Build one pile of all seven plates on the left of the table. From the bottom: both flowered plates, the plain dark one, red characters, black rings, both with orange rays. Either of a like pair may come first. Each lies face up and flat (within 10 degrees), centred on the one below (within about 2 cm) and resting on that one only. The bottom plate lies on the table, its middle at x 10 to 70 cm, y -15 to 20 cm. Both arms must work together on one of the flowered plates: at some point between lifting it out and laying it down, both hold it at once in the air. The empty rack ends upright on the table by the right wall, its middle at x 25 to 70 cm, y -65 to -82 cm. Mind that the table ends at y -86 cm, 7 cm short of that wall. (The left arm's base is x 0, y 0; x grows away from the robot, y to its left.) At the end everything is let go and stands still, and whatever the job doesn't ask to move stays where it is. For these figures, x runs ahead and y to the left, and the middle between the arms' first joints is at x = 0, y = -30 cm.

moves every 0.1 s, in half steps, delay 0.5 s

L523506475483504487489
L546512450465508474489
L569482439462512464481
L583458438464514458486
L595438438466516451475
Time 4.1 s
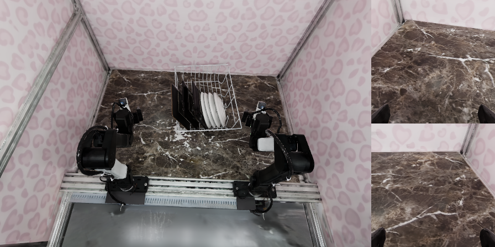C561 R603722390528535589596491474095 L430724393484539591598499517095

L603430429462518448482
L615418425459520444470
L621408423459522440479
L627402424461524440480
L627398428463524442490
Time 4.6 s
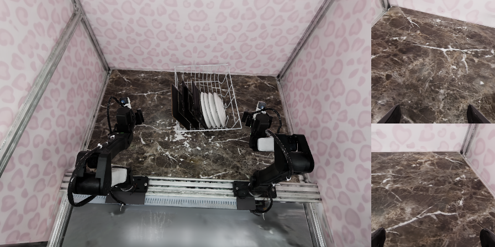C561 R603722390528535589596491474095 L442715386500551586598483510063

L633406438465524443495
L638414450468526447500
L633456474468520455500
L624484492470516463500
L578496503481508475500
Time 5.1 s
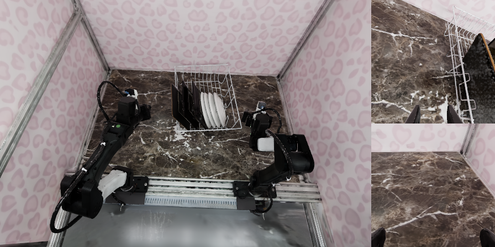C561 R603722390528535589596491474095 L466692375533558574587451499025

L540482508493502482500
L516462509505498486500
L510458510507498488500
L508460508510498490500
L508462510510500490500
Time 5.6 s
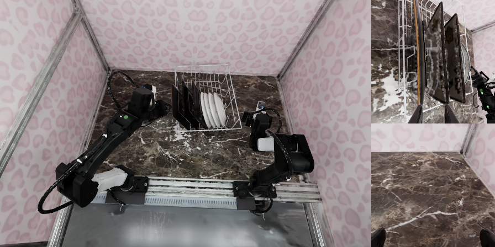C561 R603722390528535589596491474095 L491686369557561555574432499025

L506466508508500492500
L504476504506500496500
L502488500
hold
hold
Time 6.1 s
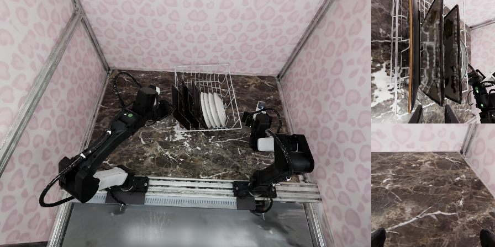C561 R603722390528535589596491474095 L492685370559559555571429501025

hold
L498504498
L498504498
L498504498
L498504500
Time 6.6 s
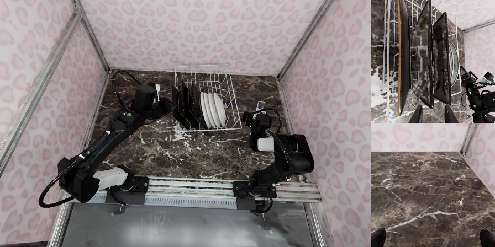C561 R603722390528535589596491474095 L493681371560556557569428499025

L498506500
L498506500
L500506500
L527528511490506506500
L553552524482510511500
L566566533479512513500
L560566535481510513500
L545546532486506509500
L541532530490506506500
L541518526500504502500
L541514524506502500500
L533508517506502500492
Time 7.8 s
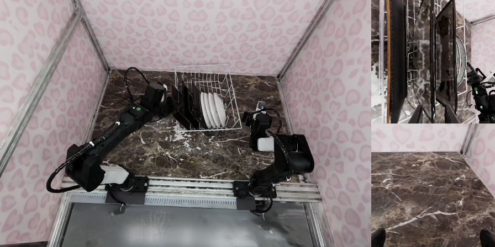C561 R603722390528535589596491474095 L501691375559565548574432503025

L523506517506500500492
L513506515502498500487
L511500514504498498491
L511498512502500498486
L510494510502500498491
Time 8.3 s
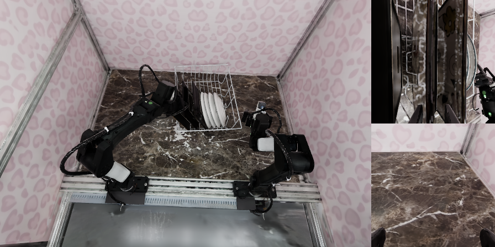C561 R603722390528535589596491474095 L508695379559567544575434501022

L504482508504500498494
L498468506504500496494
L492452506504500494494
L488438505504502490494
L482420507507500486494
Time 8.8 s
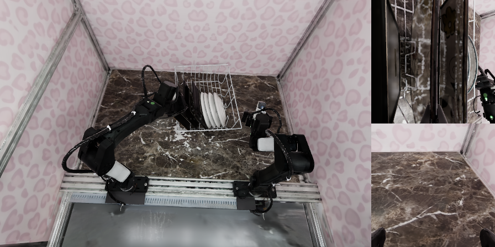C561 R603722390528535589596491474095 L508696380558568545575434502006

L476406511511500481494
L470390511519498479494
L462374510527496475494
L456360508533496479494
L452354510537496482494
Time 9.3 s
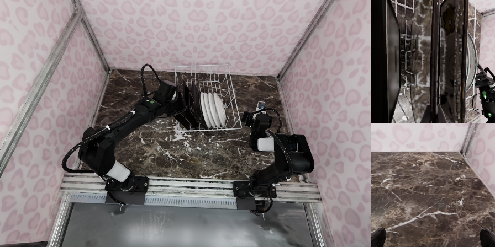C561 R603722390528535589596491474095 L507695378559569542575434505006

L453348514542494492494
L449340520544492500494
L436334507542490506494
L424334493538490508494
R494524492488496503500 L423326479532496503494
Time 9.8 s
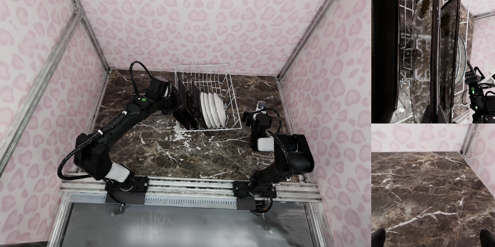C561 R603722390528535589596491474095 L502687377563565542570428507006

R487550483476492505500 L431316469526504495494
R481516485475486513476 L429322473520510497494
R476470491479482519476 L427340479514512501494
R468422499483480529463 L436372503521520515494
R462402504486480535475 L445400516525526527494
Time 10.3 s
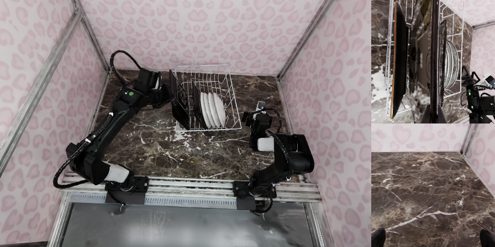C561 R603724390527537589596490475095 L489668376555568549575434507006

R440414499474476543476 L452468512524538545494
R424430491464472550488 L454518504525544557494
R402428492459470558494 L466554498521552569494
R386418495459470562500 L476560505521554577494
R368420498459468566500 L491532524536556580494
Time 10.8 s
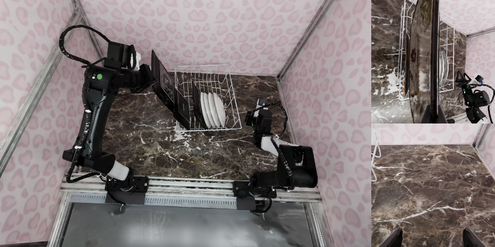C561 R599712391514544589599499485047 L474644377549569553580440505006

R362432500457468566500 L506514544546560580494
R360448500453470564500 L517494559555560576494
R360448502455472564500 L515478575565556571494
R356444506457472562500 L516462579577554567494
R354442509459474562500 L511448578587552562494
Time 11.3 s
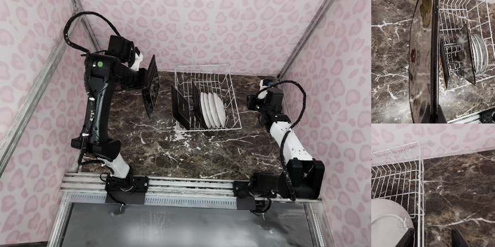C561 R582688395483554582596528502036 L468656376530586541595477479006

R352444513461474562500 L503428562596554554494
R350446513461474562500 L496404554604554547494
R351454517464476556500 L490388550612554541494
R351460521466476552500 L490382552614554539494
R355470523470478545500 L492380554616556535494
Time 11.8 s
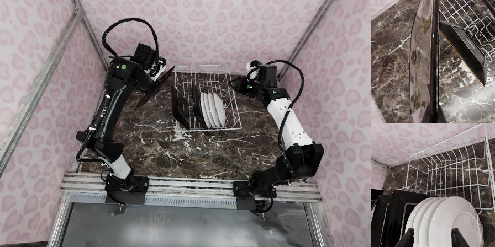C561 R555675401447557563578562509036 L473668380509588547577524440006

R361476526476480541500 L494376554615556531494
R369484530482486535500 L478402549599548528494
R373488534485488531500 L462422542587538524494
R415486526491494522500 L476406537575526513494
R455484516497498516500 L496386534566518501494
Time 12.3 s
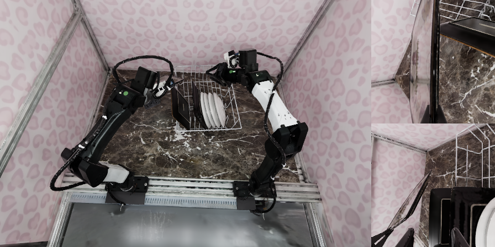C561 R525668406422546542552585504036 L470673380511569571533565431006

R488482507500500510500 L516362537562512491494
R498478508504500508500 L521364533557510485494
R500482506504500506500 L517368531555506482494
R500484506 L513370529553504482494
R502488506 L513374529551502482494
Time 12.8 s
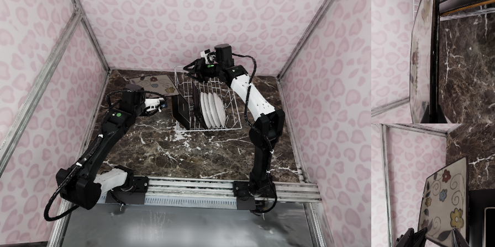C561 R503669409413538531539592497036 L461683381515558580503580441006

R502490504 L511386530547502482494
R500492502 L511402530539500484494
R500496500 L509418528533500486494
L507432526528498489494
L505440522524498491494
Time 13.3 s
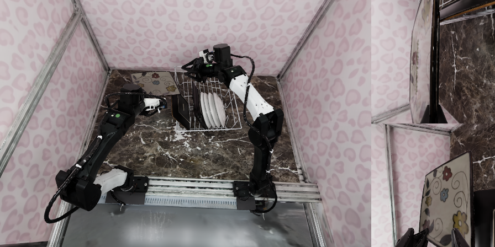C561 R503667410412535531537593498036 L463678382520552583501584446006

L505448520522498491494
L505458516518498493494
L503472512512498495494
L502480510510498496494
L502484508508500496494
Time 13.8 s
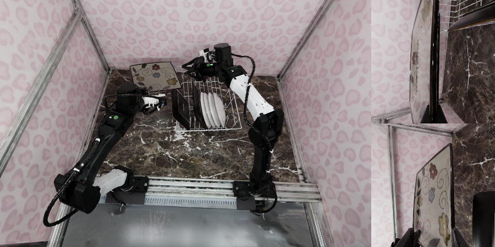C561 R503667410412535532536593498036 L464671384522543587504589455006

L502484508508500496494
L502484508508500496494
L502484508508500496494
L502484508508498498494
L502484508508498498494
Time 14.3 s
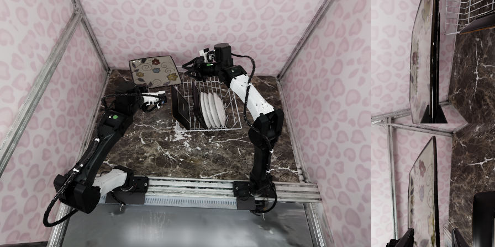C561 R503667410412534532536593498036 L464668385523540589505591458006

L502484508508500498494
L500484510508500498494
L502484508508500498494
L502484508508500498494
L502482508508500498494
L504482508508500498494
R502508506500496504500 L502482508508500498494
R503516512498494510500 L502480506510500496494
R491520516498494508500 L502478506510500496494
R477532519496496506500 L502478506510500496494
R451546520492498502500 L502478506510500496494
R437548527492498500500 L502478506510500496494
R433540523 L502478506510500496494
R441534519 L502478506510500496494
R463530516 L502478506510500498494
R477526517496506498500 L502478506510500498494
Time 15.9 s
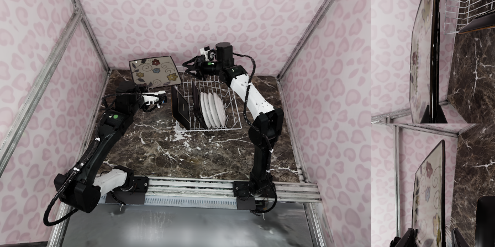C561 R503667413410530531532595501036 L464668385522540589505591458006

R483524517496506498485 L502478506510500498494
R485526515496504498485 L502478506510500498494
R484528511496504498480 L502478506510500498494
R486526507496502498487 L502482504508500498494
R488522505496502500484 L504482504508502498494
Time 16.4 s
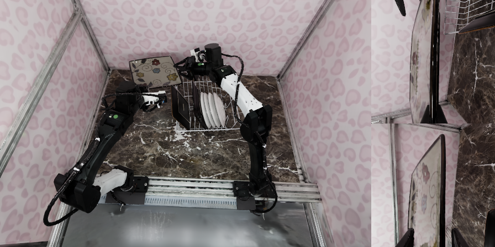C561 R493670415409530528532595501036 L464668385522540589505591458006

R490520502496500500491 L504486504506502498494
R490520500494500500494 L504488504506502500494
R490522500494500498494 L504488504506504500494
R490522500494500498494 L504488504506502500494
R490522500494500498494 L504488504506502500494
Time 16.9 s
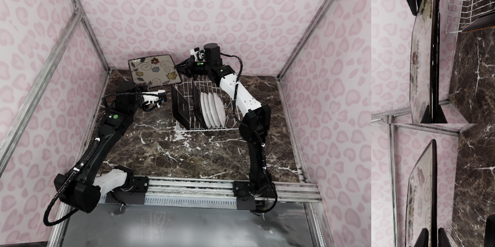C561 R493670417409530530532595501006 L464667385521538590507591460006

R490522500494500498494 L504488504506502500494
R490522500494500498494 L504488504506502500494
R492522500494500498494 L504488504506502500494
R494520500494502498494 L504488504506502498494
R496516498 L506486504506502498494
R498514498 L506484504508504498494
R498514498 L506484504508504498494
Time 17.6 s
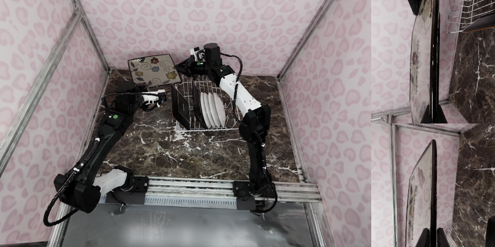C561 R492670417409529530531595501006 L463667385521538590507591460006

R498514498 L506484504508504498494
R498514498 L506484504508504498494
R498512498 L506484504508502498494
R500510498 L508484504508502498494
R500508498 L508482504508502498494
R500508498 L508482506508502498494
R500506500 L508480506510502498494
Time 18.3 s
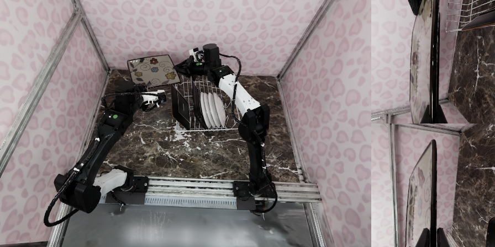C561 R492671417409529529531595501006 L463668385521539590507591459006

L508478506510502498494
L508476506510502498494
L508478506510502498494
R502502500500500498528 L508478506510502498494
R504500500500500498528 L508478508510502498494
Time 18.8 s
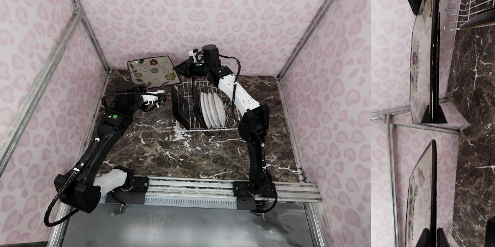C561 R491672417409530529531595499006 L462669385520540589507590458006

R530488491502498500521 L506476508510502494494
R564464491506498506500 L487474515510492492494
R595450482510496504500 L453498526510484492494
R619428473516494501500 L428514537514478489494
R643426472524494493500 L402534548515474487494
R655430465527492485500 L392544551516472489494
R659436463533492475500 L398554549514478491494
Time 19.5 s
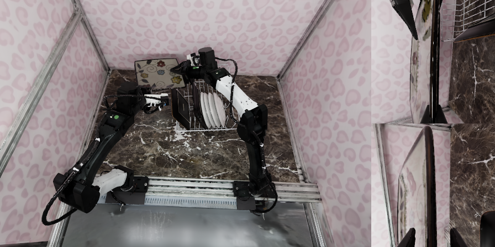C561 R490679414411537527536593492033 L468670383528542586500590456006

R660442463537492468500 L412560546514486491494
R665456467540494458500 L416568548514490493494
R669470474542496452500 L416576550512490493494
R669482482544498446500 L414578548512490495494
R668488487543498442500 L414576548514490495494
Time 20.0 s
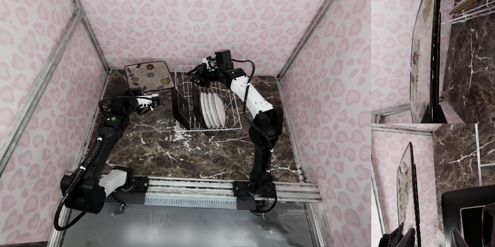C561 R515679410418548531547588491034 L452680388519541589508590457006

R666492491545498438500 L418576544516490497494
R664492495547500436500 L420574542518490499494
R664492499549500434500 L431586531514492497494
R664488505549502434500 L439596525510492498494
R661482513551502436500 L462606510504494496494
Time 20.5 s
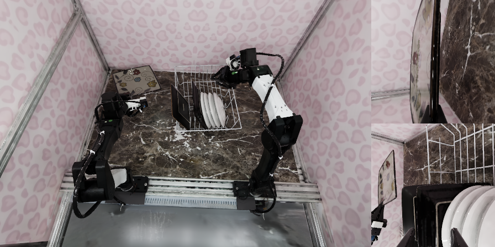C561 R546682407438567540573568500034 L435699395512541591513590458006

R655480519551502436500 L482612497498496494494
R641482516545502442500 L493598488498498494494
R629484512542502450500 L495586488500500494494
R589466518539498466500 L494562492504498494494
R553446524535496480500 L494546494508498496494
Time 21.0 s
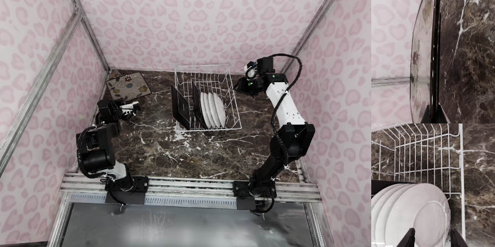C561 R576694402472582550595531503034 L422720401507541591516589458006

R525428533534494490500 L493542488504496496494
R515426531532494499500 L493542482500496494494
R511428526530494501500 L495538480496496492494
R509430524528494503500 L495536478494496492494
R507436522526496503500 L495534476492496492528
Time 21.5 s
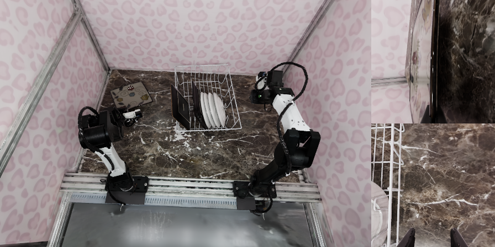C561 R596703399497583555600502502034 L422736401508543590516589457006

R505454518518496503500 L495532476492496492528
R499474514512498503500 L494538458488496491521
R496490508 L493560436477494489500
R498498502 L494568408471494487500
L493566392469494487500
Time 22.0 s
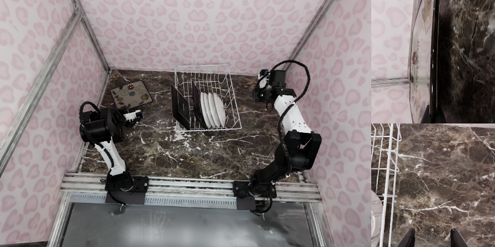C561 R598697401498578563600499504034 L422736403508538592515591461013

L497558380463494482500
L502562374453492476500
L520570371440490465500
L534582370428486455500
L544588372421482443500
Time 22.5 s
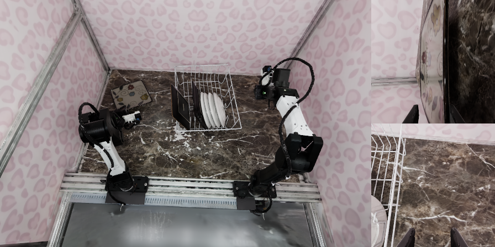C561 R597694404496574567600500506034 L421733397509533594514593466034

L546600372413476434500
L554608373406470422500
L561600377402464414500
L575568385402458406495
L585544390401454398495
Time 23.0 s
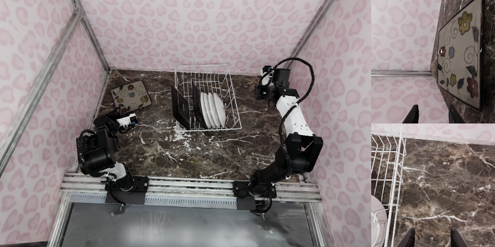C561 R597694404496574567600500506034 L422713385507526596517595473034

R500504498 L601532393397450390495
R500504498 L613530395391448385500
R500504498 L622530400385446383500
R500504498 L616536407383446387500
R500504498 L599552420381444397500
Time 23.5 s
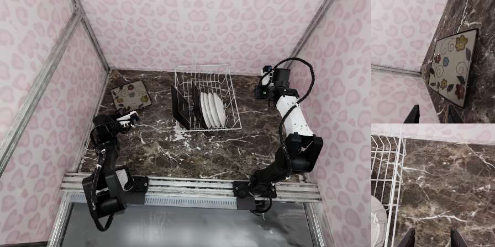C561 R598694403496574567600501506034 L431704379512535593542583463030

R500504498 L581572432380444409500
R498504498 L582576448382448417500
R498504498 L590562460388452421500
R498504498 L597554472397454425500
L601544483403456426500
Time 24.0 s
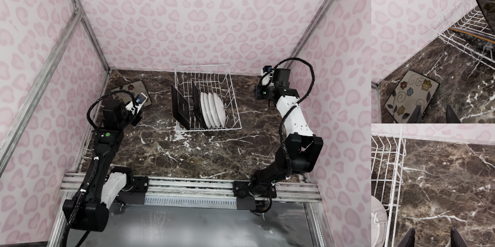C561 R598694403496574567600501505034 L461680372538543582581528448028

L606560499409460436500
L609572515415464444500
L597604524422470463500
L585626528429474481500
L543620520444478497500
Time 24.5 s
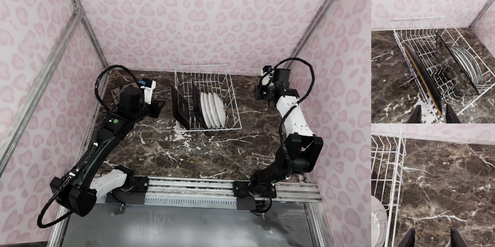C561 R598694403496574567600501505034 L486671370558548566581457460028

L508604508456482508500
L480588499465484516500
L474590493467486519500
L474596491467488523500
L472598491467488525500
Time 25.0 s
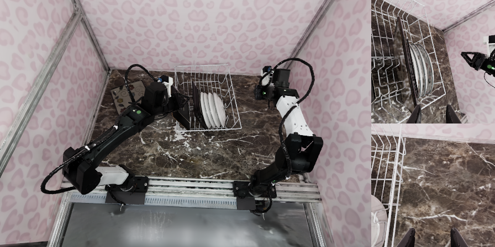C561 R598694403496574567600501505034 L511675374570544555562423483028

L473596489469490525500
L473594487471492525500
L477582483473496523500
L479568481477498519500
L483552481483500515500
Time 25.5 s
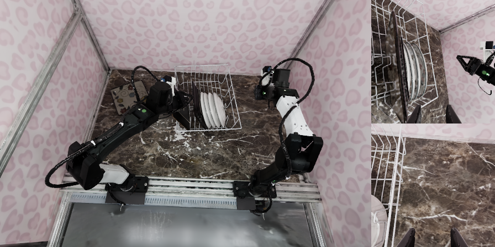C561 R598694403496574567600501505034 L511674376570542557559420487028

L487538483486500511500
L491524486490500508500
L496510492494500504500
hold
L500494500
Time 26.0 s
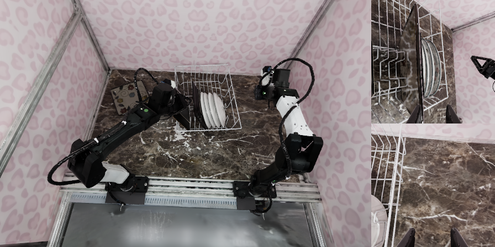C561 R598694403496574567600501505034 L510682375565552555565424496028

L502492502
L502490502
L502490502
L502490502
L502490502
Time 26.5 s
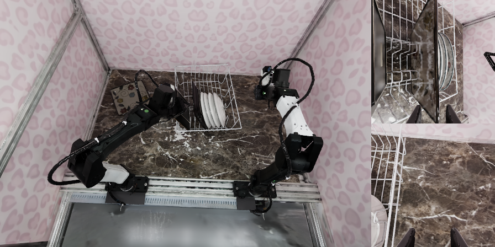C561 R598694403496574567600501505034 L508686374562558552568427500028

L502490502
L502490502
L502492502
L523504513500504500500
L541518524496506504500
L554536534492506506500
L558550533490506508500
L545546528492506508500
L539532524494504506500
L523518519498502500500
L513516513502502496500
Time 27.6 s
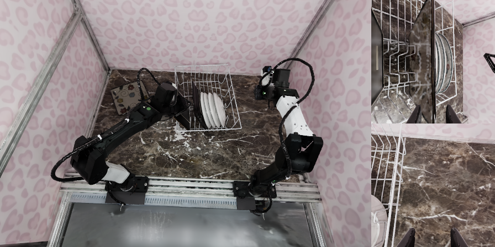C561 R598694403496574567600501505034 L512688377562560551569428501028

L508516508502502496489
L508520506500502496489
L506526500498502498486
L506524500498502500491
L504520500498502498486
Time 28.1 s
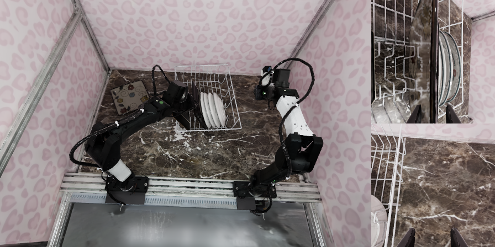C561 R598694403496574567600501505034 L518694382561564547572430502028

L504516498498502498491
L498502498498502496494
L490488496500502492494
L482474497499502488494
L478458495499502484494
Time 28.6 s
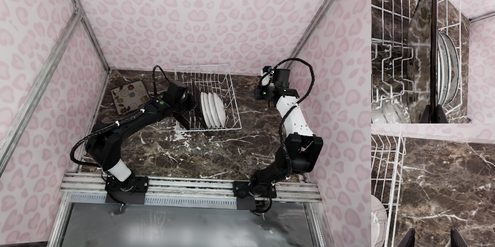C561 R598694403496574567600501505034 L519694382561563548571430502006

L472436495503502480494
L466416496507500476494
L460400492511498473494
L456386490515496471494
L458370496525496477495
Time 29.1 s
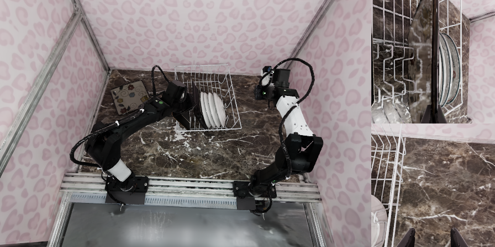C561 R598694403496574567600501505034 L518694383562563547570429502006

L458364498531496481495
L454366496530494493495
L446364496530494503495
L432342495528496509495
L416328494527494513495
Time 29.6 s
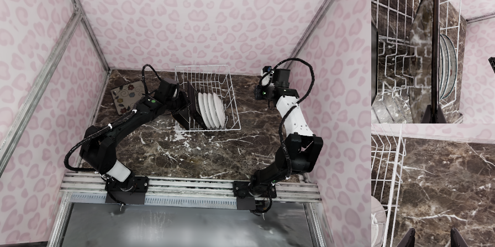C561 R598694403496574567600501505034 L511689381566560545565424507006

L396316499525494513494
L400308496524500509494
L412314498524508507495
L422336499522516509495
L430372509525522517495
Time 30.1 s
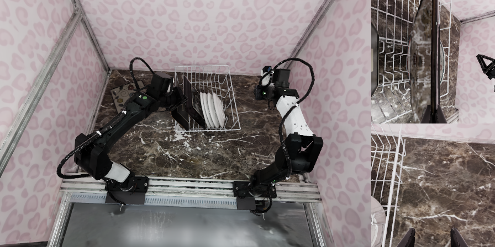C561 R598694403496574567600501505034 L503676380562563546569428507006

L435398513527526527495
L433432515536532540495
L429452515542538550495
L423482517545544566495
L419500528548546578495
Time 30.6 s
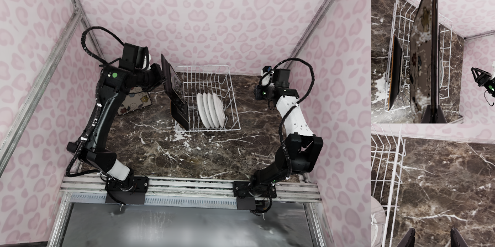C561 R598694403496574567600501505034 L482648384552567554576436507006

L425490561562546585495
L430474593574546589495
L433454605588546588495
L433430611602548588495
L428420595610548587495
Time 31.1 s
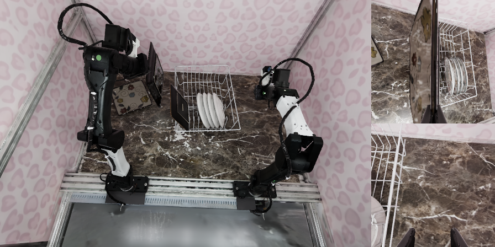C561 R598694403496574567600501505034 L467647388538576553592464487006

L425404579616546589495
L421398568622546589495
L419396562624544589495
L415400560624542589495
L412406554626542590495
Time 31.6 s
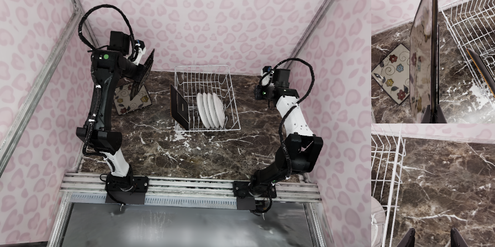C561 R598694403496574567600501505034 L453666400514579559586520453006

L412432546618540589495
L414456536612538587495
L421486530600534578495
L431512525589530568495
L449526520574526553495
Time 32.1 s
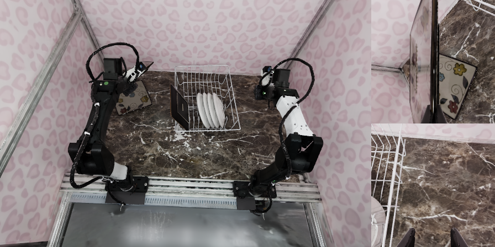C561 R598694403496574567600501505034 L439680402505564577558561445006

L467536523562522541495
L483522531555520530495
L496496536551516522495
L502460542549514516495
L502452544542510510495
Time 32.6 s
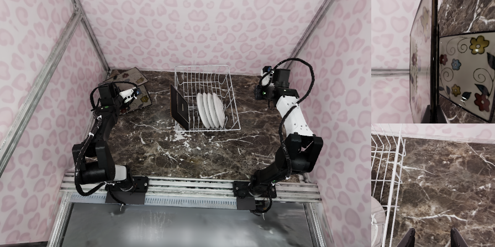C561 R598694403496574567600501505034 L426705400502554584531580448006

L502446538538508510495
L500440534534508508495
L499436530532506509495
L499434530530506509495
L499434528530506509495
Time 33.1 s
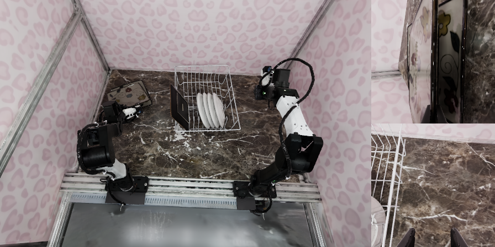C561 R598694403496574567600501505034 L425728397504554584523581446006

L499434530530506509495
L499434528530506509495
L499436528530506507495
L499436528530504507495
L497436528528502505495
L493438528528500505495
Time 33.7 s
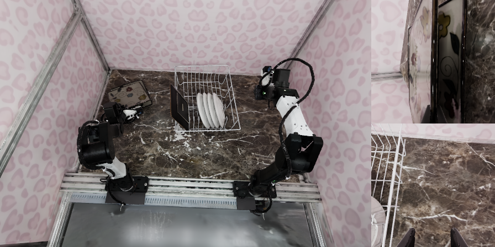C561 R598694403496574567600501505034 L425729397504553584522582447006

L493444524524500505495
L493452520520500503495
L493460516516498503495
L495468512514498503495
L497470512512498503495
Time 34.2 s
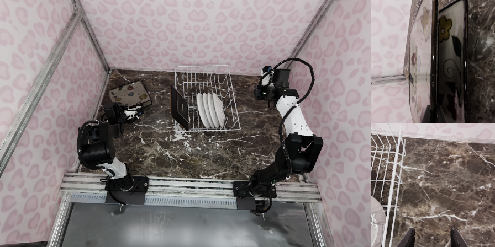C561 R598694403496574567600501505034 L426727398506550586520584450006

L497474512510498504495
L496478510510498502495
L496480510508498502495
L496482510508498502495
L496482510508498502495
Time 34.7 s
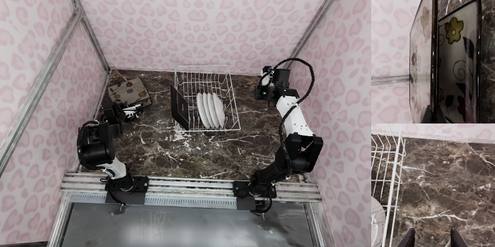C561 R598694403496574567600501505034 L425724400506546589519587454006

L496484510508498502495
L496484510508500502495
L496482510508500502495
L498484510508500502495
L498484510508500502495
L498484508508500502495
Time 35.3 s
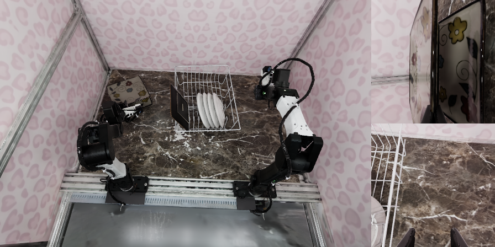C561 R598694403496574567600501505034 L425723400505545589519587455006

L498484508508500502495
L498484508508500502495
L498486508506500502495
L498486508506500502495
L498486508506500502495
L498488506
L498490504
L500490504
L500492504
L498492504
L498490504
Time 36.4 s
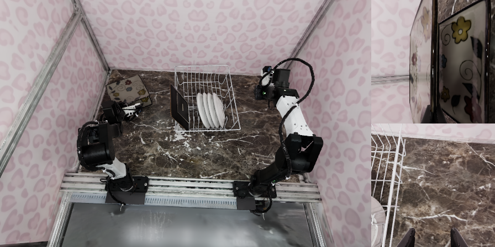C561 R598694403496574567600501505034 L425722401505544590519588456006

L498490504
L500492504
L510510502508498502495
L522530501510496504495
L520558497506496504495
L515586487498498502495
L503584484
L497568486
L496538492
L495538488
L499534482
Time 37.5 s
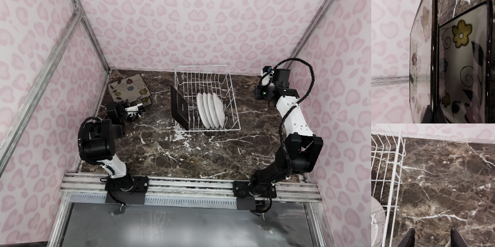C561 R598694403496574567600501505034 L428728402505542591517589458006

L501532480
L501530478494498498521
L499528478494498498521
L500532460490498498516
L503552438478498497500
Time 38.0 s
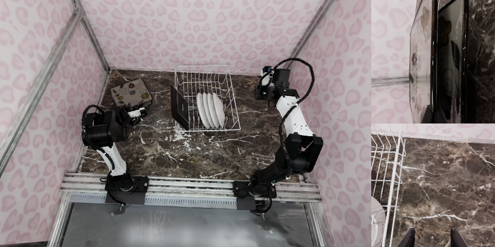C561 R598694403496574567600501505034 L427734403503540591517590460006

L506564406468500493500
L507564386464500494500
L504556374457500488500
L508566368447498484500
L516576369435496473500
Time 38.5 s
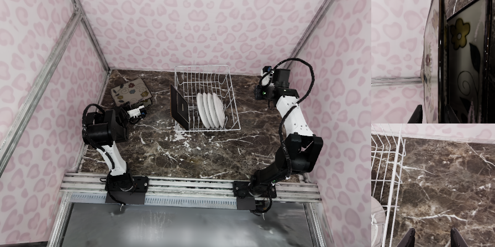C561 R598694403496574567600501505034 L427730403503533594516593467026

L524590373426492461500
L532604374415488446500
L537616376409484434500
L545602382404480420500
L555576385404478408500
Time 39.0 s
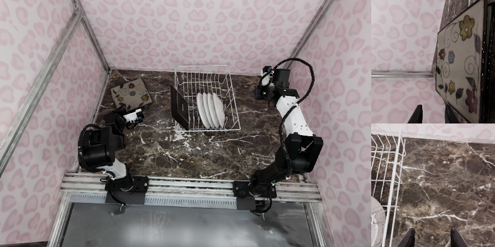C561 R598694403496574567600501505034 L426714391501523597516596477026

L567554391401474394500
L583546392397474382500
L593548396392472373500
L598550398388470367500
L596556404386470369500
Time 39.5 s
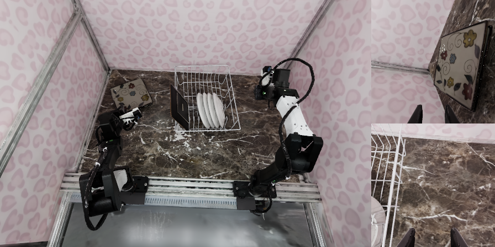C561 R598694403496574567600501505034 L429703381504532595539587469026

L590568412386472375500
L589578424389474381500
L587572436391474385500
L590562450397476388500
L588552462403476392500
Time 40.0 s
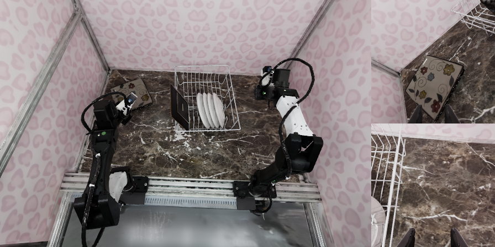C561 R598694403496574567600501505034 L443682376523542588582540459026

L591554476411478400500
L592556492418480408500
L596586500421486427500
L596622502419492446500
L562634495427496469500
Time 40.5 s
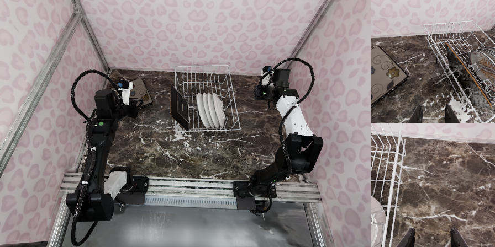C561 R598694403496574567600501505034 L459676374549545575587466464026

L524624491437492489500
L495602484452490500500
L491600480456494506500
L489606478456496508500
L489610476454496510500
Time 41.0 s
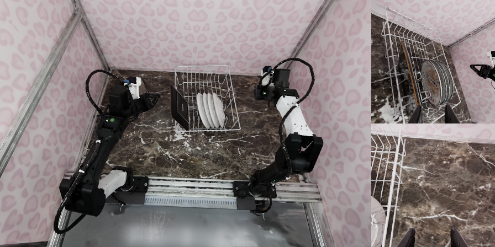C561 R598694403496574567600501505034 L480675376568535564560423478026

L491604476456498512500
L493586476462498510500
L493566476470500509500
L493550476476500507500
L495536480480500505500
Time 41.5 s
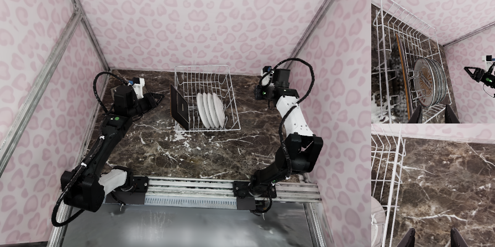C561 R598694403496574567600501505034 L480677378568535564557420483026

L497528484486500505500
L497520488488500503500
L498512492492500502500
L498506496
hold
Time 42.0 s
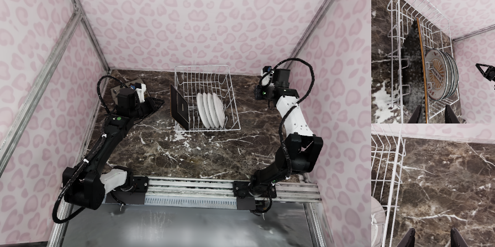C561 R598694403496574567600501505034 L479686376566545560560420494026

L502496500
L502494502
L500494502
L500494502
L500494502
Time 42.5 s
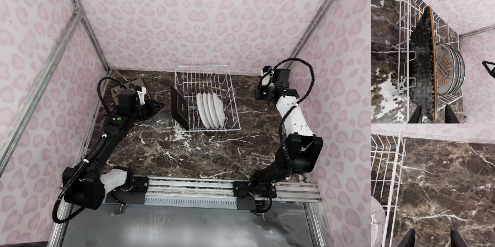C561 R598694403496574567600501505034 L479688374565549558561421498026

L502494502
L500494502
L500494502
L524510509496508502500
L551524514490516502500
L563534525484518505500
L562532533486516505500
L548520534492512502500
L537512528494510502500
L523504521502500504500
L515498515508494506500
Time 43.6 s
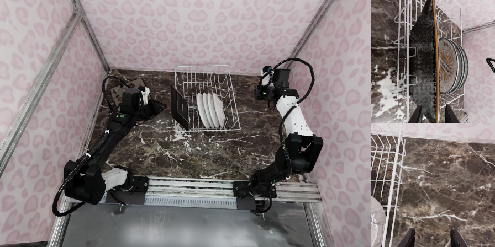C561 R598694403496574567600501505034 L485694376567555550563422501026

L510496510508492504491
L507498512506492502491
L502500510504494500487
L502500506502496498491
L500500502500498498486
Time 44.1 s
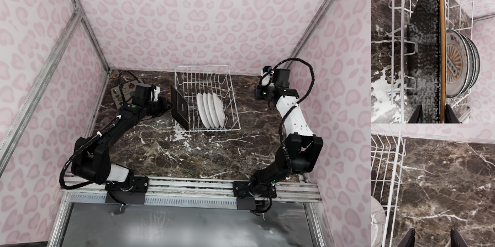C561 R598694403496574567600501505034 L491699380567560544565424502026

L498502500500498498491
L496488498498498500493
L496474498498498500493
L494458496498498500493
L494442496
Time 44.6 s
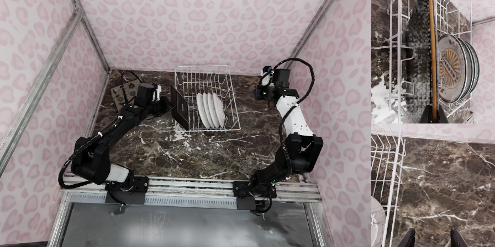C561 R598694403496574567600501505034 L492698382566559547566425501007

L494424498
L494410502508498496493
L494396508516496493493
L497384512524494493493
L493372514530490495493
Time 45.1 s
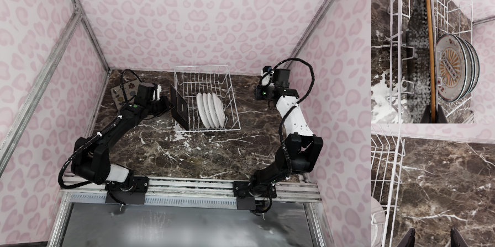C561 R598694403496574567600501505034 L492697381565562545568427503007

L489358515536488494493
L476356505538494508493
L468360495539500522493
L450356506542516540493
L429358521545524556493
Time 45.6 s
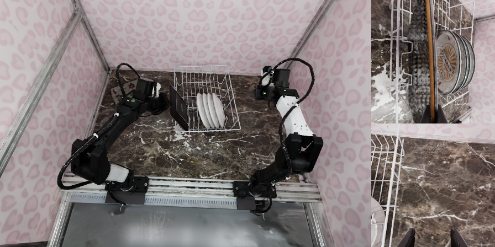C561 R598694403496574567600501505034 L491690379563566542570429507007

L412380548543534568493
L413406560541544574493
L415434570544548578493
L417446574550552582493
L420440586566550581493
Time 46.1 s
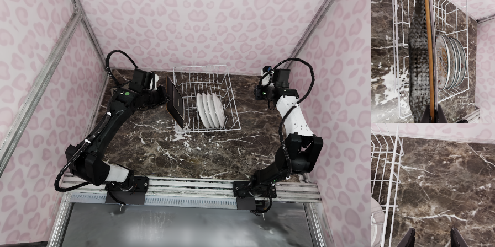C561 R598694403496574567600501505034 L485673379552571547582442497007

L420426600584550578493
L414420600596548578493
L410418602606548579493
L404410586612546581493
L399390577620546583493
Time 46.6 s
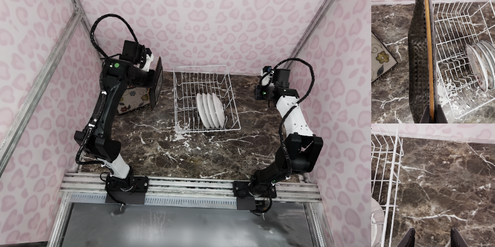C561 R598694403496574567600501505034 L469666392528582549594488467007

L397380571626546582493
L395374569630546586493
L397408559618542583493
L398442547606542581493
L414472538591536568493
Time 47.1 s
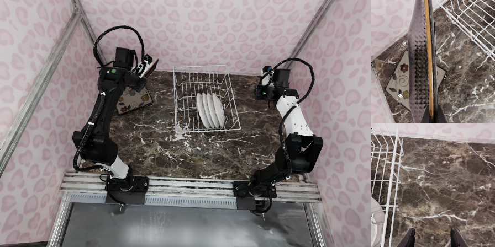C561 R598694403496574567600501505034 L451678401512575565572538442007

L429490533579530557493
L463492534566524539493
L492488544557522525493
L506468550555520518493
L508456552553518512493
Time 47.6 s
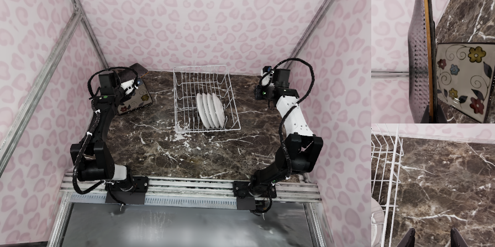C561 R598694403496574567600501505034 L428696402504558582537575445007

L506452546546512508493
L504458542540510504493
L502446540538508504493
L502440538536506502493
L502436534532506503493
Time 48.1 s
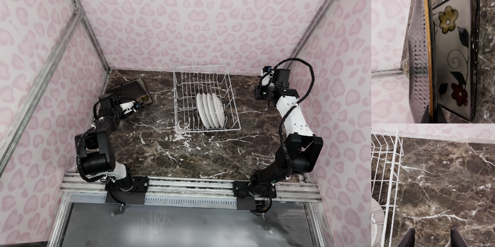C561 R598694403496574567600501505034 L424723397505561579524576440007

L501436532532506503493
L501436532532506503493
L501434532532506503493
L501434532530504503493
L499436532530504503493
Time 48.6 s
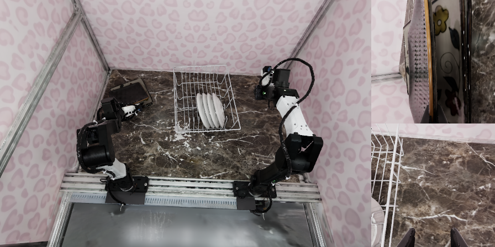C561 R598694403496574567600501505034 L424726399506557582522579443007

L495436532530502503493
L495438532528502505493
L493444528526500505493
L493452524522498503493
L493460518518498503493
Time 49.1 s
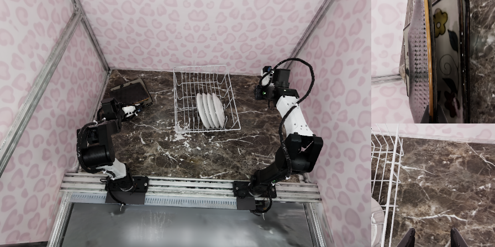C561 R598694403496574567600501505034 L425726398508557582522579443007

L495470514512498501493
L496478508508498502493
L496484506
L498486504
L498486504
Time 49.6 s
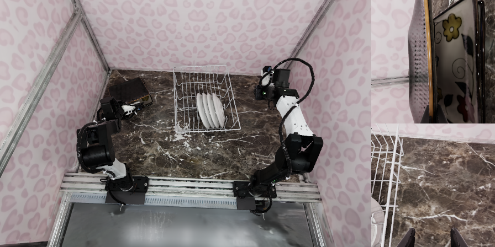C561 R598694403496574567600501505034 L425721402508549587520584450007

L498486504
L498486504
L498488504
L498492504
L498494504
L498496504
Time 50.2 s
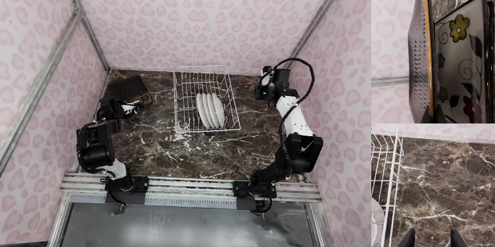C561 R598694403496574567600501505034 L425719402508547588521585452007

L498496504
L498496504
L500496504
L500496504
L500496504
L498494504
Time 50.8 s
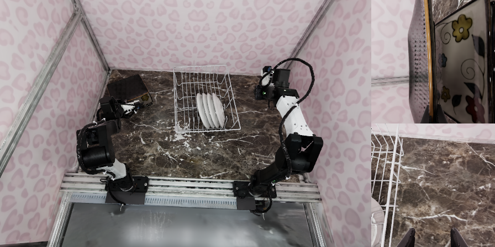C561 R598694403496574567600501505034 L424719402507547588521586453007

L498496504
L500496504
L502500502
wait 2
L504522504494500496493
L510544506488500493493
L508558504484500491493
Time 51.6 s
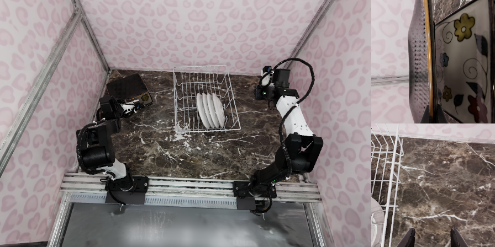C561 R598694403496574567600501505034 L424718402507546588520586453007

L508566500477500489493
L506562496477500489493
L506554496477500489493
L506550494482502491493
L508552490482502493493
L509558486484502493514
L511562485486504493508
L511570479484502493513
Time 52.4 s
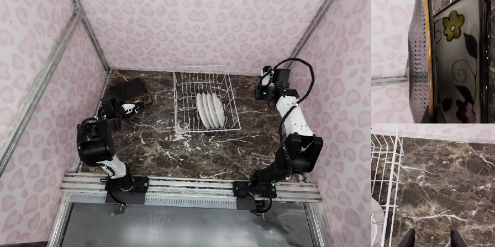C561 R598694403496574567600501505034 L424725404508552585525581447007

L513586469478502491500
L514588463474502491500
L514590457470502491500
L514592453467500489500
L514594451465500490500
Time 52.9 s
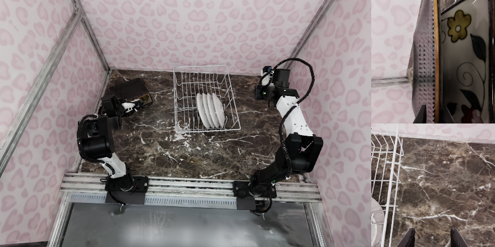C561 R598694403496574567600501505034 L424724407508549587524584451018

L514596451465500490500
L514598449464500490500
L519592439465500490500
L525572433472500491500
L532548420476500493500
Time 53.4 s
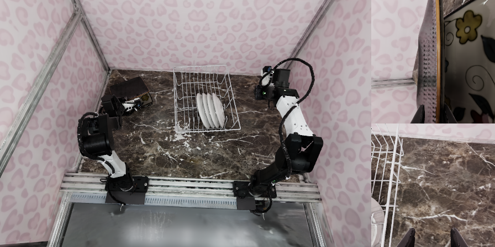C561 R598694403496574567600501505034 L423723409508545589523586454021

L538524412480500495500
L534500402476494491500
L527508391461486488500
L541504382451476476500
L560500373444472466500
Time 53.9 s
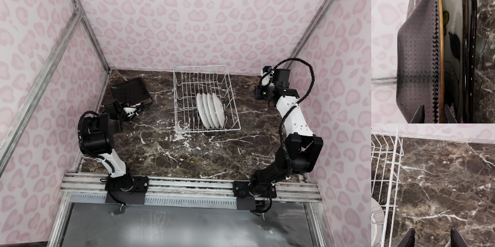C561 R598694403496574567600501505034 L426734401510555583526579445021

L586494372440466453500
L595492380437460443500
L605492393435456435500
L608494401433454433500
L612504409431452431500
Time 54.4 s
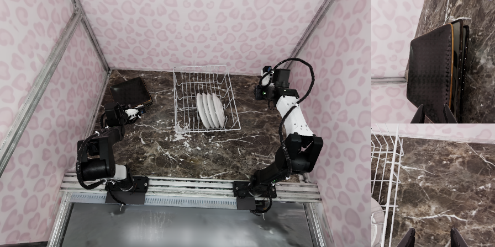C561 R598694403496574567600501505034 L436716391512549586534580450021

L610504419431450431500
L611506429431448431505
L613506439431448431505
L618506449433450433500
L622502457437450433500
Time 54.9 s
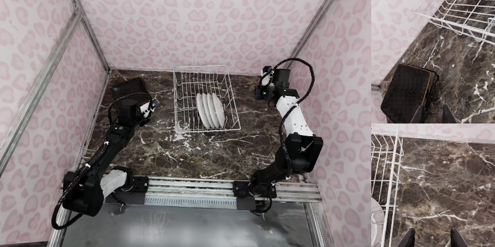C561 R598694403496574567600501505034 L470696377531554578570542443021

L629506468441452435500
L633508480445454436500
L628524498452460446500
L625536510456464458500
L607552529465468470500
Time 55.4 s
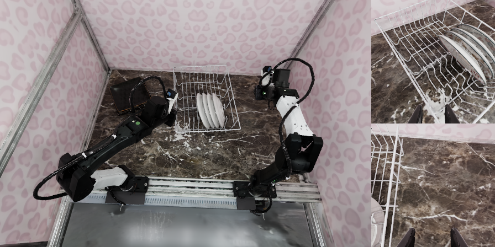C561 R598694403496574567600501505034 L501687369548556567585487449026

L598562542469472477500
L551554532480478491500
L513540517486484503500
L486526503492490510500
L480522499495492514500
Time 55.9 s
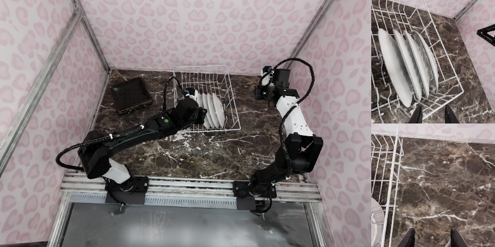C561 R598694403496574567600501505034 L533687368561552560577442472026

L478528497495492518500
L476532497495494520500
L478534495493494520500
L478538493493496520500
L480538493493498518500
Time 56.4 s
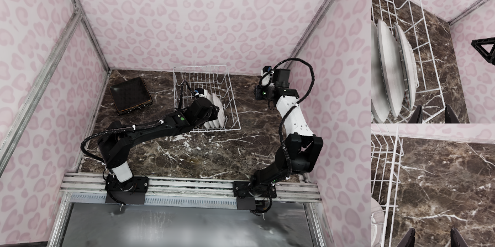C561 R598694403496574567600501505034 L542690372563549561571432482026

L486534493493500514500
L488528493495502512500
L494520494496502508500
L496514498
L498508500
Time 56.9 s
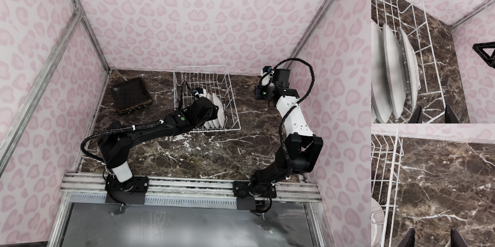C561 R598694403496574567600501505034 L540691373558551563574435485026

L500506500
L500504500
L500506500
L500504500
L500504500
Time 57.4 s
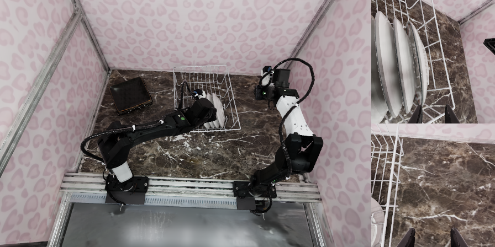C561 R598694403496574567600501505034 L539693372556555562577437486026

L502504498
L502504498
L502504498
hold
hold
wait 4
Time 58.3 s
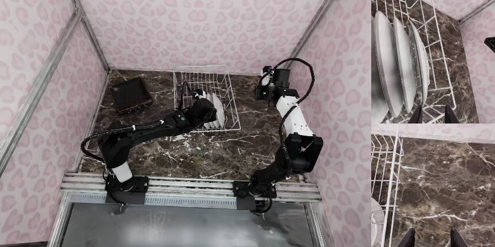C561 R598694403496574567600501505034 L539694372556555561577438485026

L512516509498500502500
L525534517496500506500
L533540519494500506500
L537526520496500504500
L523508513500500500500
L510504508500500500500
L508506508500498502500
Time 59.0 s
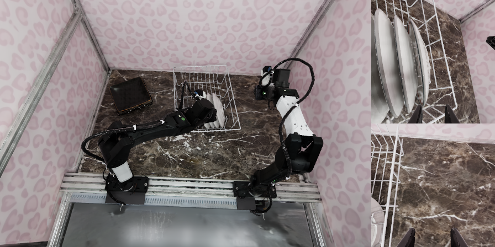C561 R598694403496574567600501505034 L540698372555558560578440486026

L516512509
L529506515500500500500
L535498520502500498500
L533488523504506490500
L529480519507512484500
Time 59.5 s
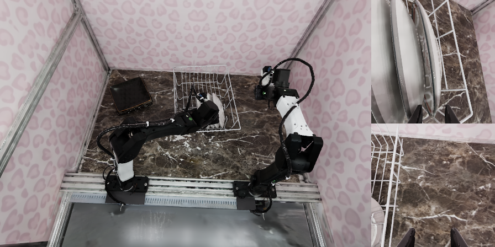C561 R598694403496574567600501505034 L543706374552562558581443488026

L525476517509516480500
L517480519511518477500
L509488520509514482491
L507488516507512486491
L507486512506508490486
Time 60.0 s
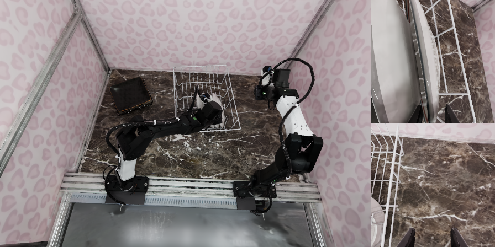C561 R598694403496574567600501505034 L549709376555561556580442485026

L506486508506506492491
L506486508504504494500
L506484506504502494500
L504484508504500494500
L504484508504500494500
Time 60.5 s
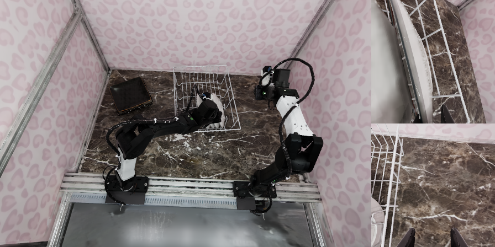C561 R598694403496574567600501505034 L550709378564555554574436478013

L502484506504500496492
L500488504502500496492
L500476500
L500462500
L498446500
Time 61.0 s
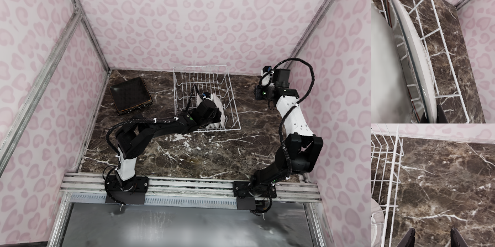C561 R598694403496574567600501505034 L550709378565554553572435476008

L498430500
L496410500
L494394502504496496496
L490378504506494494496
L486364505508494490496
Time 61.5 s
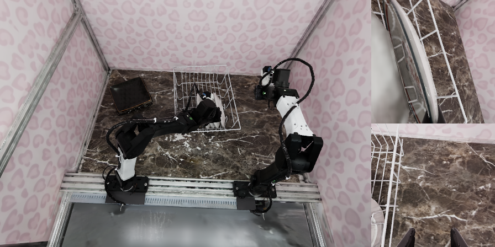C561 R598694403496574567600501505034 L551708378566553552572435475004

L478350503508492490496
L472336503509492488496
L460322506512494493496
L450318506514496497496
L426318511518500507496
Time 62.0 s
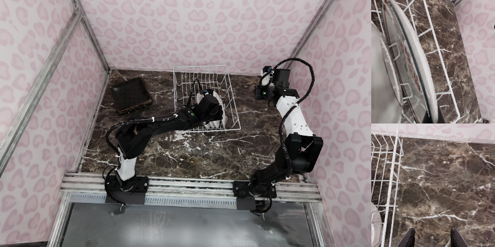C561 R598694403496574567600501505034 L552703377566557549573436476004

L406326510521506515496
L384334509523514525496
L372340506525520531496
L354360509524524543496
L332388511523524557496
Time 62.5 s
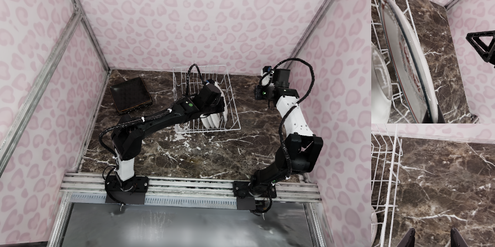C561 R598694403496574567600501505034 L549684378565558548574437475004

L331420524525526563496
L345458535525530569496
L360492544531530575496
L368502554537530574496
L364510548541528576496
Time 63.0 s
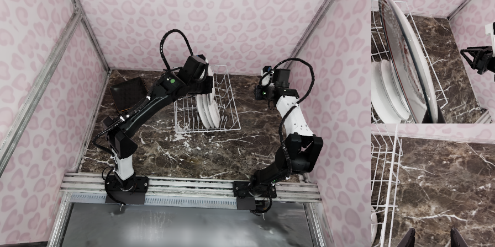C561 R598694403496574567600501505034 L527657386558563551581455463004

L360500550547526574496
L356500548551522576496
L356474548561522571496
L360454552569522567496
L364444558575522567496
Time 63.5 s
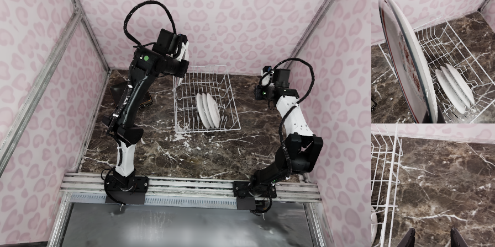C561 R598694403496574567600501505034 L499655399538574556585496448004

L367448562575518567496
L369454564575516569496
L371460560573514569496
L372460558573512569496
L382470547567508565496
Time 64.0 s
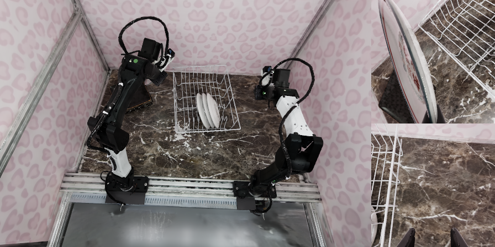C561 R598694403496574567600501505034 L468674406509577563565544438004

L390478541563506561496
L409522520542506550496
L424562501522504539496
L454546500517502525496
L479522513521502515496
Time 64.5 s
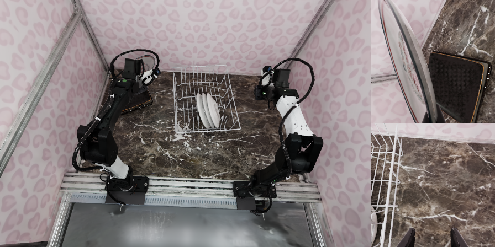C561 R598694403496574567600501505034 L442693411489564576533574442004

L493506522520502509496
L497506518516500505496
L497486520516498503496
L497470522518496501496
L495452526522496501496
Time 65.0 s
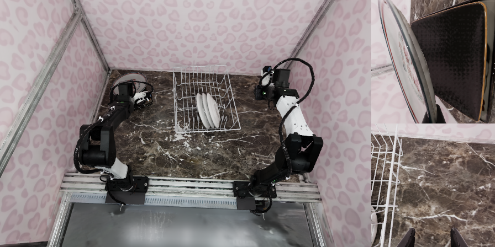C561 R598694403496574567600501505034 L431716405480565573516576436004

L497446528524496501496
L497448526522496501496
L495450524522496499496
L497454522520496499496
L497460518516496499496
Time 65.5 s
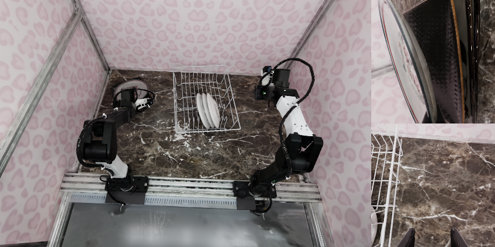C561 R598694403496574567600501505034 L431723404480567572513574434004

L499466512512496499496
L500474508508498500496
L500478506506498498496
L500482506
L502488504
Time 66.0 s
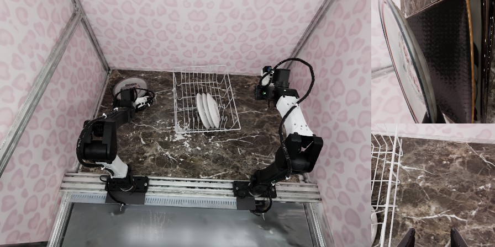C561 R598694403496574567600501505034 L430721406479562575513578439004

L502492504
hold
hold
hold
L502504498
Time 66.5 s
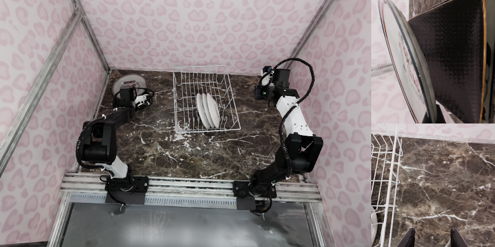C561 R598694403496574567600501505034 L430718407478560577515580442004

L502504498
L502504498
L500504498
L500506498
L500506498
L502504498
L502504498
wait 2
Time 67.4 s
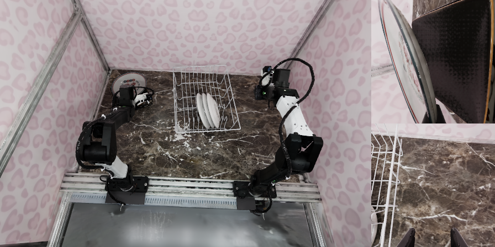C561 R598694403496574567600501505034 L430717408478559577515580442004

hold
L486524501498506508496
L474548501497510514496
L476568501499510514496
L482590499496508510496
L492592494494506506496
L498576498498506504496
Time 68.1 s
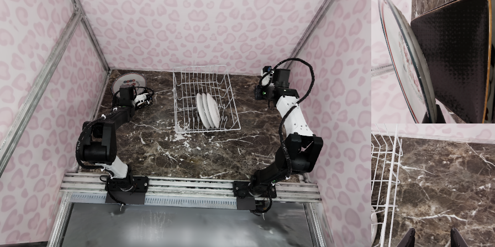C561 R598694403496574567600501505034 L430717408478559578514580442004

L498552500
L496538502504502504496
L496530500
L496528498
L496528494498502502518
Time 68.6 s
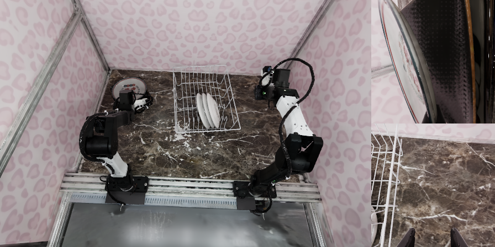C561 R598694403496574567600501505034 L427729407478561576509579439004

L498528490496502502518
L501528474494502502514
L504536454488502503500
L511534425484502503500
L518520407484502503500
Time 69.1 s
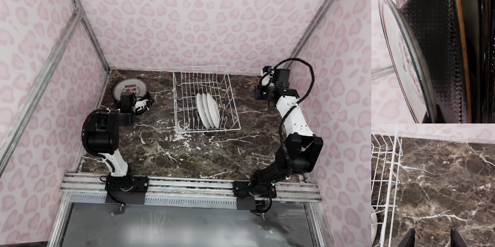C561 R598694403496574567600501505034 L427729409478557579509582443007

L517512389478496499500
L516520375466490494500
L532520364457482478500
L548518356452478466500
L574508359452474448500
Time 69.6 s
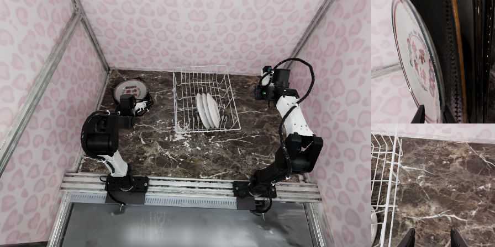C561 R598694403496574567600501505034 L428726403478553582508584447021

L586496370453468438500
L603492385453462426500
L609498389450460420500
L616508397446456414505
L618508405446456410505
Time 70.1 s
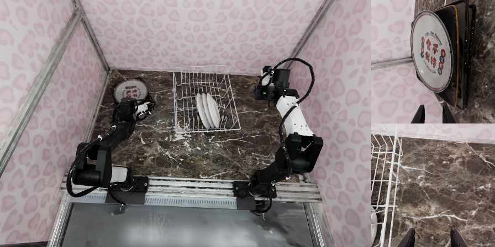C561 R598694403496574567600501505034 L438712389484557581524582448021

L628506416446456406500
L635508428448456404500
L643510440448458402500
L648506449449458400500
L653504465452460402500
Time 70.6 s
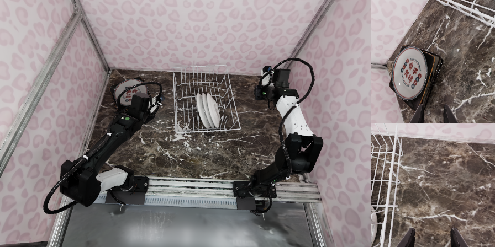C561 R598694403496574567600501505034 L466694378508566575569550448025

L659500479457462400500
L658516493460468412500
L654532505462472422500
L635562522468478445500
L619582531470482463500
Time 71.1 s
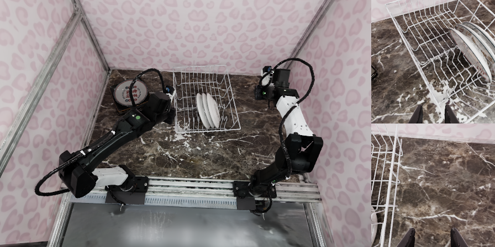C561 R598694403496574567600501505034 L500685368543562566590478462025

L573566525479488481500
L537544512488492491500
L508526500492496498500
L500528496492498504500
L496538492492500510500
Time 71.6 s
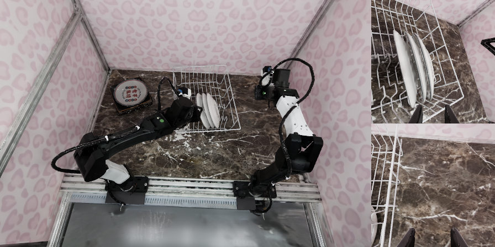C561 R598694403496574567600501505034 L527689370559551563576438480025

L496542492493500514500
L496542492493500514500
L494540492493500514500
L492536494493500512500
L492526496494500510500
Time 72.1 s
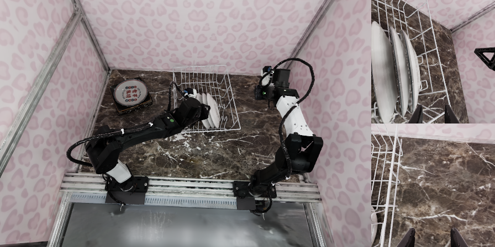C561 R598694403496574567600501505034 L532689373561547564570430484025

L496516498498500506500
L498508500
hold
hold
hold
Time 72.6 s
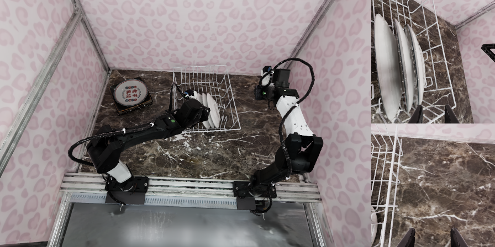C561 R598694403496574567600501505034 L531693372559551562573433486025

L516514509498502502500
L533526517496502506500
L541530524496502506500
L539520526
L521510515500500502500
L508506508500500500500
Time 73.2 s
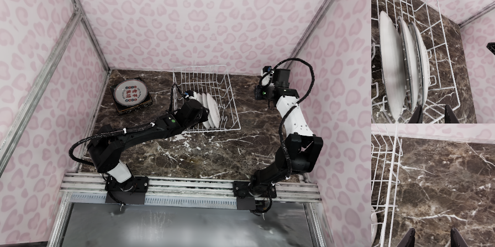C561 R598694403496574567600501505034 L531695372558553562574434487025

L502510502500500502500
L500518500498500502500
L506522506
L514522509498502504500
L527514515500502500500
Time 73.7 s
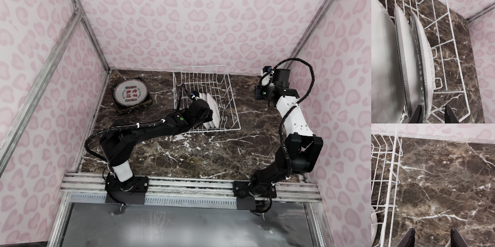C561 R598694403496574567600501505034 L536702375555558560578438489025

L533506519500504498500
L531500517504510492500
L529496513507518486500
L523494511509522482500
L519498511511524479500
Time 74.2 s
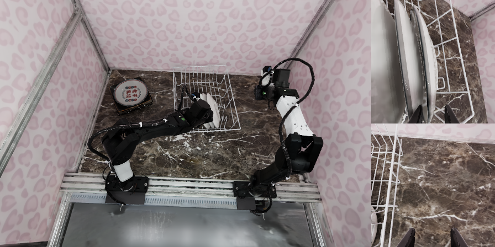C561 R598694403496574567600501505034 L538705376554559559578439489025

L510502510509520484491
L508504508507516486491
L506502508506512490487
L506498506504508492492
L506498506504506494500
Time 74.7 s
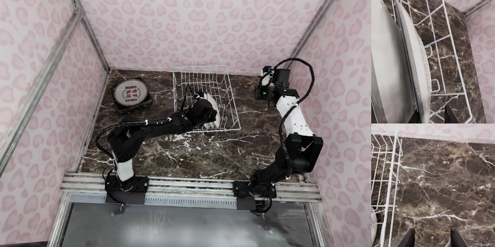C561 R598694403496574567600501505034 L542707378562555556574435481023

L506494504504506494500
L504494504502504494500
L504496502502504494500
L502496502502504494491
L500496502502502496491
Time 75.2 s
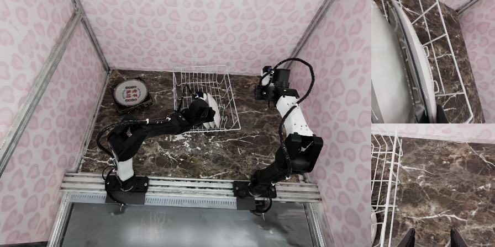C561 R598694403496574567600501505034 L542708379566552554572434477009

L500480500
L498466502
L496448502
L496432500
L494412500
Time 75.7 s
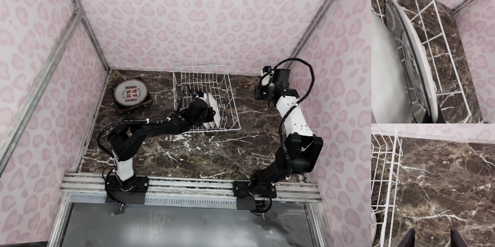C561 R598694403496574567600501505034 L543707378568550553569432475004

L492394502504498496496
L488374505506496492496
L484358507510494490496
L472358503508494496496
L462362500504494502496
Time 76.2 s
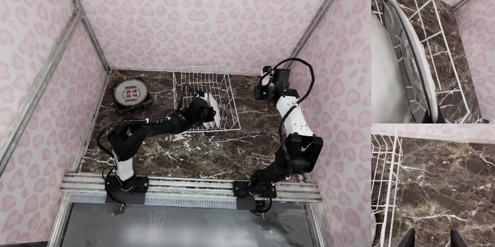C561 R598694403496574567600501505034 L544707378568553550570433475004

L450348502508496510496
L438336505511496518496
L421322514517498527496
L405312518521498533496
L393334519524502543496
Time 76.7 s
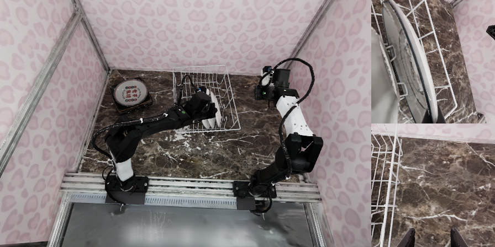C561 R598694403496574567600501505034 L544696376568557547571434476004

L396364513522508547496
L403406514520514553496
L403436518521516557496
L383458525525520561496
L363466524531522561496
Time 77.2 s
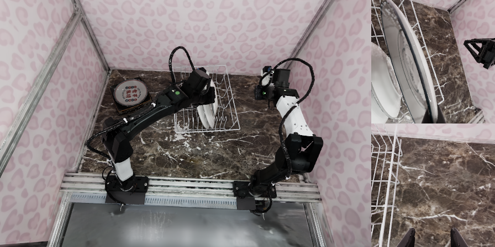C561 R598694403496574567600501505034 L534666381561561550578445471004

L347468537539522562496
L346462551549522562496
L348466557553522564496
L348468553557522566496
L348466547559522565496
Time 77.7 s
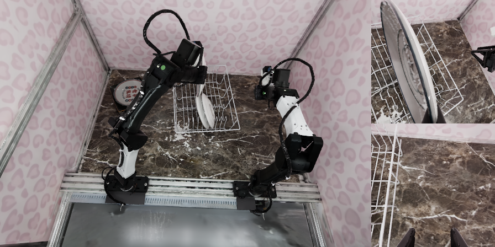C561 R598694403496574567600501505034 L516652390546571553586478455004

L352454553565524563496
L357450560569522563496
L359452566571520565496
L363458566571518567496
L367456566571516569496
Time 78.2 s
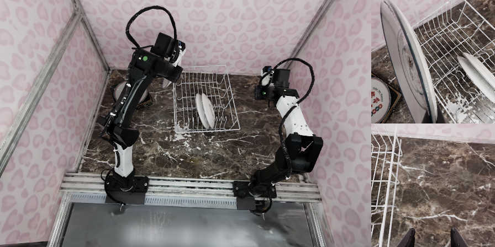C561 R598694403496574567600501505034 L489663399524579556580516443004

L369456566571512569496
L371452564573510567496
L378462555569508563496
L386472549563506559496
L407514528542504548496
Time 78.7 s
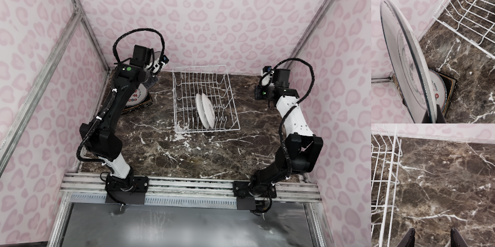C561 R598694403496574567600501505034 L460677407503573568555556438004

L424554509526502539496
L454544506521500525496
L477526513521500515496
L491506520520498507496
L493500520518498503496
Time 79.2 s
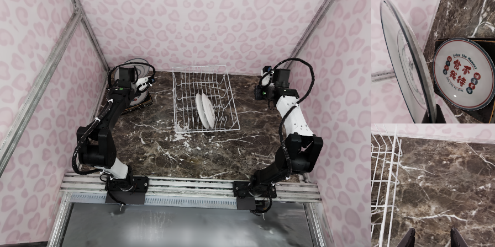C561 R598694403496574567600501505034 L436699411485562577524578442004

L493478522520496501496
L493462524520496501496
L495446528524494501496
L495440530526494499496
L493442530524494499496
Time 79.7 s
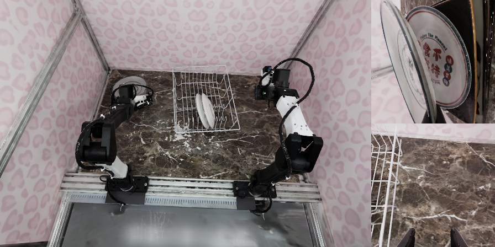C561 R598694403496574567600501505034 L430720405481567572513575435004

L495444528524494499496
L495446524522494499496
L495452520520494499496
L497458516516496499496
L499466512512496499496
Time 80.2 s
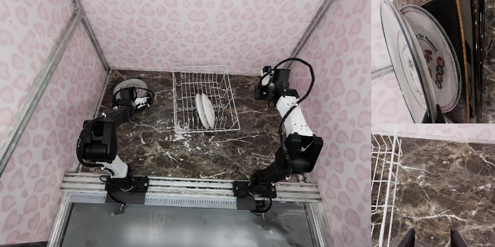C561 R598694403496574567600501505034 L430722405481567572512574434004

L500474508508498498496
L500482506
L502492504
hold
hold
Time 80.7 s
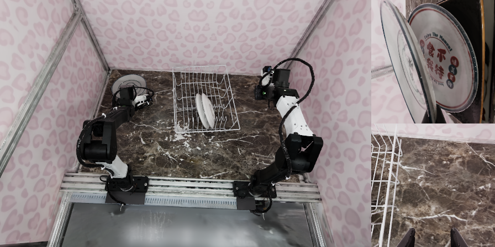C561 R598694403496574567600501505034 L429717408478561577514579441004

L502504498
L502504498
L502504498
L502504498
L502504498
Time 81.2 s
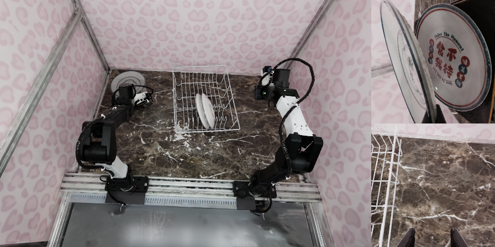C561 R598694403496574567600501505034 L429715409478559578515581443004

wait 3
L494518504490504504496
L488532511482508509496
L488546511476508505496
L492566504470508503496
L498578492468506499496
L501580486466506498496
L501572486472504499496
L500562490478502499496
L498558490484502501514
L498560490486502501511
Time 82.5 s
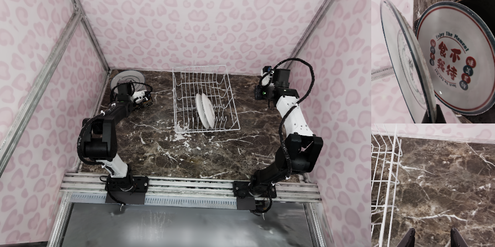C561 R598694403496574567600501505034 L428717412480563575513577438004

L497564486486502501515
L499576478482502501506
L499578474472502499500
L499578470464502498500
L499574470458502494500
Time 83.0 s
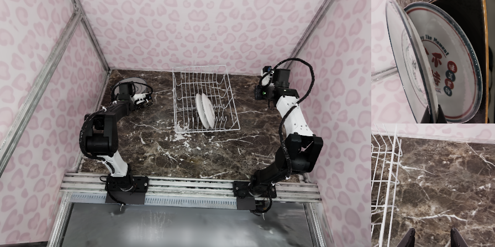C561 R598694403496574567600501505034 L429722411481568571513573433016

L499566470454502492500
L502566452458502494500
L509574432462500496500
L516578401464500498500
L523568381466500498500
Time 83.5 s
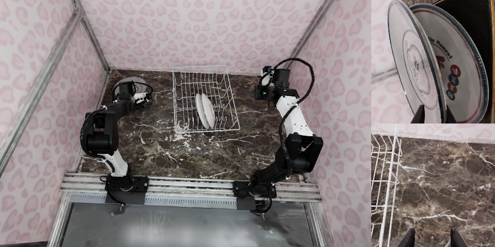C561 R598694403496574567600501505034 L429723413482569570513572432021

L524542363464496494500
L526522359460492492500
L542510354455484478500
L557514345451478468500
L581510348448470452500
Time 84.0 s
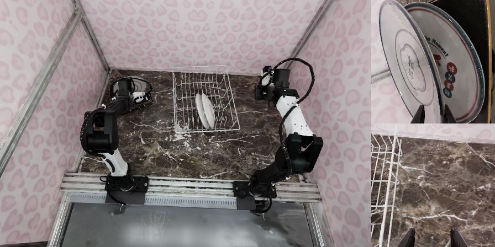C561 R598694403496574567600501505034 L429724409483574565515567427021

L598496359451464440500
L615492375455458426500
L623498378452452418500
L629510386450450414500
L631514396448450414500
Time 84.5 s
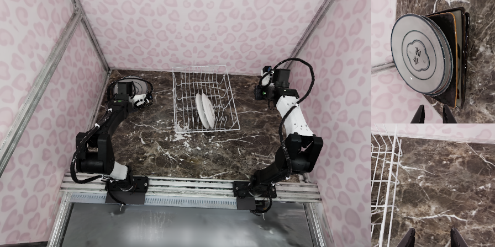C561 R598694403496574567600501505034 L438708394490576565530564430021

L630516408450450414505
L627514420452448416505
L625514432456448416500
L628510448460448414500
L634512462464450414500
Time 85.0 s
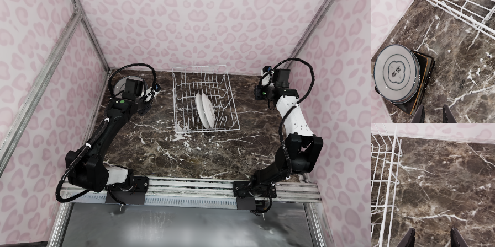C561 R598694403496574567600501505034 L465692382518576563571534438021

L637526470464452416500
L637552484463458428500
L634572498463462438500
L617606519464466462500
L599632526465472482500
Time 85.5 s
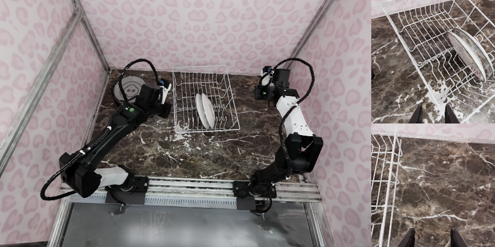C561 R598694403496574567600501505034 L494681372548562562587477456025

L555618522474480497500
L519596511480486507500
L496568502486492511500
L490568496489496517500
L488576493487498521500
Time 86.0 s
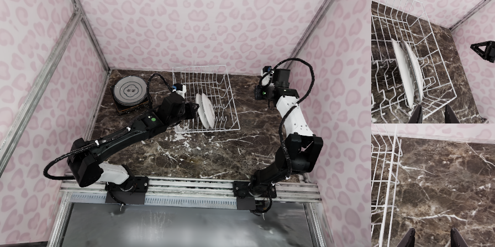C561 R598694403496574567600501505034 L522682370562546563572435476025

L488580491487498523500
L488580491487500523500
L489574488487500521500
L492554490491500516500
L494526492494502510500
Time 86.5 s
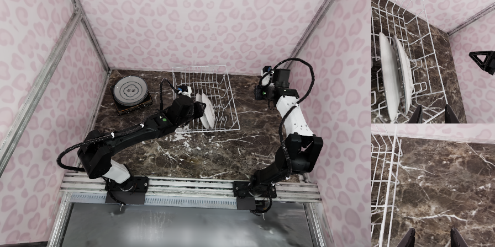C561 R598694403496574567600501505034 L526684373562544565569429482025

L498506496
hold
hold
L500494502
L502494502
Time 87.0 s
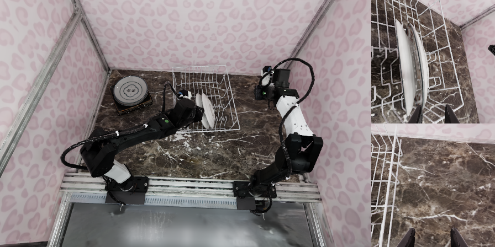C561 R598694403496574567600501505034 L525694372557553562575435487025

L502494502
L502494500
L502494500
L502494500
L502494500
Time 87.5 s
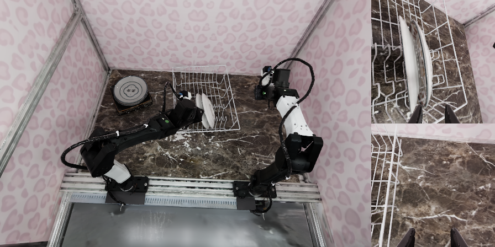C561 R598694403496574567600501505034 L524695372557554562576436487025

L518508507500500500500
L535522516496502504500
L539528526496500504500
L539524530496500504500
L521524517498498504500
L510524508496498504500
L508524508
L515526511496498504500
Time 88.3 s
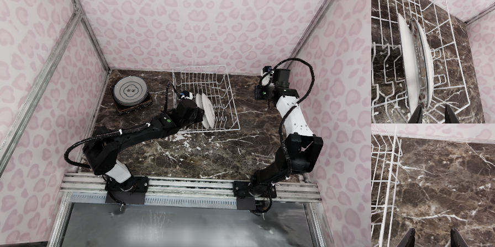C561 R598694403496574567600501505034 L527699374555557561578438488025

L525518519498500502500
L533504525
L533496521506506492500
L531494515507512486500
L526496509509518482500
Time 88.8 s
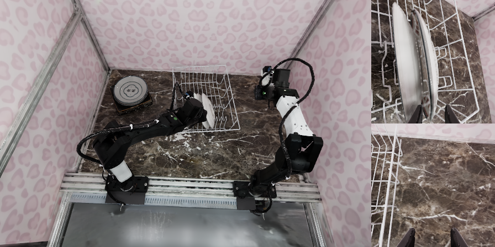C561 R598694403496574567600501505034 L529705375553561559580441489025

L522504509511520481500
L514510509509516486491
L510510510507512488491
L510506508506508492486
L508502506504504494491
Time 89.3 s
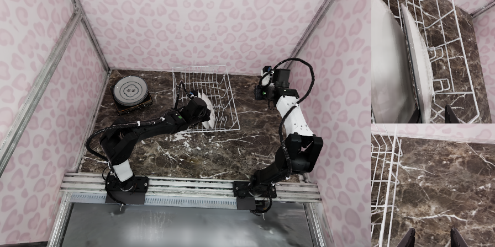C561 R598694403496574567600501505034 L535705377559558557577438483026

L506500506504504494500
L504500504504502496500
L504500504
L504500506
L502500504502500496492
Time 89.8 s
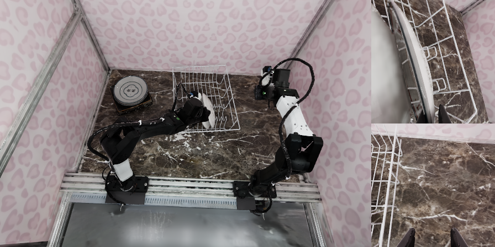C561 R598694403496574567600501505034 L536707378564554555573436478008

L500500502500500498492
L498486500
L496472500
L496456500
L496440500
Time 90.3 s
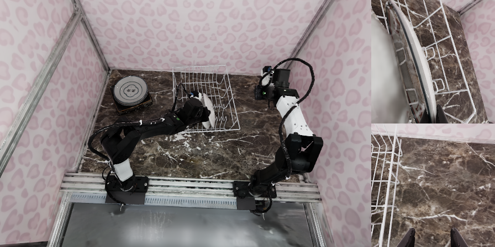C561 R598694403496574567600501505034 L537707378566552554572435476005

L494422500
L494404502
L490384504506496494496
L486368505508494490496
L478358503510494490496
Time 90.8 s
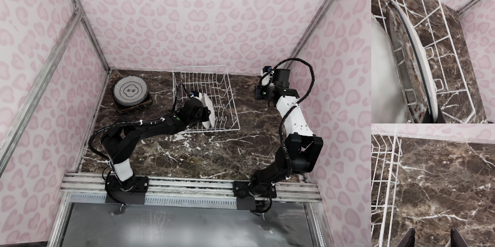C561 R598694403496574567600501505034 L537706378566554553572435477005

L474354503508494492496
L464350502508498502496
L454350502508500510496
L438336507515504519496
L422324511519506525496
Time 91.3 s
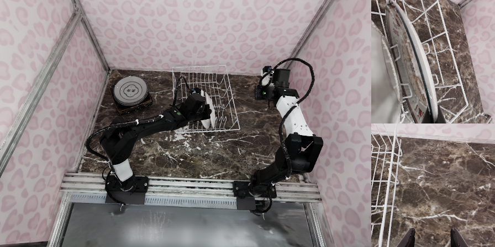C561 R598694403496574567600501505034 L537700377565558549574436478005

L407332516522510535496
L405352514520514543496
L409390518520518551496
L407426518519522561496
L389452527525524565496
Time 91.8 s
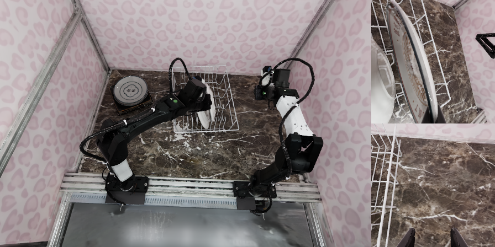C561 R598694403496574567600501505034 L533679378562563547578442475005

L373456536533524567496
L356462546543522568496
L354462559553522568496
L352482559551522572496
L350486555551522572496
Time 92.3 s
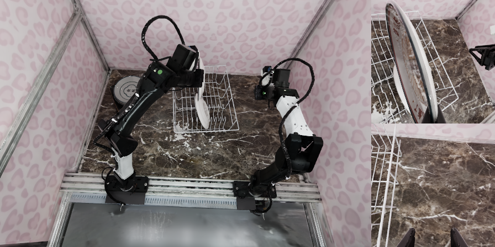C561 R598694403496574567600501505034 L520653387552569551585467459005

L352470553559522567496
L356454554565522563496
L361444560571520563496
L365444566571520565496
L369452568571516567496
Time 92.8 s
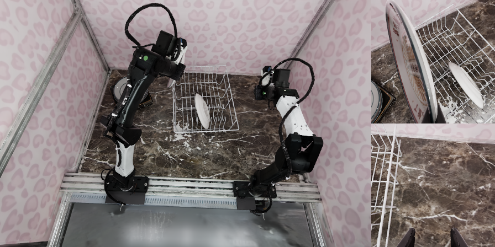C561 R598694403496574567600501505034 L493661399527579555582511444005

L369456568569514567496
L373458564569512567496
L375454562569510565496
L382466551565508561496
L392476545561506555496
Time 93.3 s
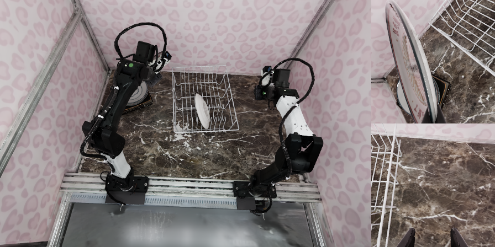C561 R598694403496574567600501505034 L464673407505574567560551438005

L413516524540504544496
L430550507524502535496
L458534508521500523496
L479514515523500513496
L489498523522498507496
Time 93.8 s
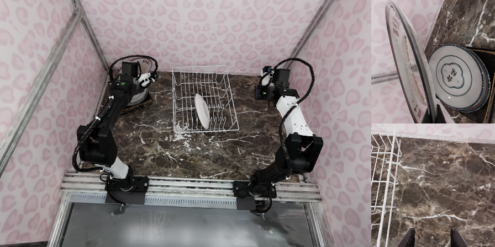C561 R598694403496574567600501505034 L440694412487563576528576441005

L491498520518496503496
L491480522518494501496
L491464524520494501496
L491448526524494501496
L491442528524494501496
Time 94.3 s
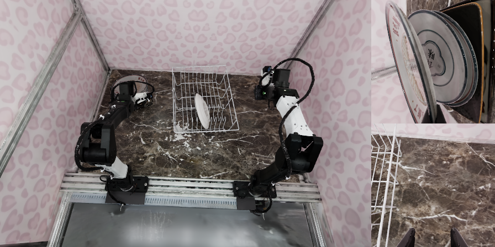C561 R598694403496574567600501505034 L432716406481566573514575435005

L491444526524494501496
L491444526522494501496
L493446524522494499496
L493452518518494499496
L495460514514496499496
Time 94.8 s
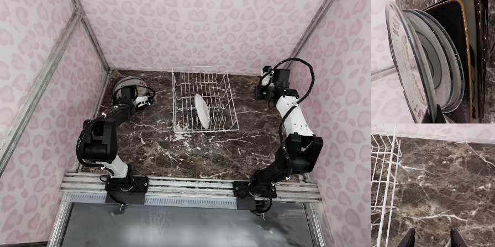C561 R598694403496574567600501505034 L432721406481567572512574434005

L496466510512496497496
L500474508508498498496
L500482508506498498496
L502490506
hold
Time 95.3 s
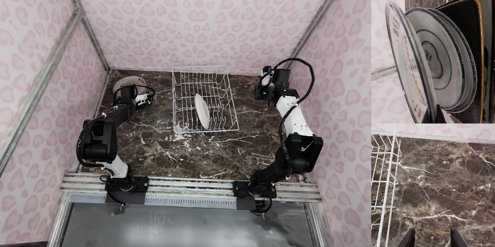C561 R598694403496574567600501505034 L431717408479562575513578439005

hold
L502504498
L502504498
L502504498
L502504498
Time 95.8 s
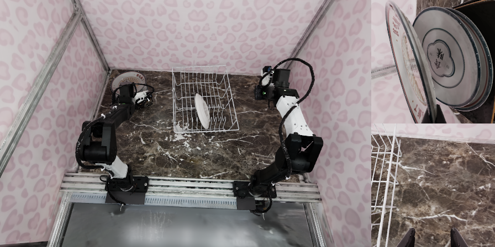C561 R598694403496574567600501505034 L430714410478559578515581443005

L502504498
L502504498
L502504498
L502504498
L496518504492504500496
L493534512484504501496
L492548510478504499496
L494564506470504497496
L498576494468506497496
L501578488466506496496
L501572486472506495496
L501564488476504497496
L500560490482504499514
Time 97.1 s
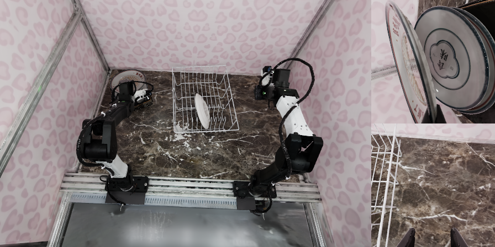C561 R598694403496574567600501505034 L429714412478561576515579441005

L500562490486502499511
L499568486484502499515
L501582478480502499506
L501582472470504497500
L501580468462504494500
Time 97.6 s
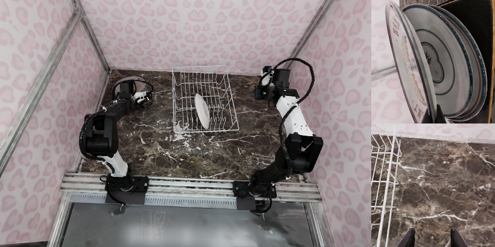C561 R598694403496574567600501505034 L429721412480568571516573434006

L501576468456504492500
L501570470452502490500
L506568454458502492500
L511576431460502494500
L518576403462502494500
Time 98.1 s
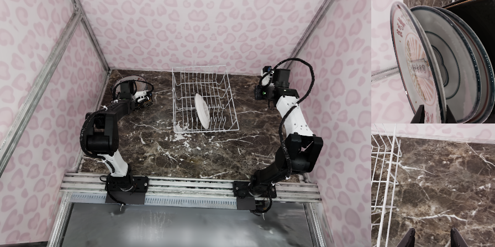C561 R598694403496574567600501505034 L429721414481568571516573434021

L523566383466502496500
L526542363462498492500
L530522357457494488500
L548502354457486472500
L563506341450478460500
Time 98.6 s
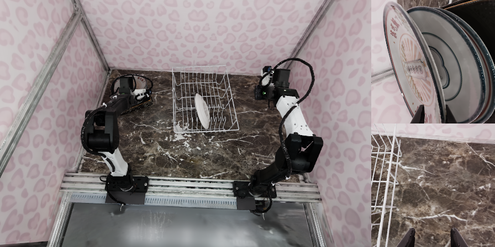C561 R598694403496574567600501505034 L429722413482573566518569430021

L591504344447470440500
L612494353449464424500
L626494366448456410500
L634500372448452402500
L637512382443452400505
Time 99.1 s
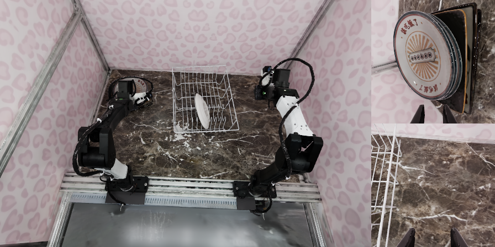C561 R598694403496574567600501505034 L436710398486574566528567431021

L637518390443452398505
L636520406445452400500
L634518418449452400500
L635524434454454402500
L634532448454454404500
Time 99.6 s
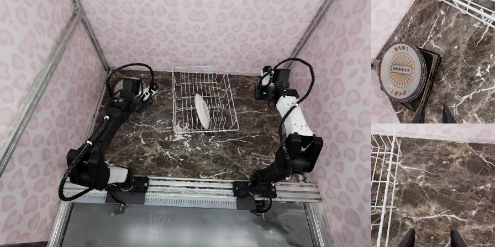C561 R598694403496574567600501505034 L461693384516576563570536439023

L638546462454460412500
L641558476458466420500
L624592492460472446500
L608628507459478470500
L563620511466484492500
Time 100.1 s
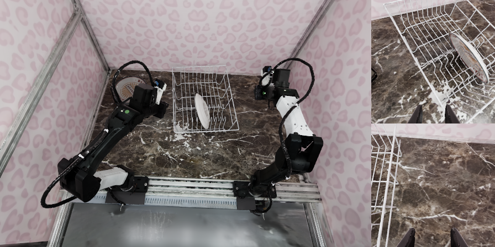C561 R598694403496574567600501505034 L492683371553558562585468458026

L522600505474488503500
L496574494480494509500
L492574490483498515500
L489584484481500519500
L487588485481502521500
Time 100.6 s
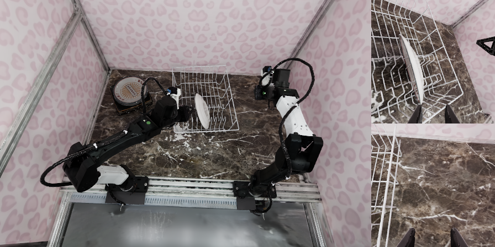C561 R598694403496574567600501505034 L516689370565546561571434474026

L489584484481502521500
L491568486485502519500
L493544488489502515500
L494522490494502508500
L496510494
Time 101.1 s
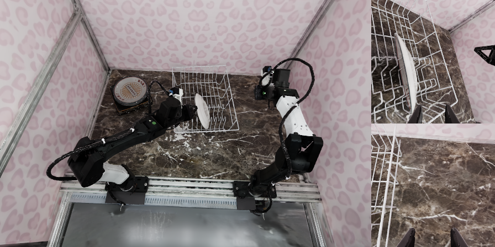C561 R598694403496574567600501505034 L516689371564545562569432477026

L498504498
hold
hold
hold
hold
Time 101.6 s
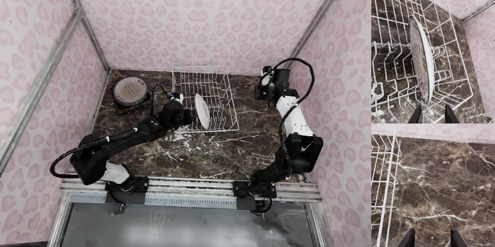C561 R598694403496574567600501505034 L515698370561554559574436482026

L515510511498500502500
L529522525496500506500
L535526530494500506500
L537512532496500504500
L533496531
L533494529500500498500
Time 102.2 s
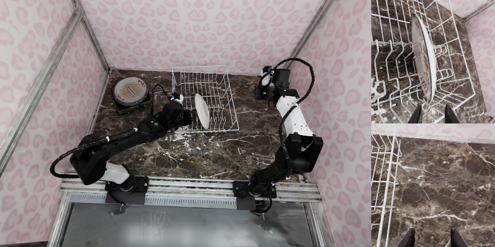C561 R598694403496574567600501505034 L515699370560555558575437482026

L537496530
L542492534502502496500
L541484528507506488500
L541476522511510479500
L535472516515512473500
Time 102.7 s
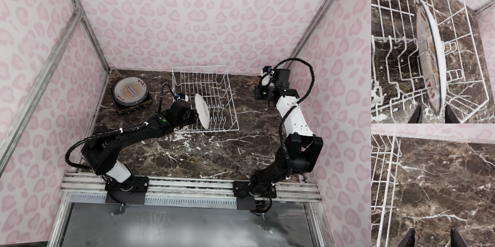C561 R598694403496574567600501505034 L520707374557562555579441485026

L531478515515512471500
L520492509511510477491
L513494513509508482491
L509488514507504486486
L507484514508502490491
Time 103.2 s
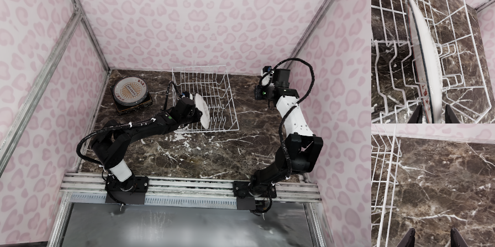C561 R598694403496574567600501505034 L526708377561559554576438482026

L507484512506502492500
L509482512506502492500
L509482512506500492500
L507482512506500492500
L505484512506500492491
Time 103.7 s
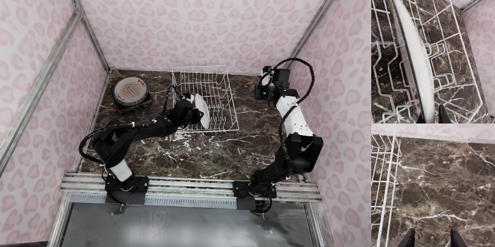C561 R598694403496574567600501505034 L527709377567553552571434477008

L502486508504500494491
L498476506
L494464506
L494446504
L494430504
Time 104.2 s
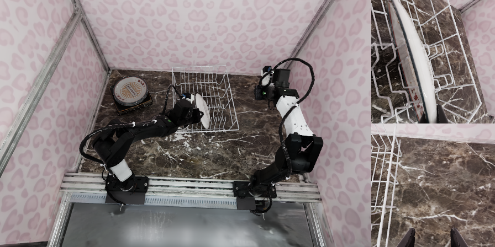C561 R598694403496574567600501505034 L528708377569551552569432475004

L492412504
L490396504506494496496
L486380507508494494496
L484370507508494492496
L476374501506496498496
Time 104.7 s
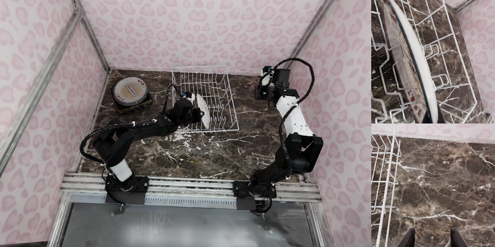C561 R598694403496574567600501505034 L529707377570552550569432475004

L470384493502498504496
L454380492505504516496
L440376493509508530496
L410370510518512547496
L387370521527516561497
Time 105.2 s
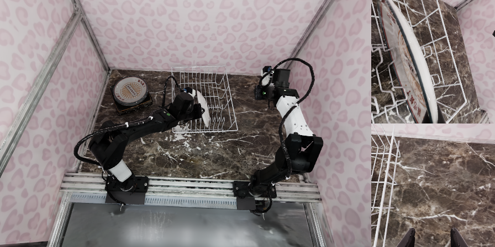C561 R598694403496574567600501505034 L528697377568555548570433476004

L365394536535520574496
L360428544538524584496
L358470548538528594497
L358488552540528596496
L354488557548528594496
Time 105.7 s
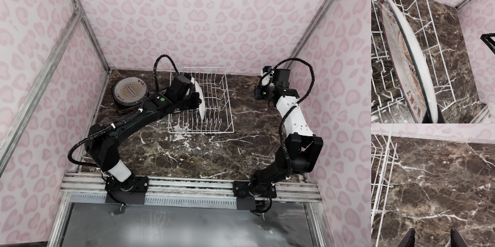C561 R598694403496574567600501505034 L519677380561564547579446471004

L355474565556530592496
L353470571562530589496
L351466571562528587497
L351452571566526585496
L353436577570526585497
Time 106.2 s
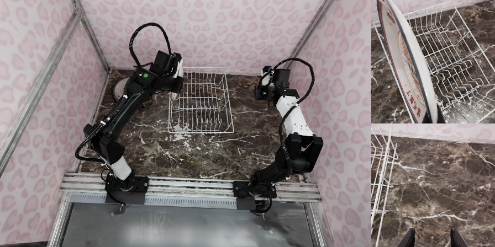C561 R598694403496574567600501505034 L494670392533576557588497453004

L357432578570524585497
L361432580568520585497
L369454570560516579497
L375472562553512574497
L397516535533510561497
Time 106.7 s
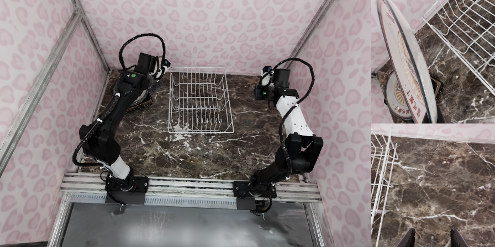C561 R598694403496574567600501505034 L464681404505573568565550442004

L419550518518508547497
L456542512515506529496
L483534517515506517496
L497522516512504509497
L499516512512500505497
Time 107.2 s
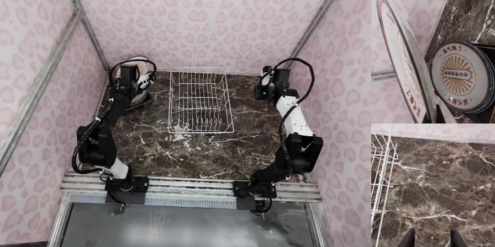C561 R598694403496574567600501505034 L435698412483561577525579443004

L499490514516498501497
L499472520518498501497
L499454526520498501496
L499448528522498499497
L499450526522496499496
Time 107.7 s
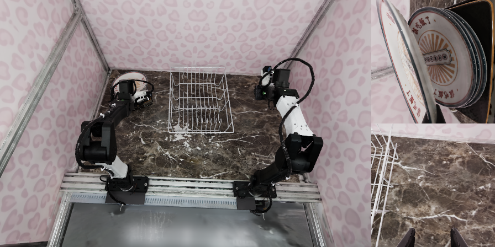C561 R598694403496574567600501505034 L431717408480566572514575435004

L499450526520496499497
L499454522520496499496
L499460518516496499497
L501466514512498499496
L502472510508498498497
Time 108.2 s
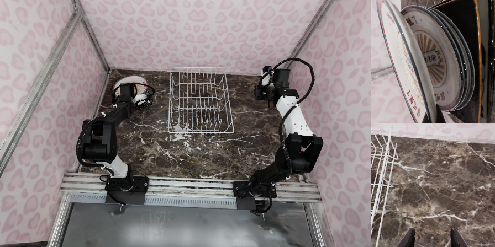C561 R598694403496574567600501505034 L431718408480566572513575435004

L502476506506498498497
L502482504
L500490498
L500494498
hold
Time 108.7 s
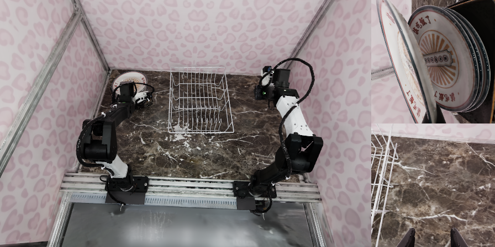C561 R598694403496574567600501505034 L430715410479561576514579440004

hold
L500504498
L500504496
L500504496
L502504496
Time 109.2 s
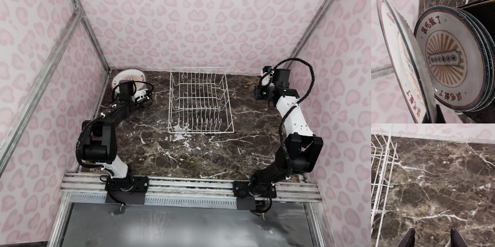C561 R598694403496574567600501505034 L430712411478559578515581443004

L502506496
L500506498
L500504498
L500504498
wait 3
L492518500492506506496
L484532503484512511497
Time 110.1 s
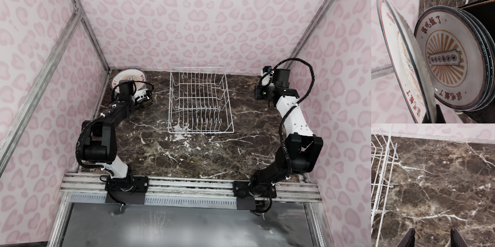C561 R598694403496574567600501505034 L430712411478560577515580442004

L488546503478512509496
L490558502474510503497
L496566500472506499497
L500570496472506497497
L500564494476504497497
L498558494482504497497
L498556496486504499514
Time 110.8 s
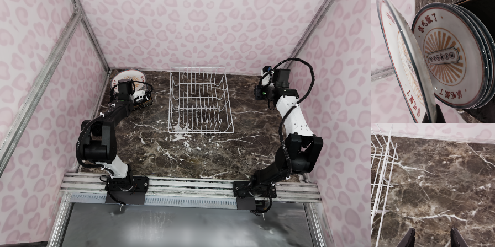C561 R598694403496574567600501505034 L428713411478562575511578438004

L498558498488502499512
L498562494488502501516
L499572486486502501506
L499568484478502497500
L499568482470504495500
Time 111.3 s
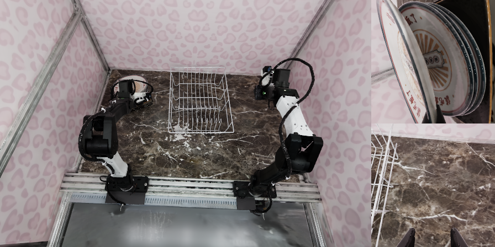C561 R598694403496574567600501505034 L429720411481569570511572432006

L499564482464504494500
L499558482460502492500
R502500500 L502558464464502494500
L507568442466502494500
R470512505492502500500 L516572411468502493500
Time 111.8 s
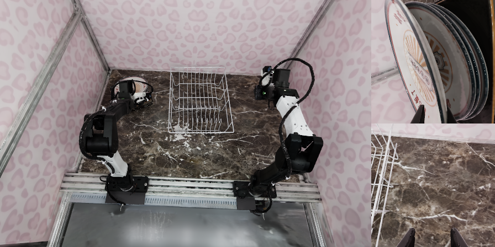C561 R598694403496574567600501505034 L429721412481569570511572431021

R439526513486502499500 L521562391470502495500
R413536518480504499500 L525532379470502495500
R405544520478506499500 L525506383470502497500
R415546518476512499500 L520484405470500497500
R423544515476516499500 L513478421466500498500
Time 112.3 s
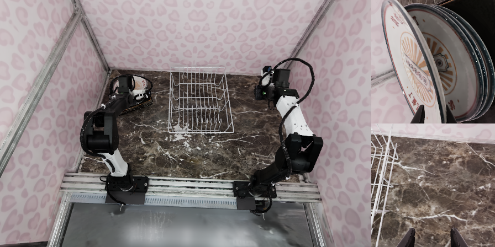C561 R598694403496574567600501505034 L429720412482574565512568427021

R423542515476516499500 L505486440464500500500
R421544514476514499500 L502488452466500500500
R450534506482512499500 L502526448462500500500
R482524497488512497500 L502558446460502500500
R508514492492510496500 L502576448460502500500
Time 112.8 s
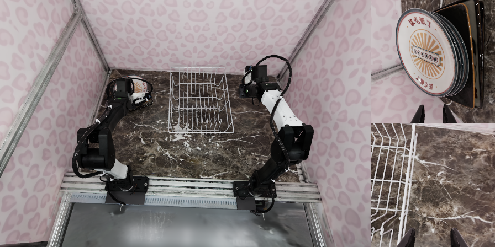C561 R577701408496582557600501507034 L432706401484572568513570430021

R514506497496510496500 L504578452464502502500
R512504499496506498500 L502572458466502502500
R510504500496506498500 L502570460468502501500
R508504500 L502566464470502499500
R506506502 L503560470474502501500
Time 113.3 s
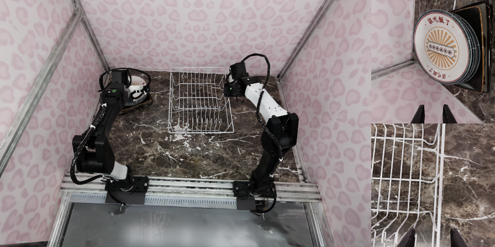C561 R565706409497587550600501504034 L432696401484572568514569429021

R504508500 L503550476480502501500
R502506500 L501530484486500501500
L502510494
hold
L500494504
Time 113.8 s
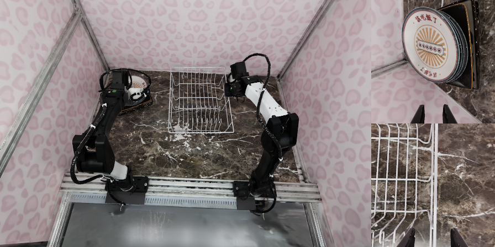C561 R566706409499587549600500501034 L432701397484577561513563424021

L500492506
L498492506
L500492506
L500492506
L500492506
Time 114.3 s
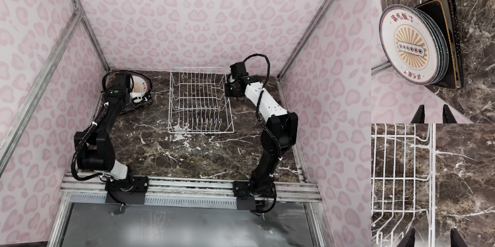C561 R566707409500588548600500501034 L432706394484582555513557419021

L500492506
L500492506
L500494504
L500496502
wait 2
R501514516502500498500
R505528532502502496500
R504548544
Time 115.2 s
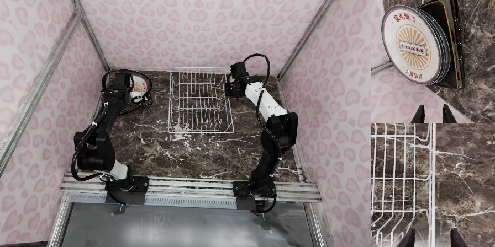C561 R566707409500588548600500501034 L432705395484581556513558419021

R504560548
R504552540
R502536536
R501522528506498500487
R499520522504498500487
R499516514502498500481
R496512508502498500487
R496506504502498500484
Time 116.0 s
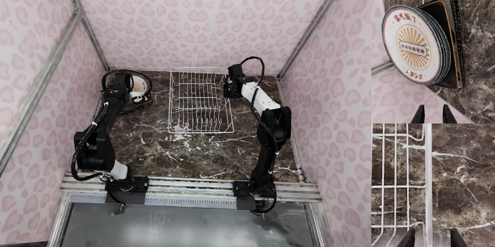C561 R567717416502588547600498499034 L433705395484581556513558420021

R500504502500498498491
R534504498
R564502497
R598502494
R622502489500504498496
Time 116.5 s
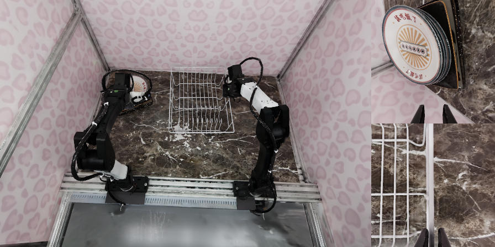C561 R567719418501587549600499500005 L433705395484581556513558420021

R637502484
R639502480
R635502478498496496496
R631502476496494496496
R627502476496494496496
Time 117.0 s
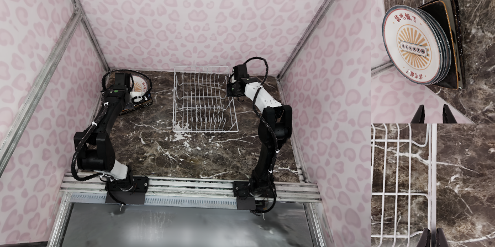C561 R577719419500587550600500499005 L433705395484581556513558420021

R625500476496492496496
R623500482496492498496
R624500488498492498496
R622500493498492500495
R620500493500492500495
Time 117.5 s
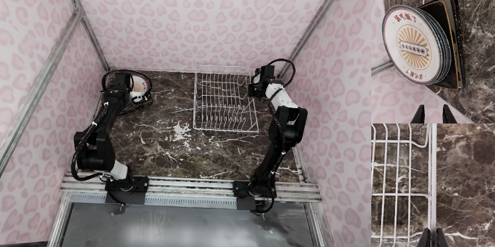C561 R606719418503586550600500494005 L433705395484581556513558420021

R610500493498490500495
R600500494498490500496
R584502494498490502496
R576500493498490502496
R544502494500490502496
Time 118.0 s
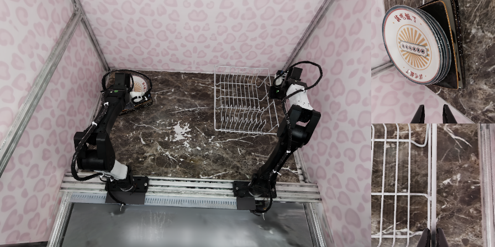C561 R634719416505587549600499493005 L433705395484581556513558420021

R516502495498492502495
R494502496498492504496
R486500501498492504496
R486500499498492504522
R486498497498492504522
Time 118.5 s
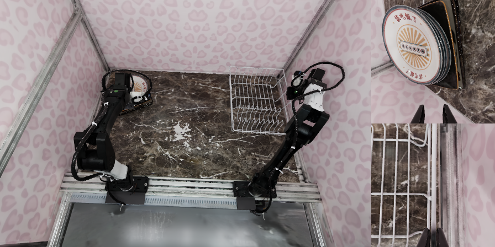C561 R655719415505587549600498493005 L433705395484581556513558420021

R485480489500494504516
R485464481
R486438467
R488410456
R488392452506498500500
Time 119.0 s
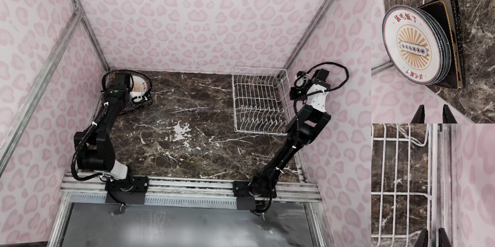C561 R655719414505587549600497495025 L433705395484581556513558420021

R486384457508496500500
R485412471508496500500
R483444483504496502500
R481472489
R484482493
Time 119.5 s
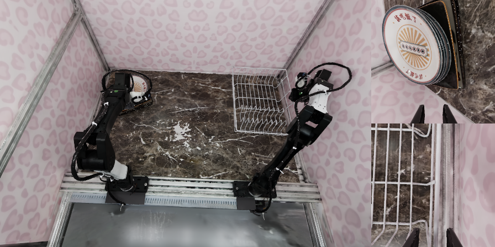C561 R655714409503589546600499495025 L433705395484581556513558420021

R486482497
R488480499504496502500
R490480498506498502500
R492480500
R494482500
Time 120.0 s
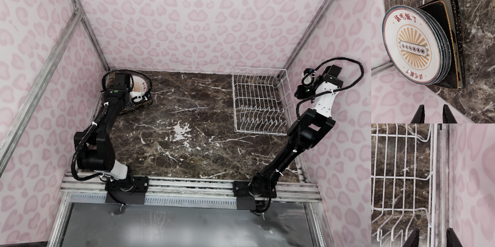C561 R655706405504588547600498495025 L433705395484581556513558420021

R496490498
hold
R500512500
R502512500
R502508502
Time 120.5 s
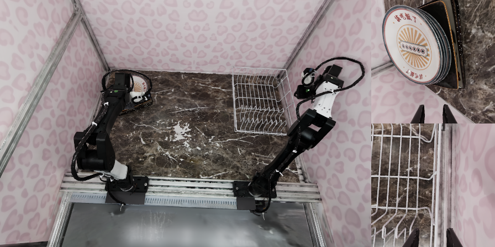C561 R654703405503587549600499497025 L433705395484581556513558420021

R502506502
R502506502
R502506502
R502506502
R502506500
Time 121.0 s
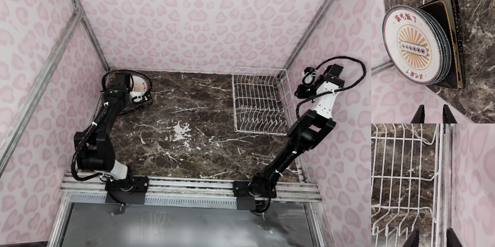C561 R653702405503587550600499497025 L433705395484581556513558420021

R502506500
R500506500
R500506500
R500506500
R500506500
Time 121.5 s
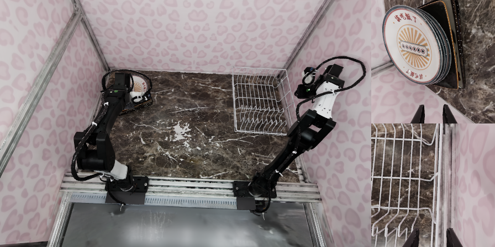C561 R653702405503587550600499497025 L433705395484581556513558420021

R500506500
R500506500
R500506500
R500506500
R500504500
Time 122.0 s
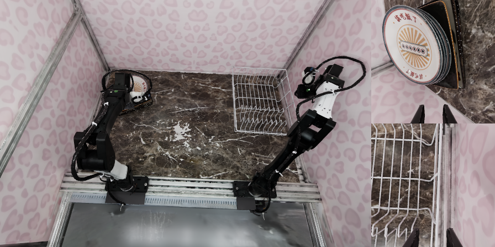C561 R653702405503587550600499497025 L433705395484581556513558420021

hold
hold
hold
hold
hold
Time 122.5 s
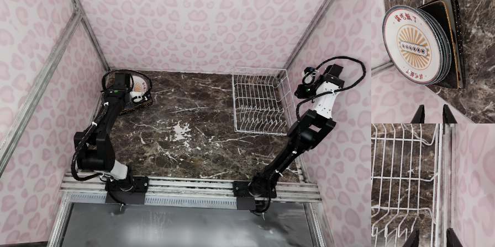C561 R653702405503587550600499497025 L433705395484581556513558420021

done
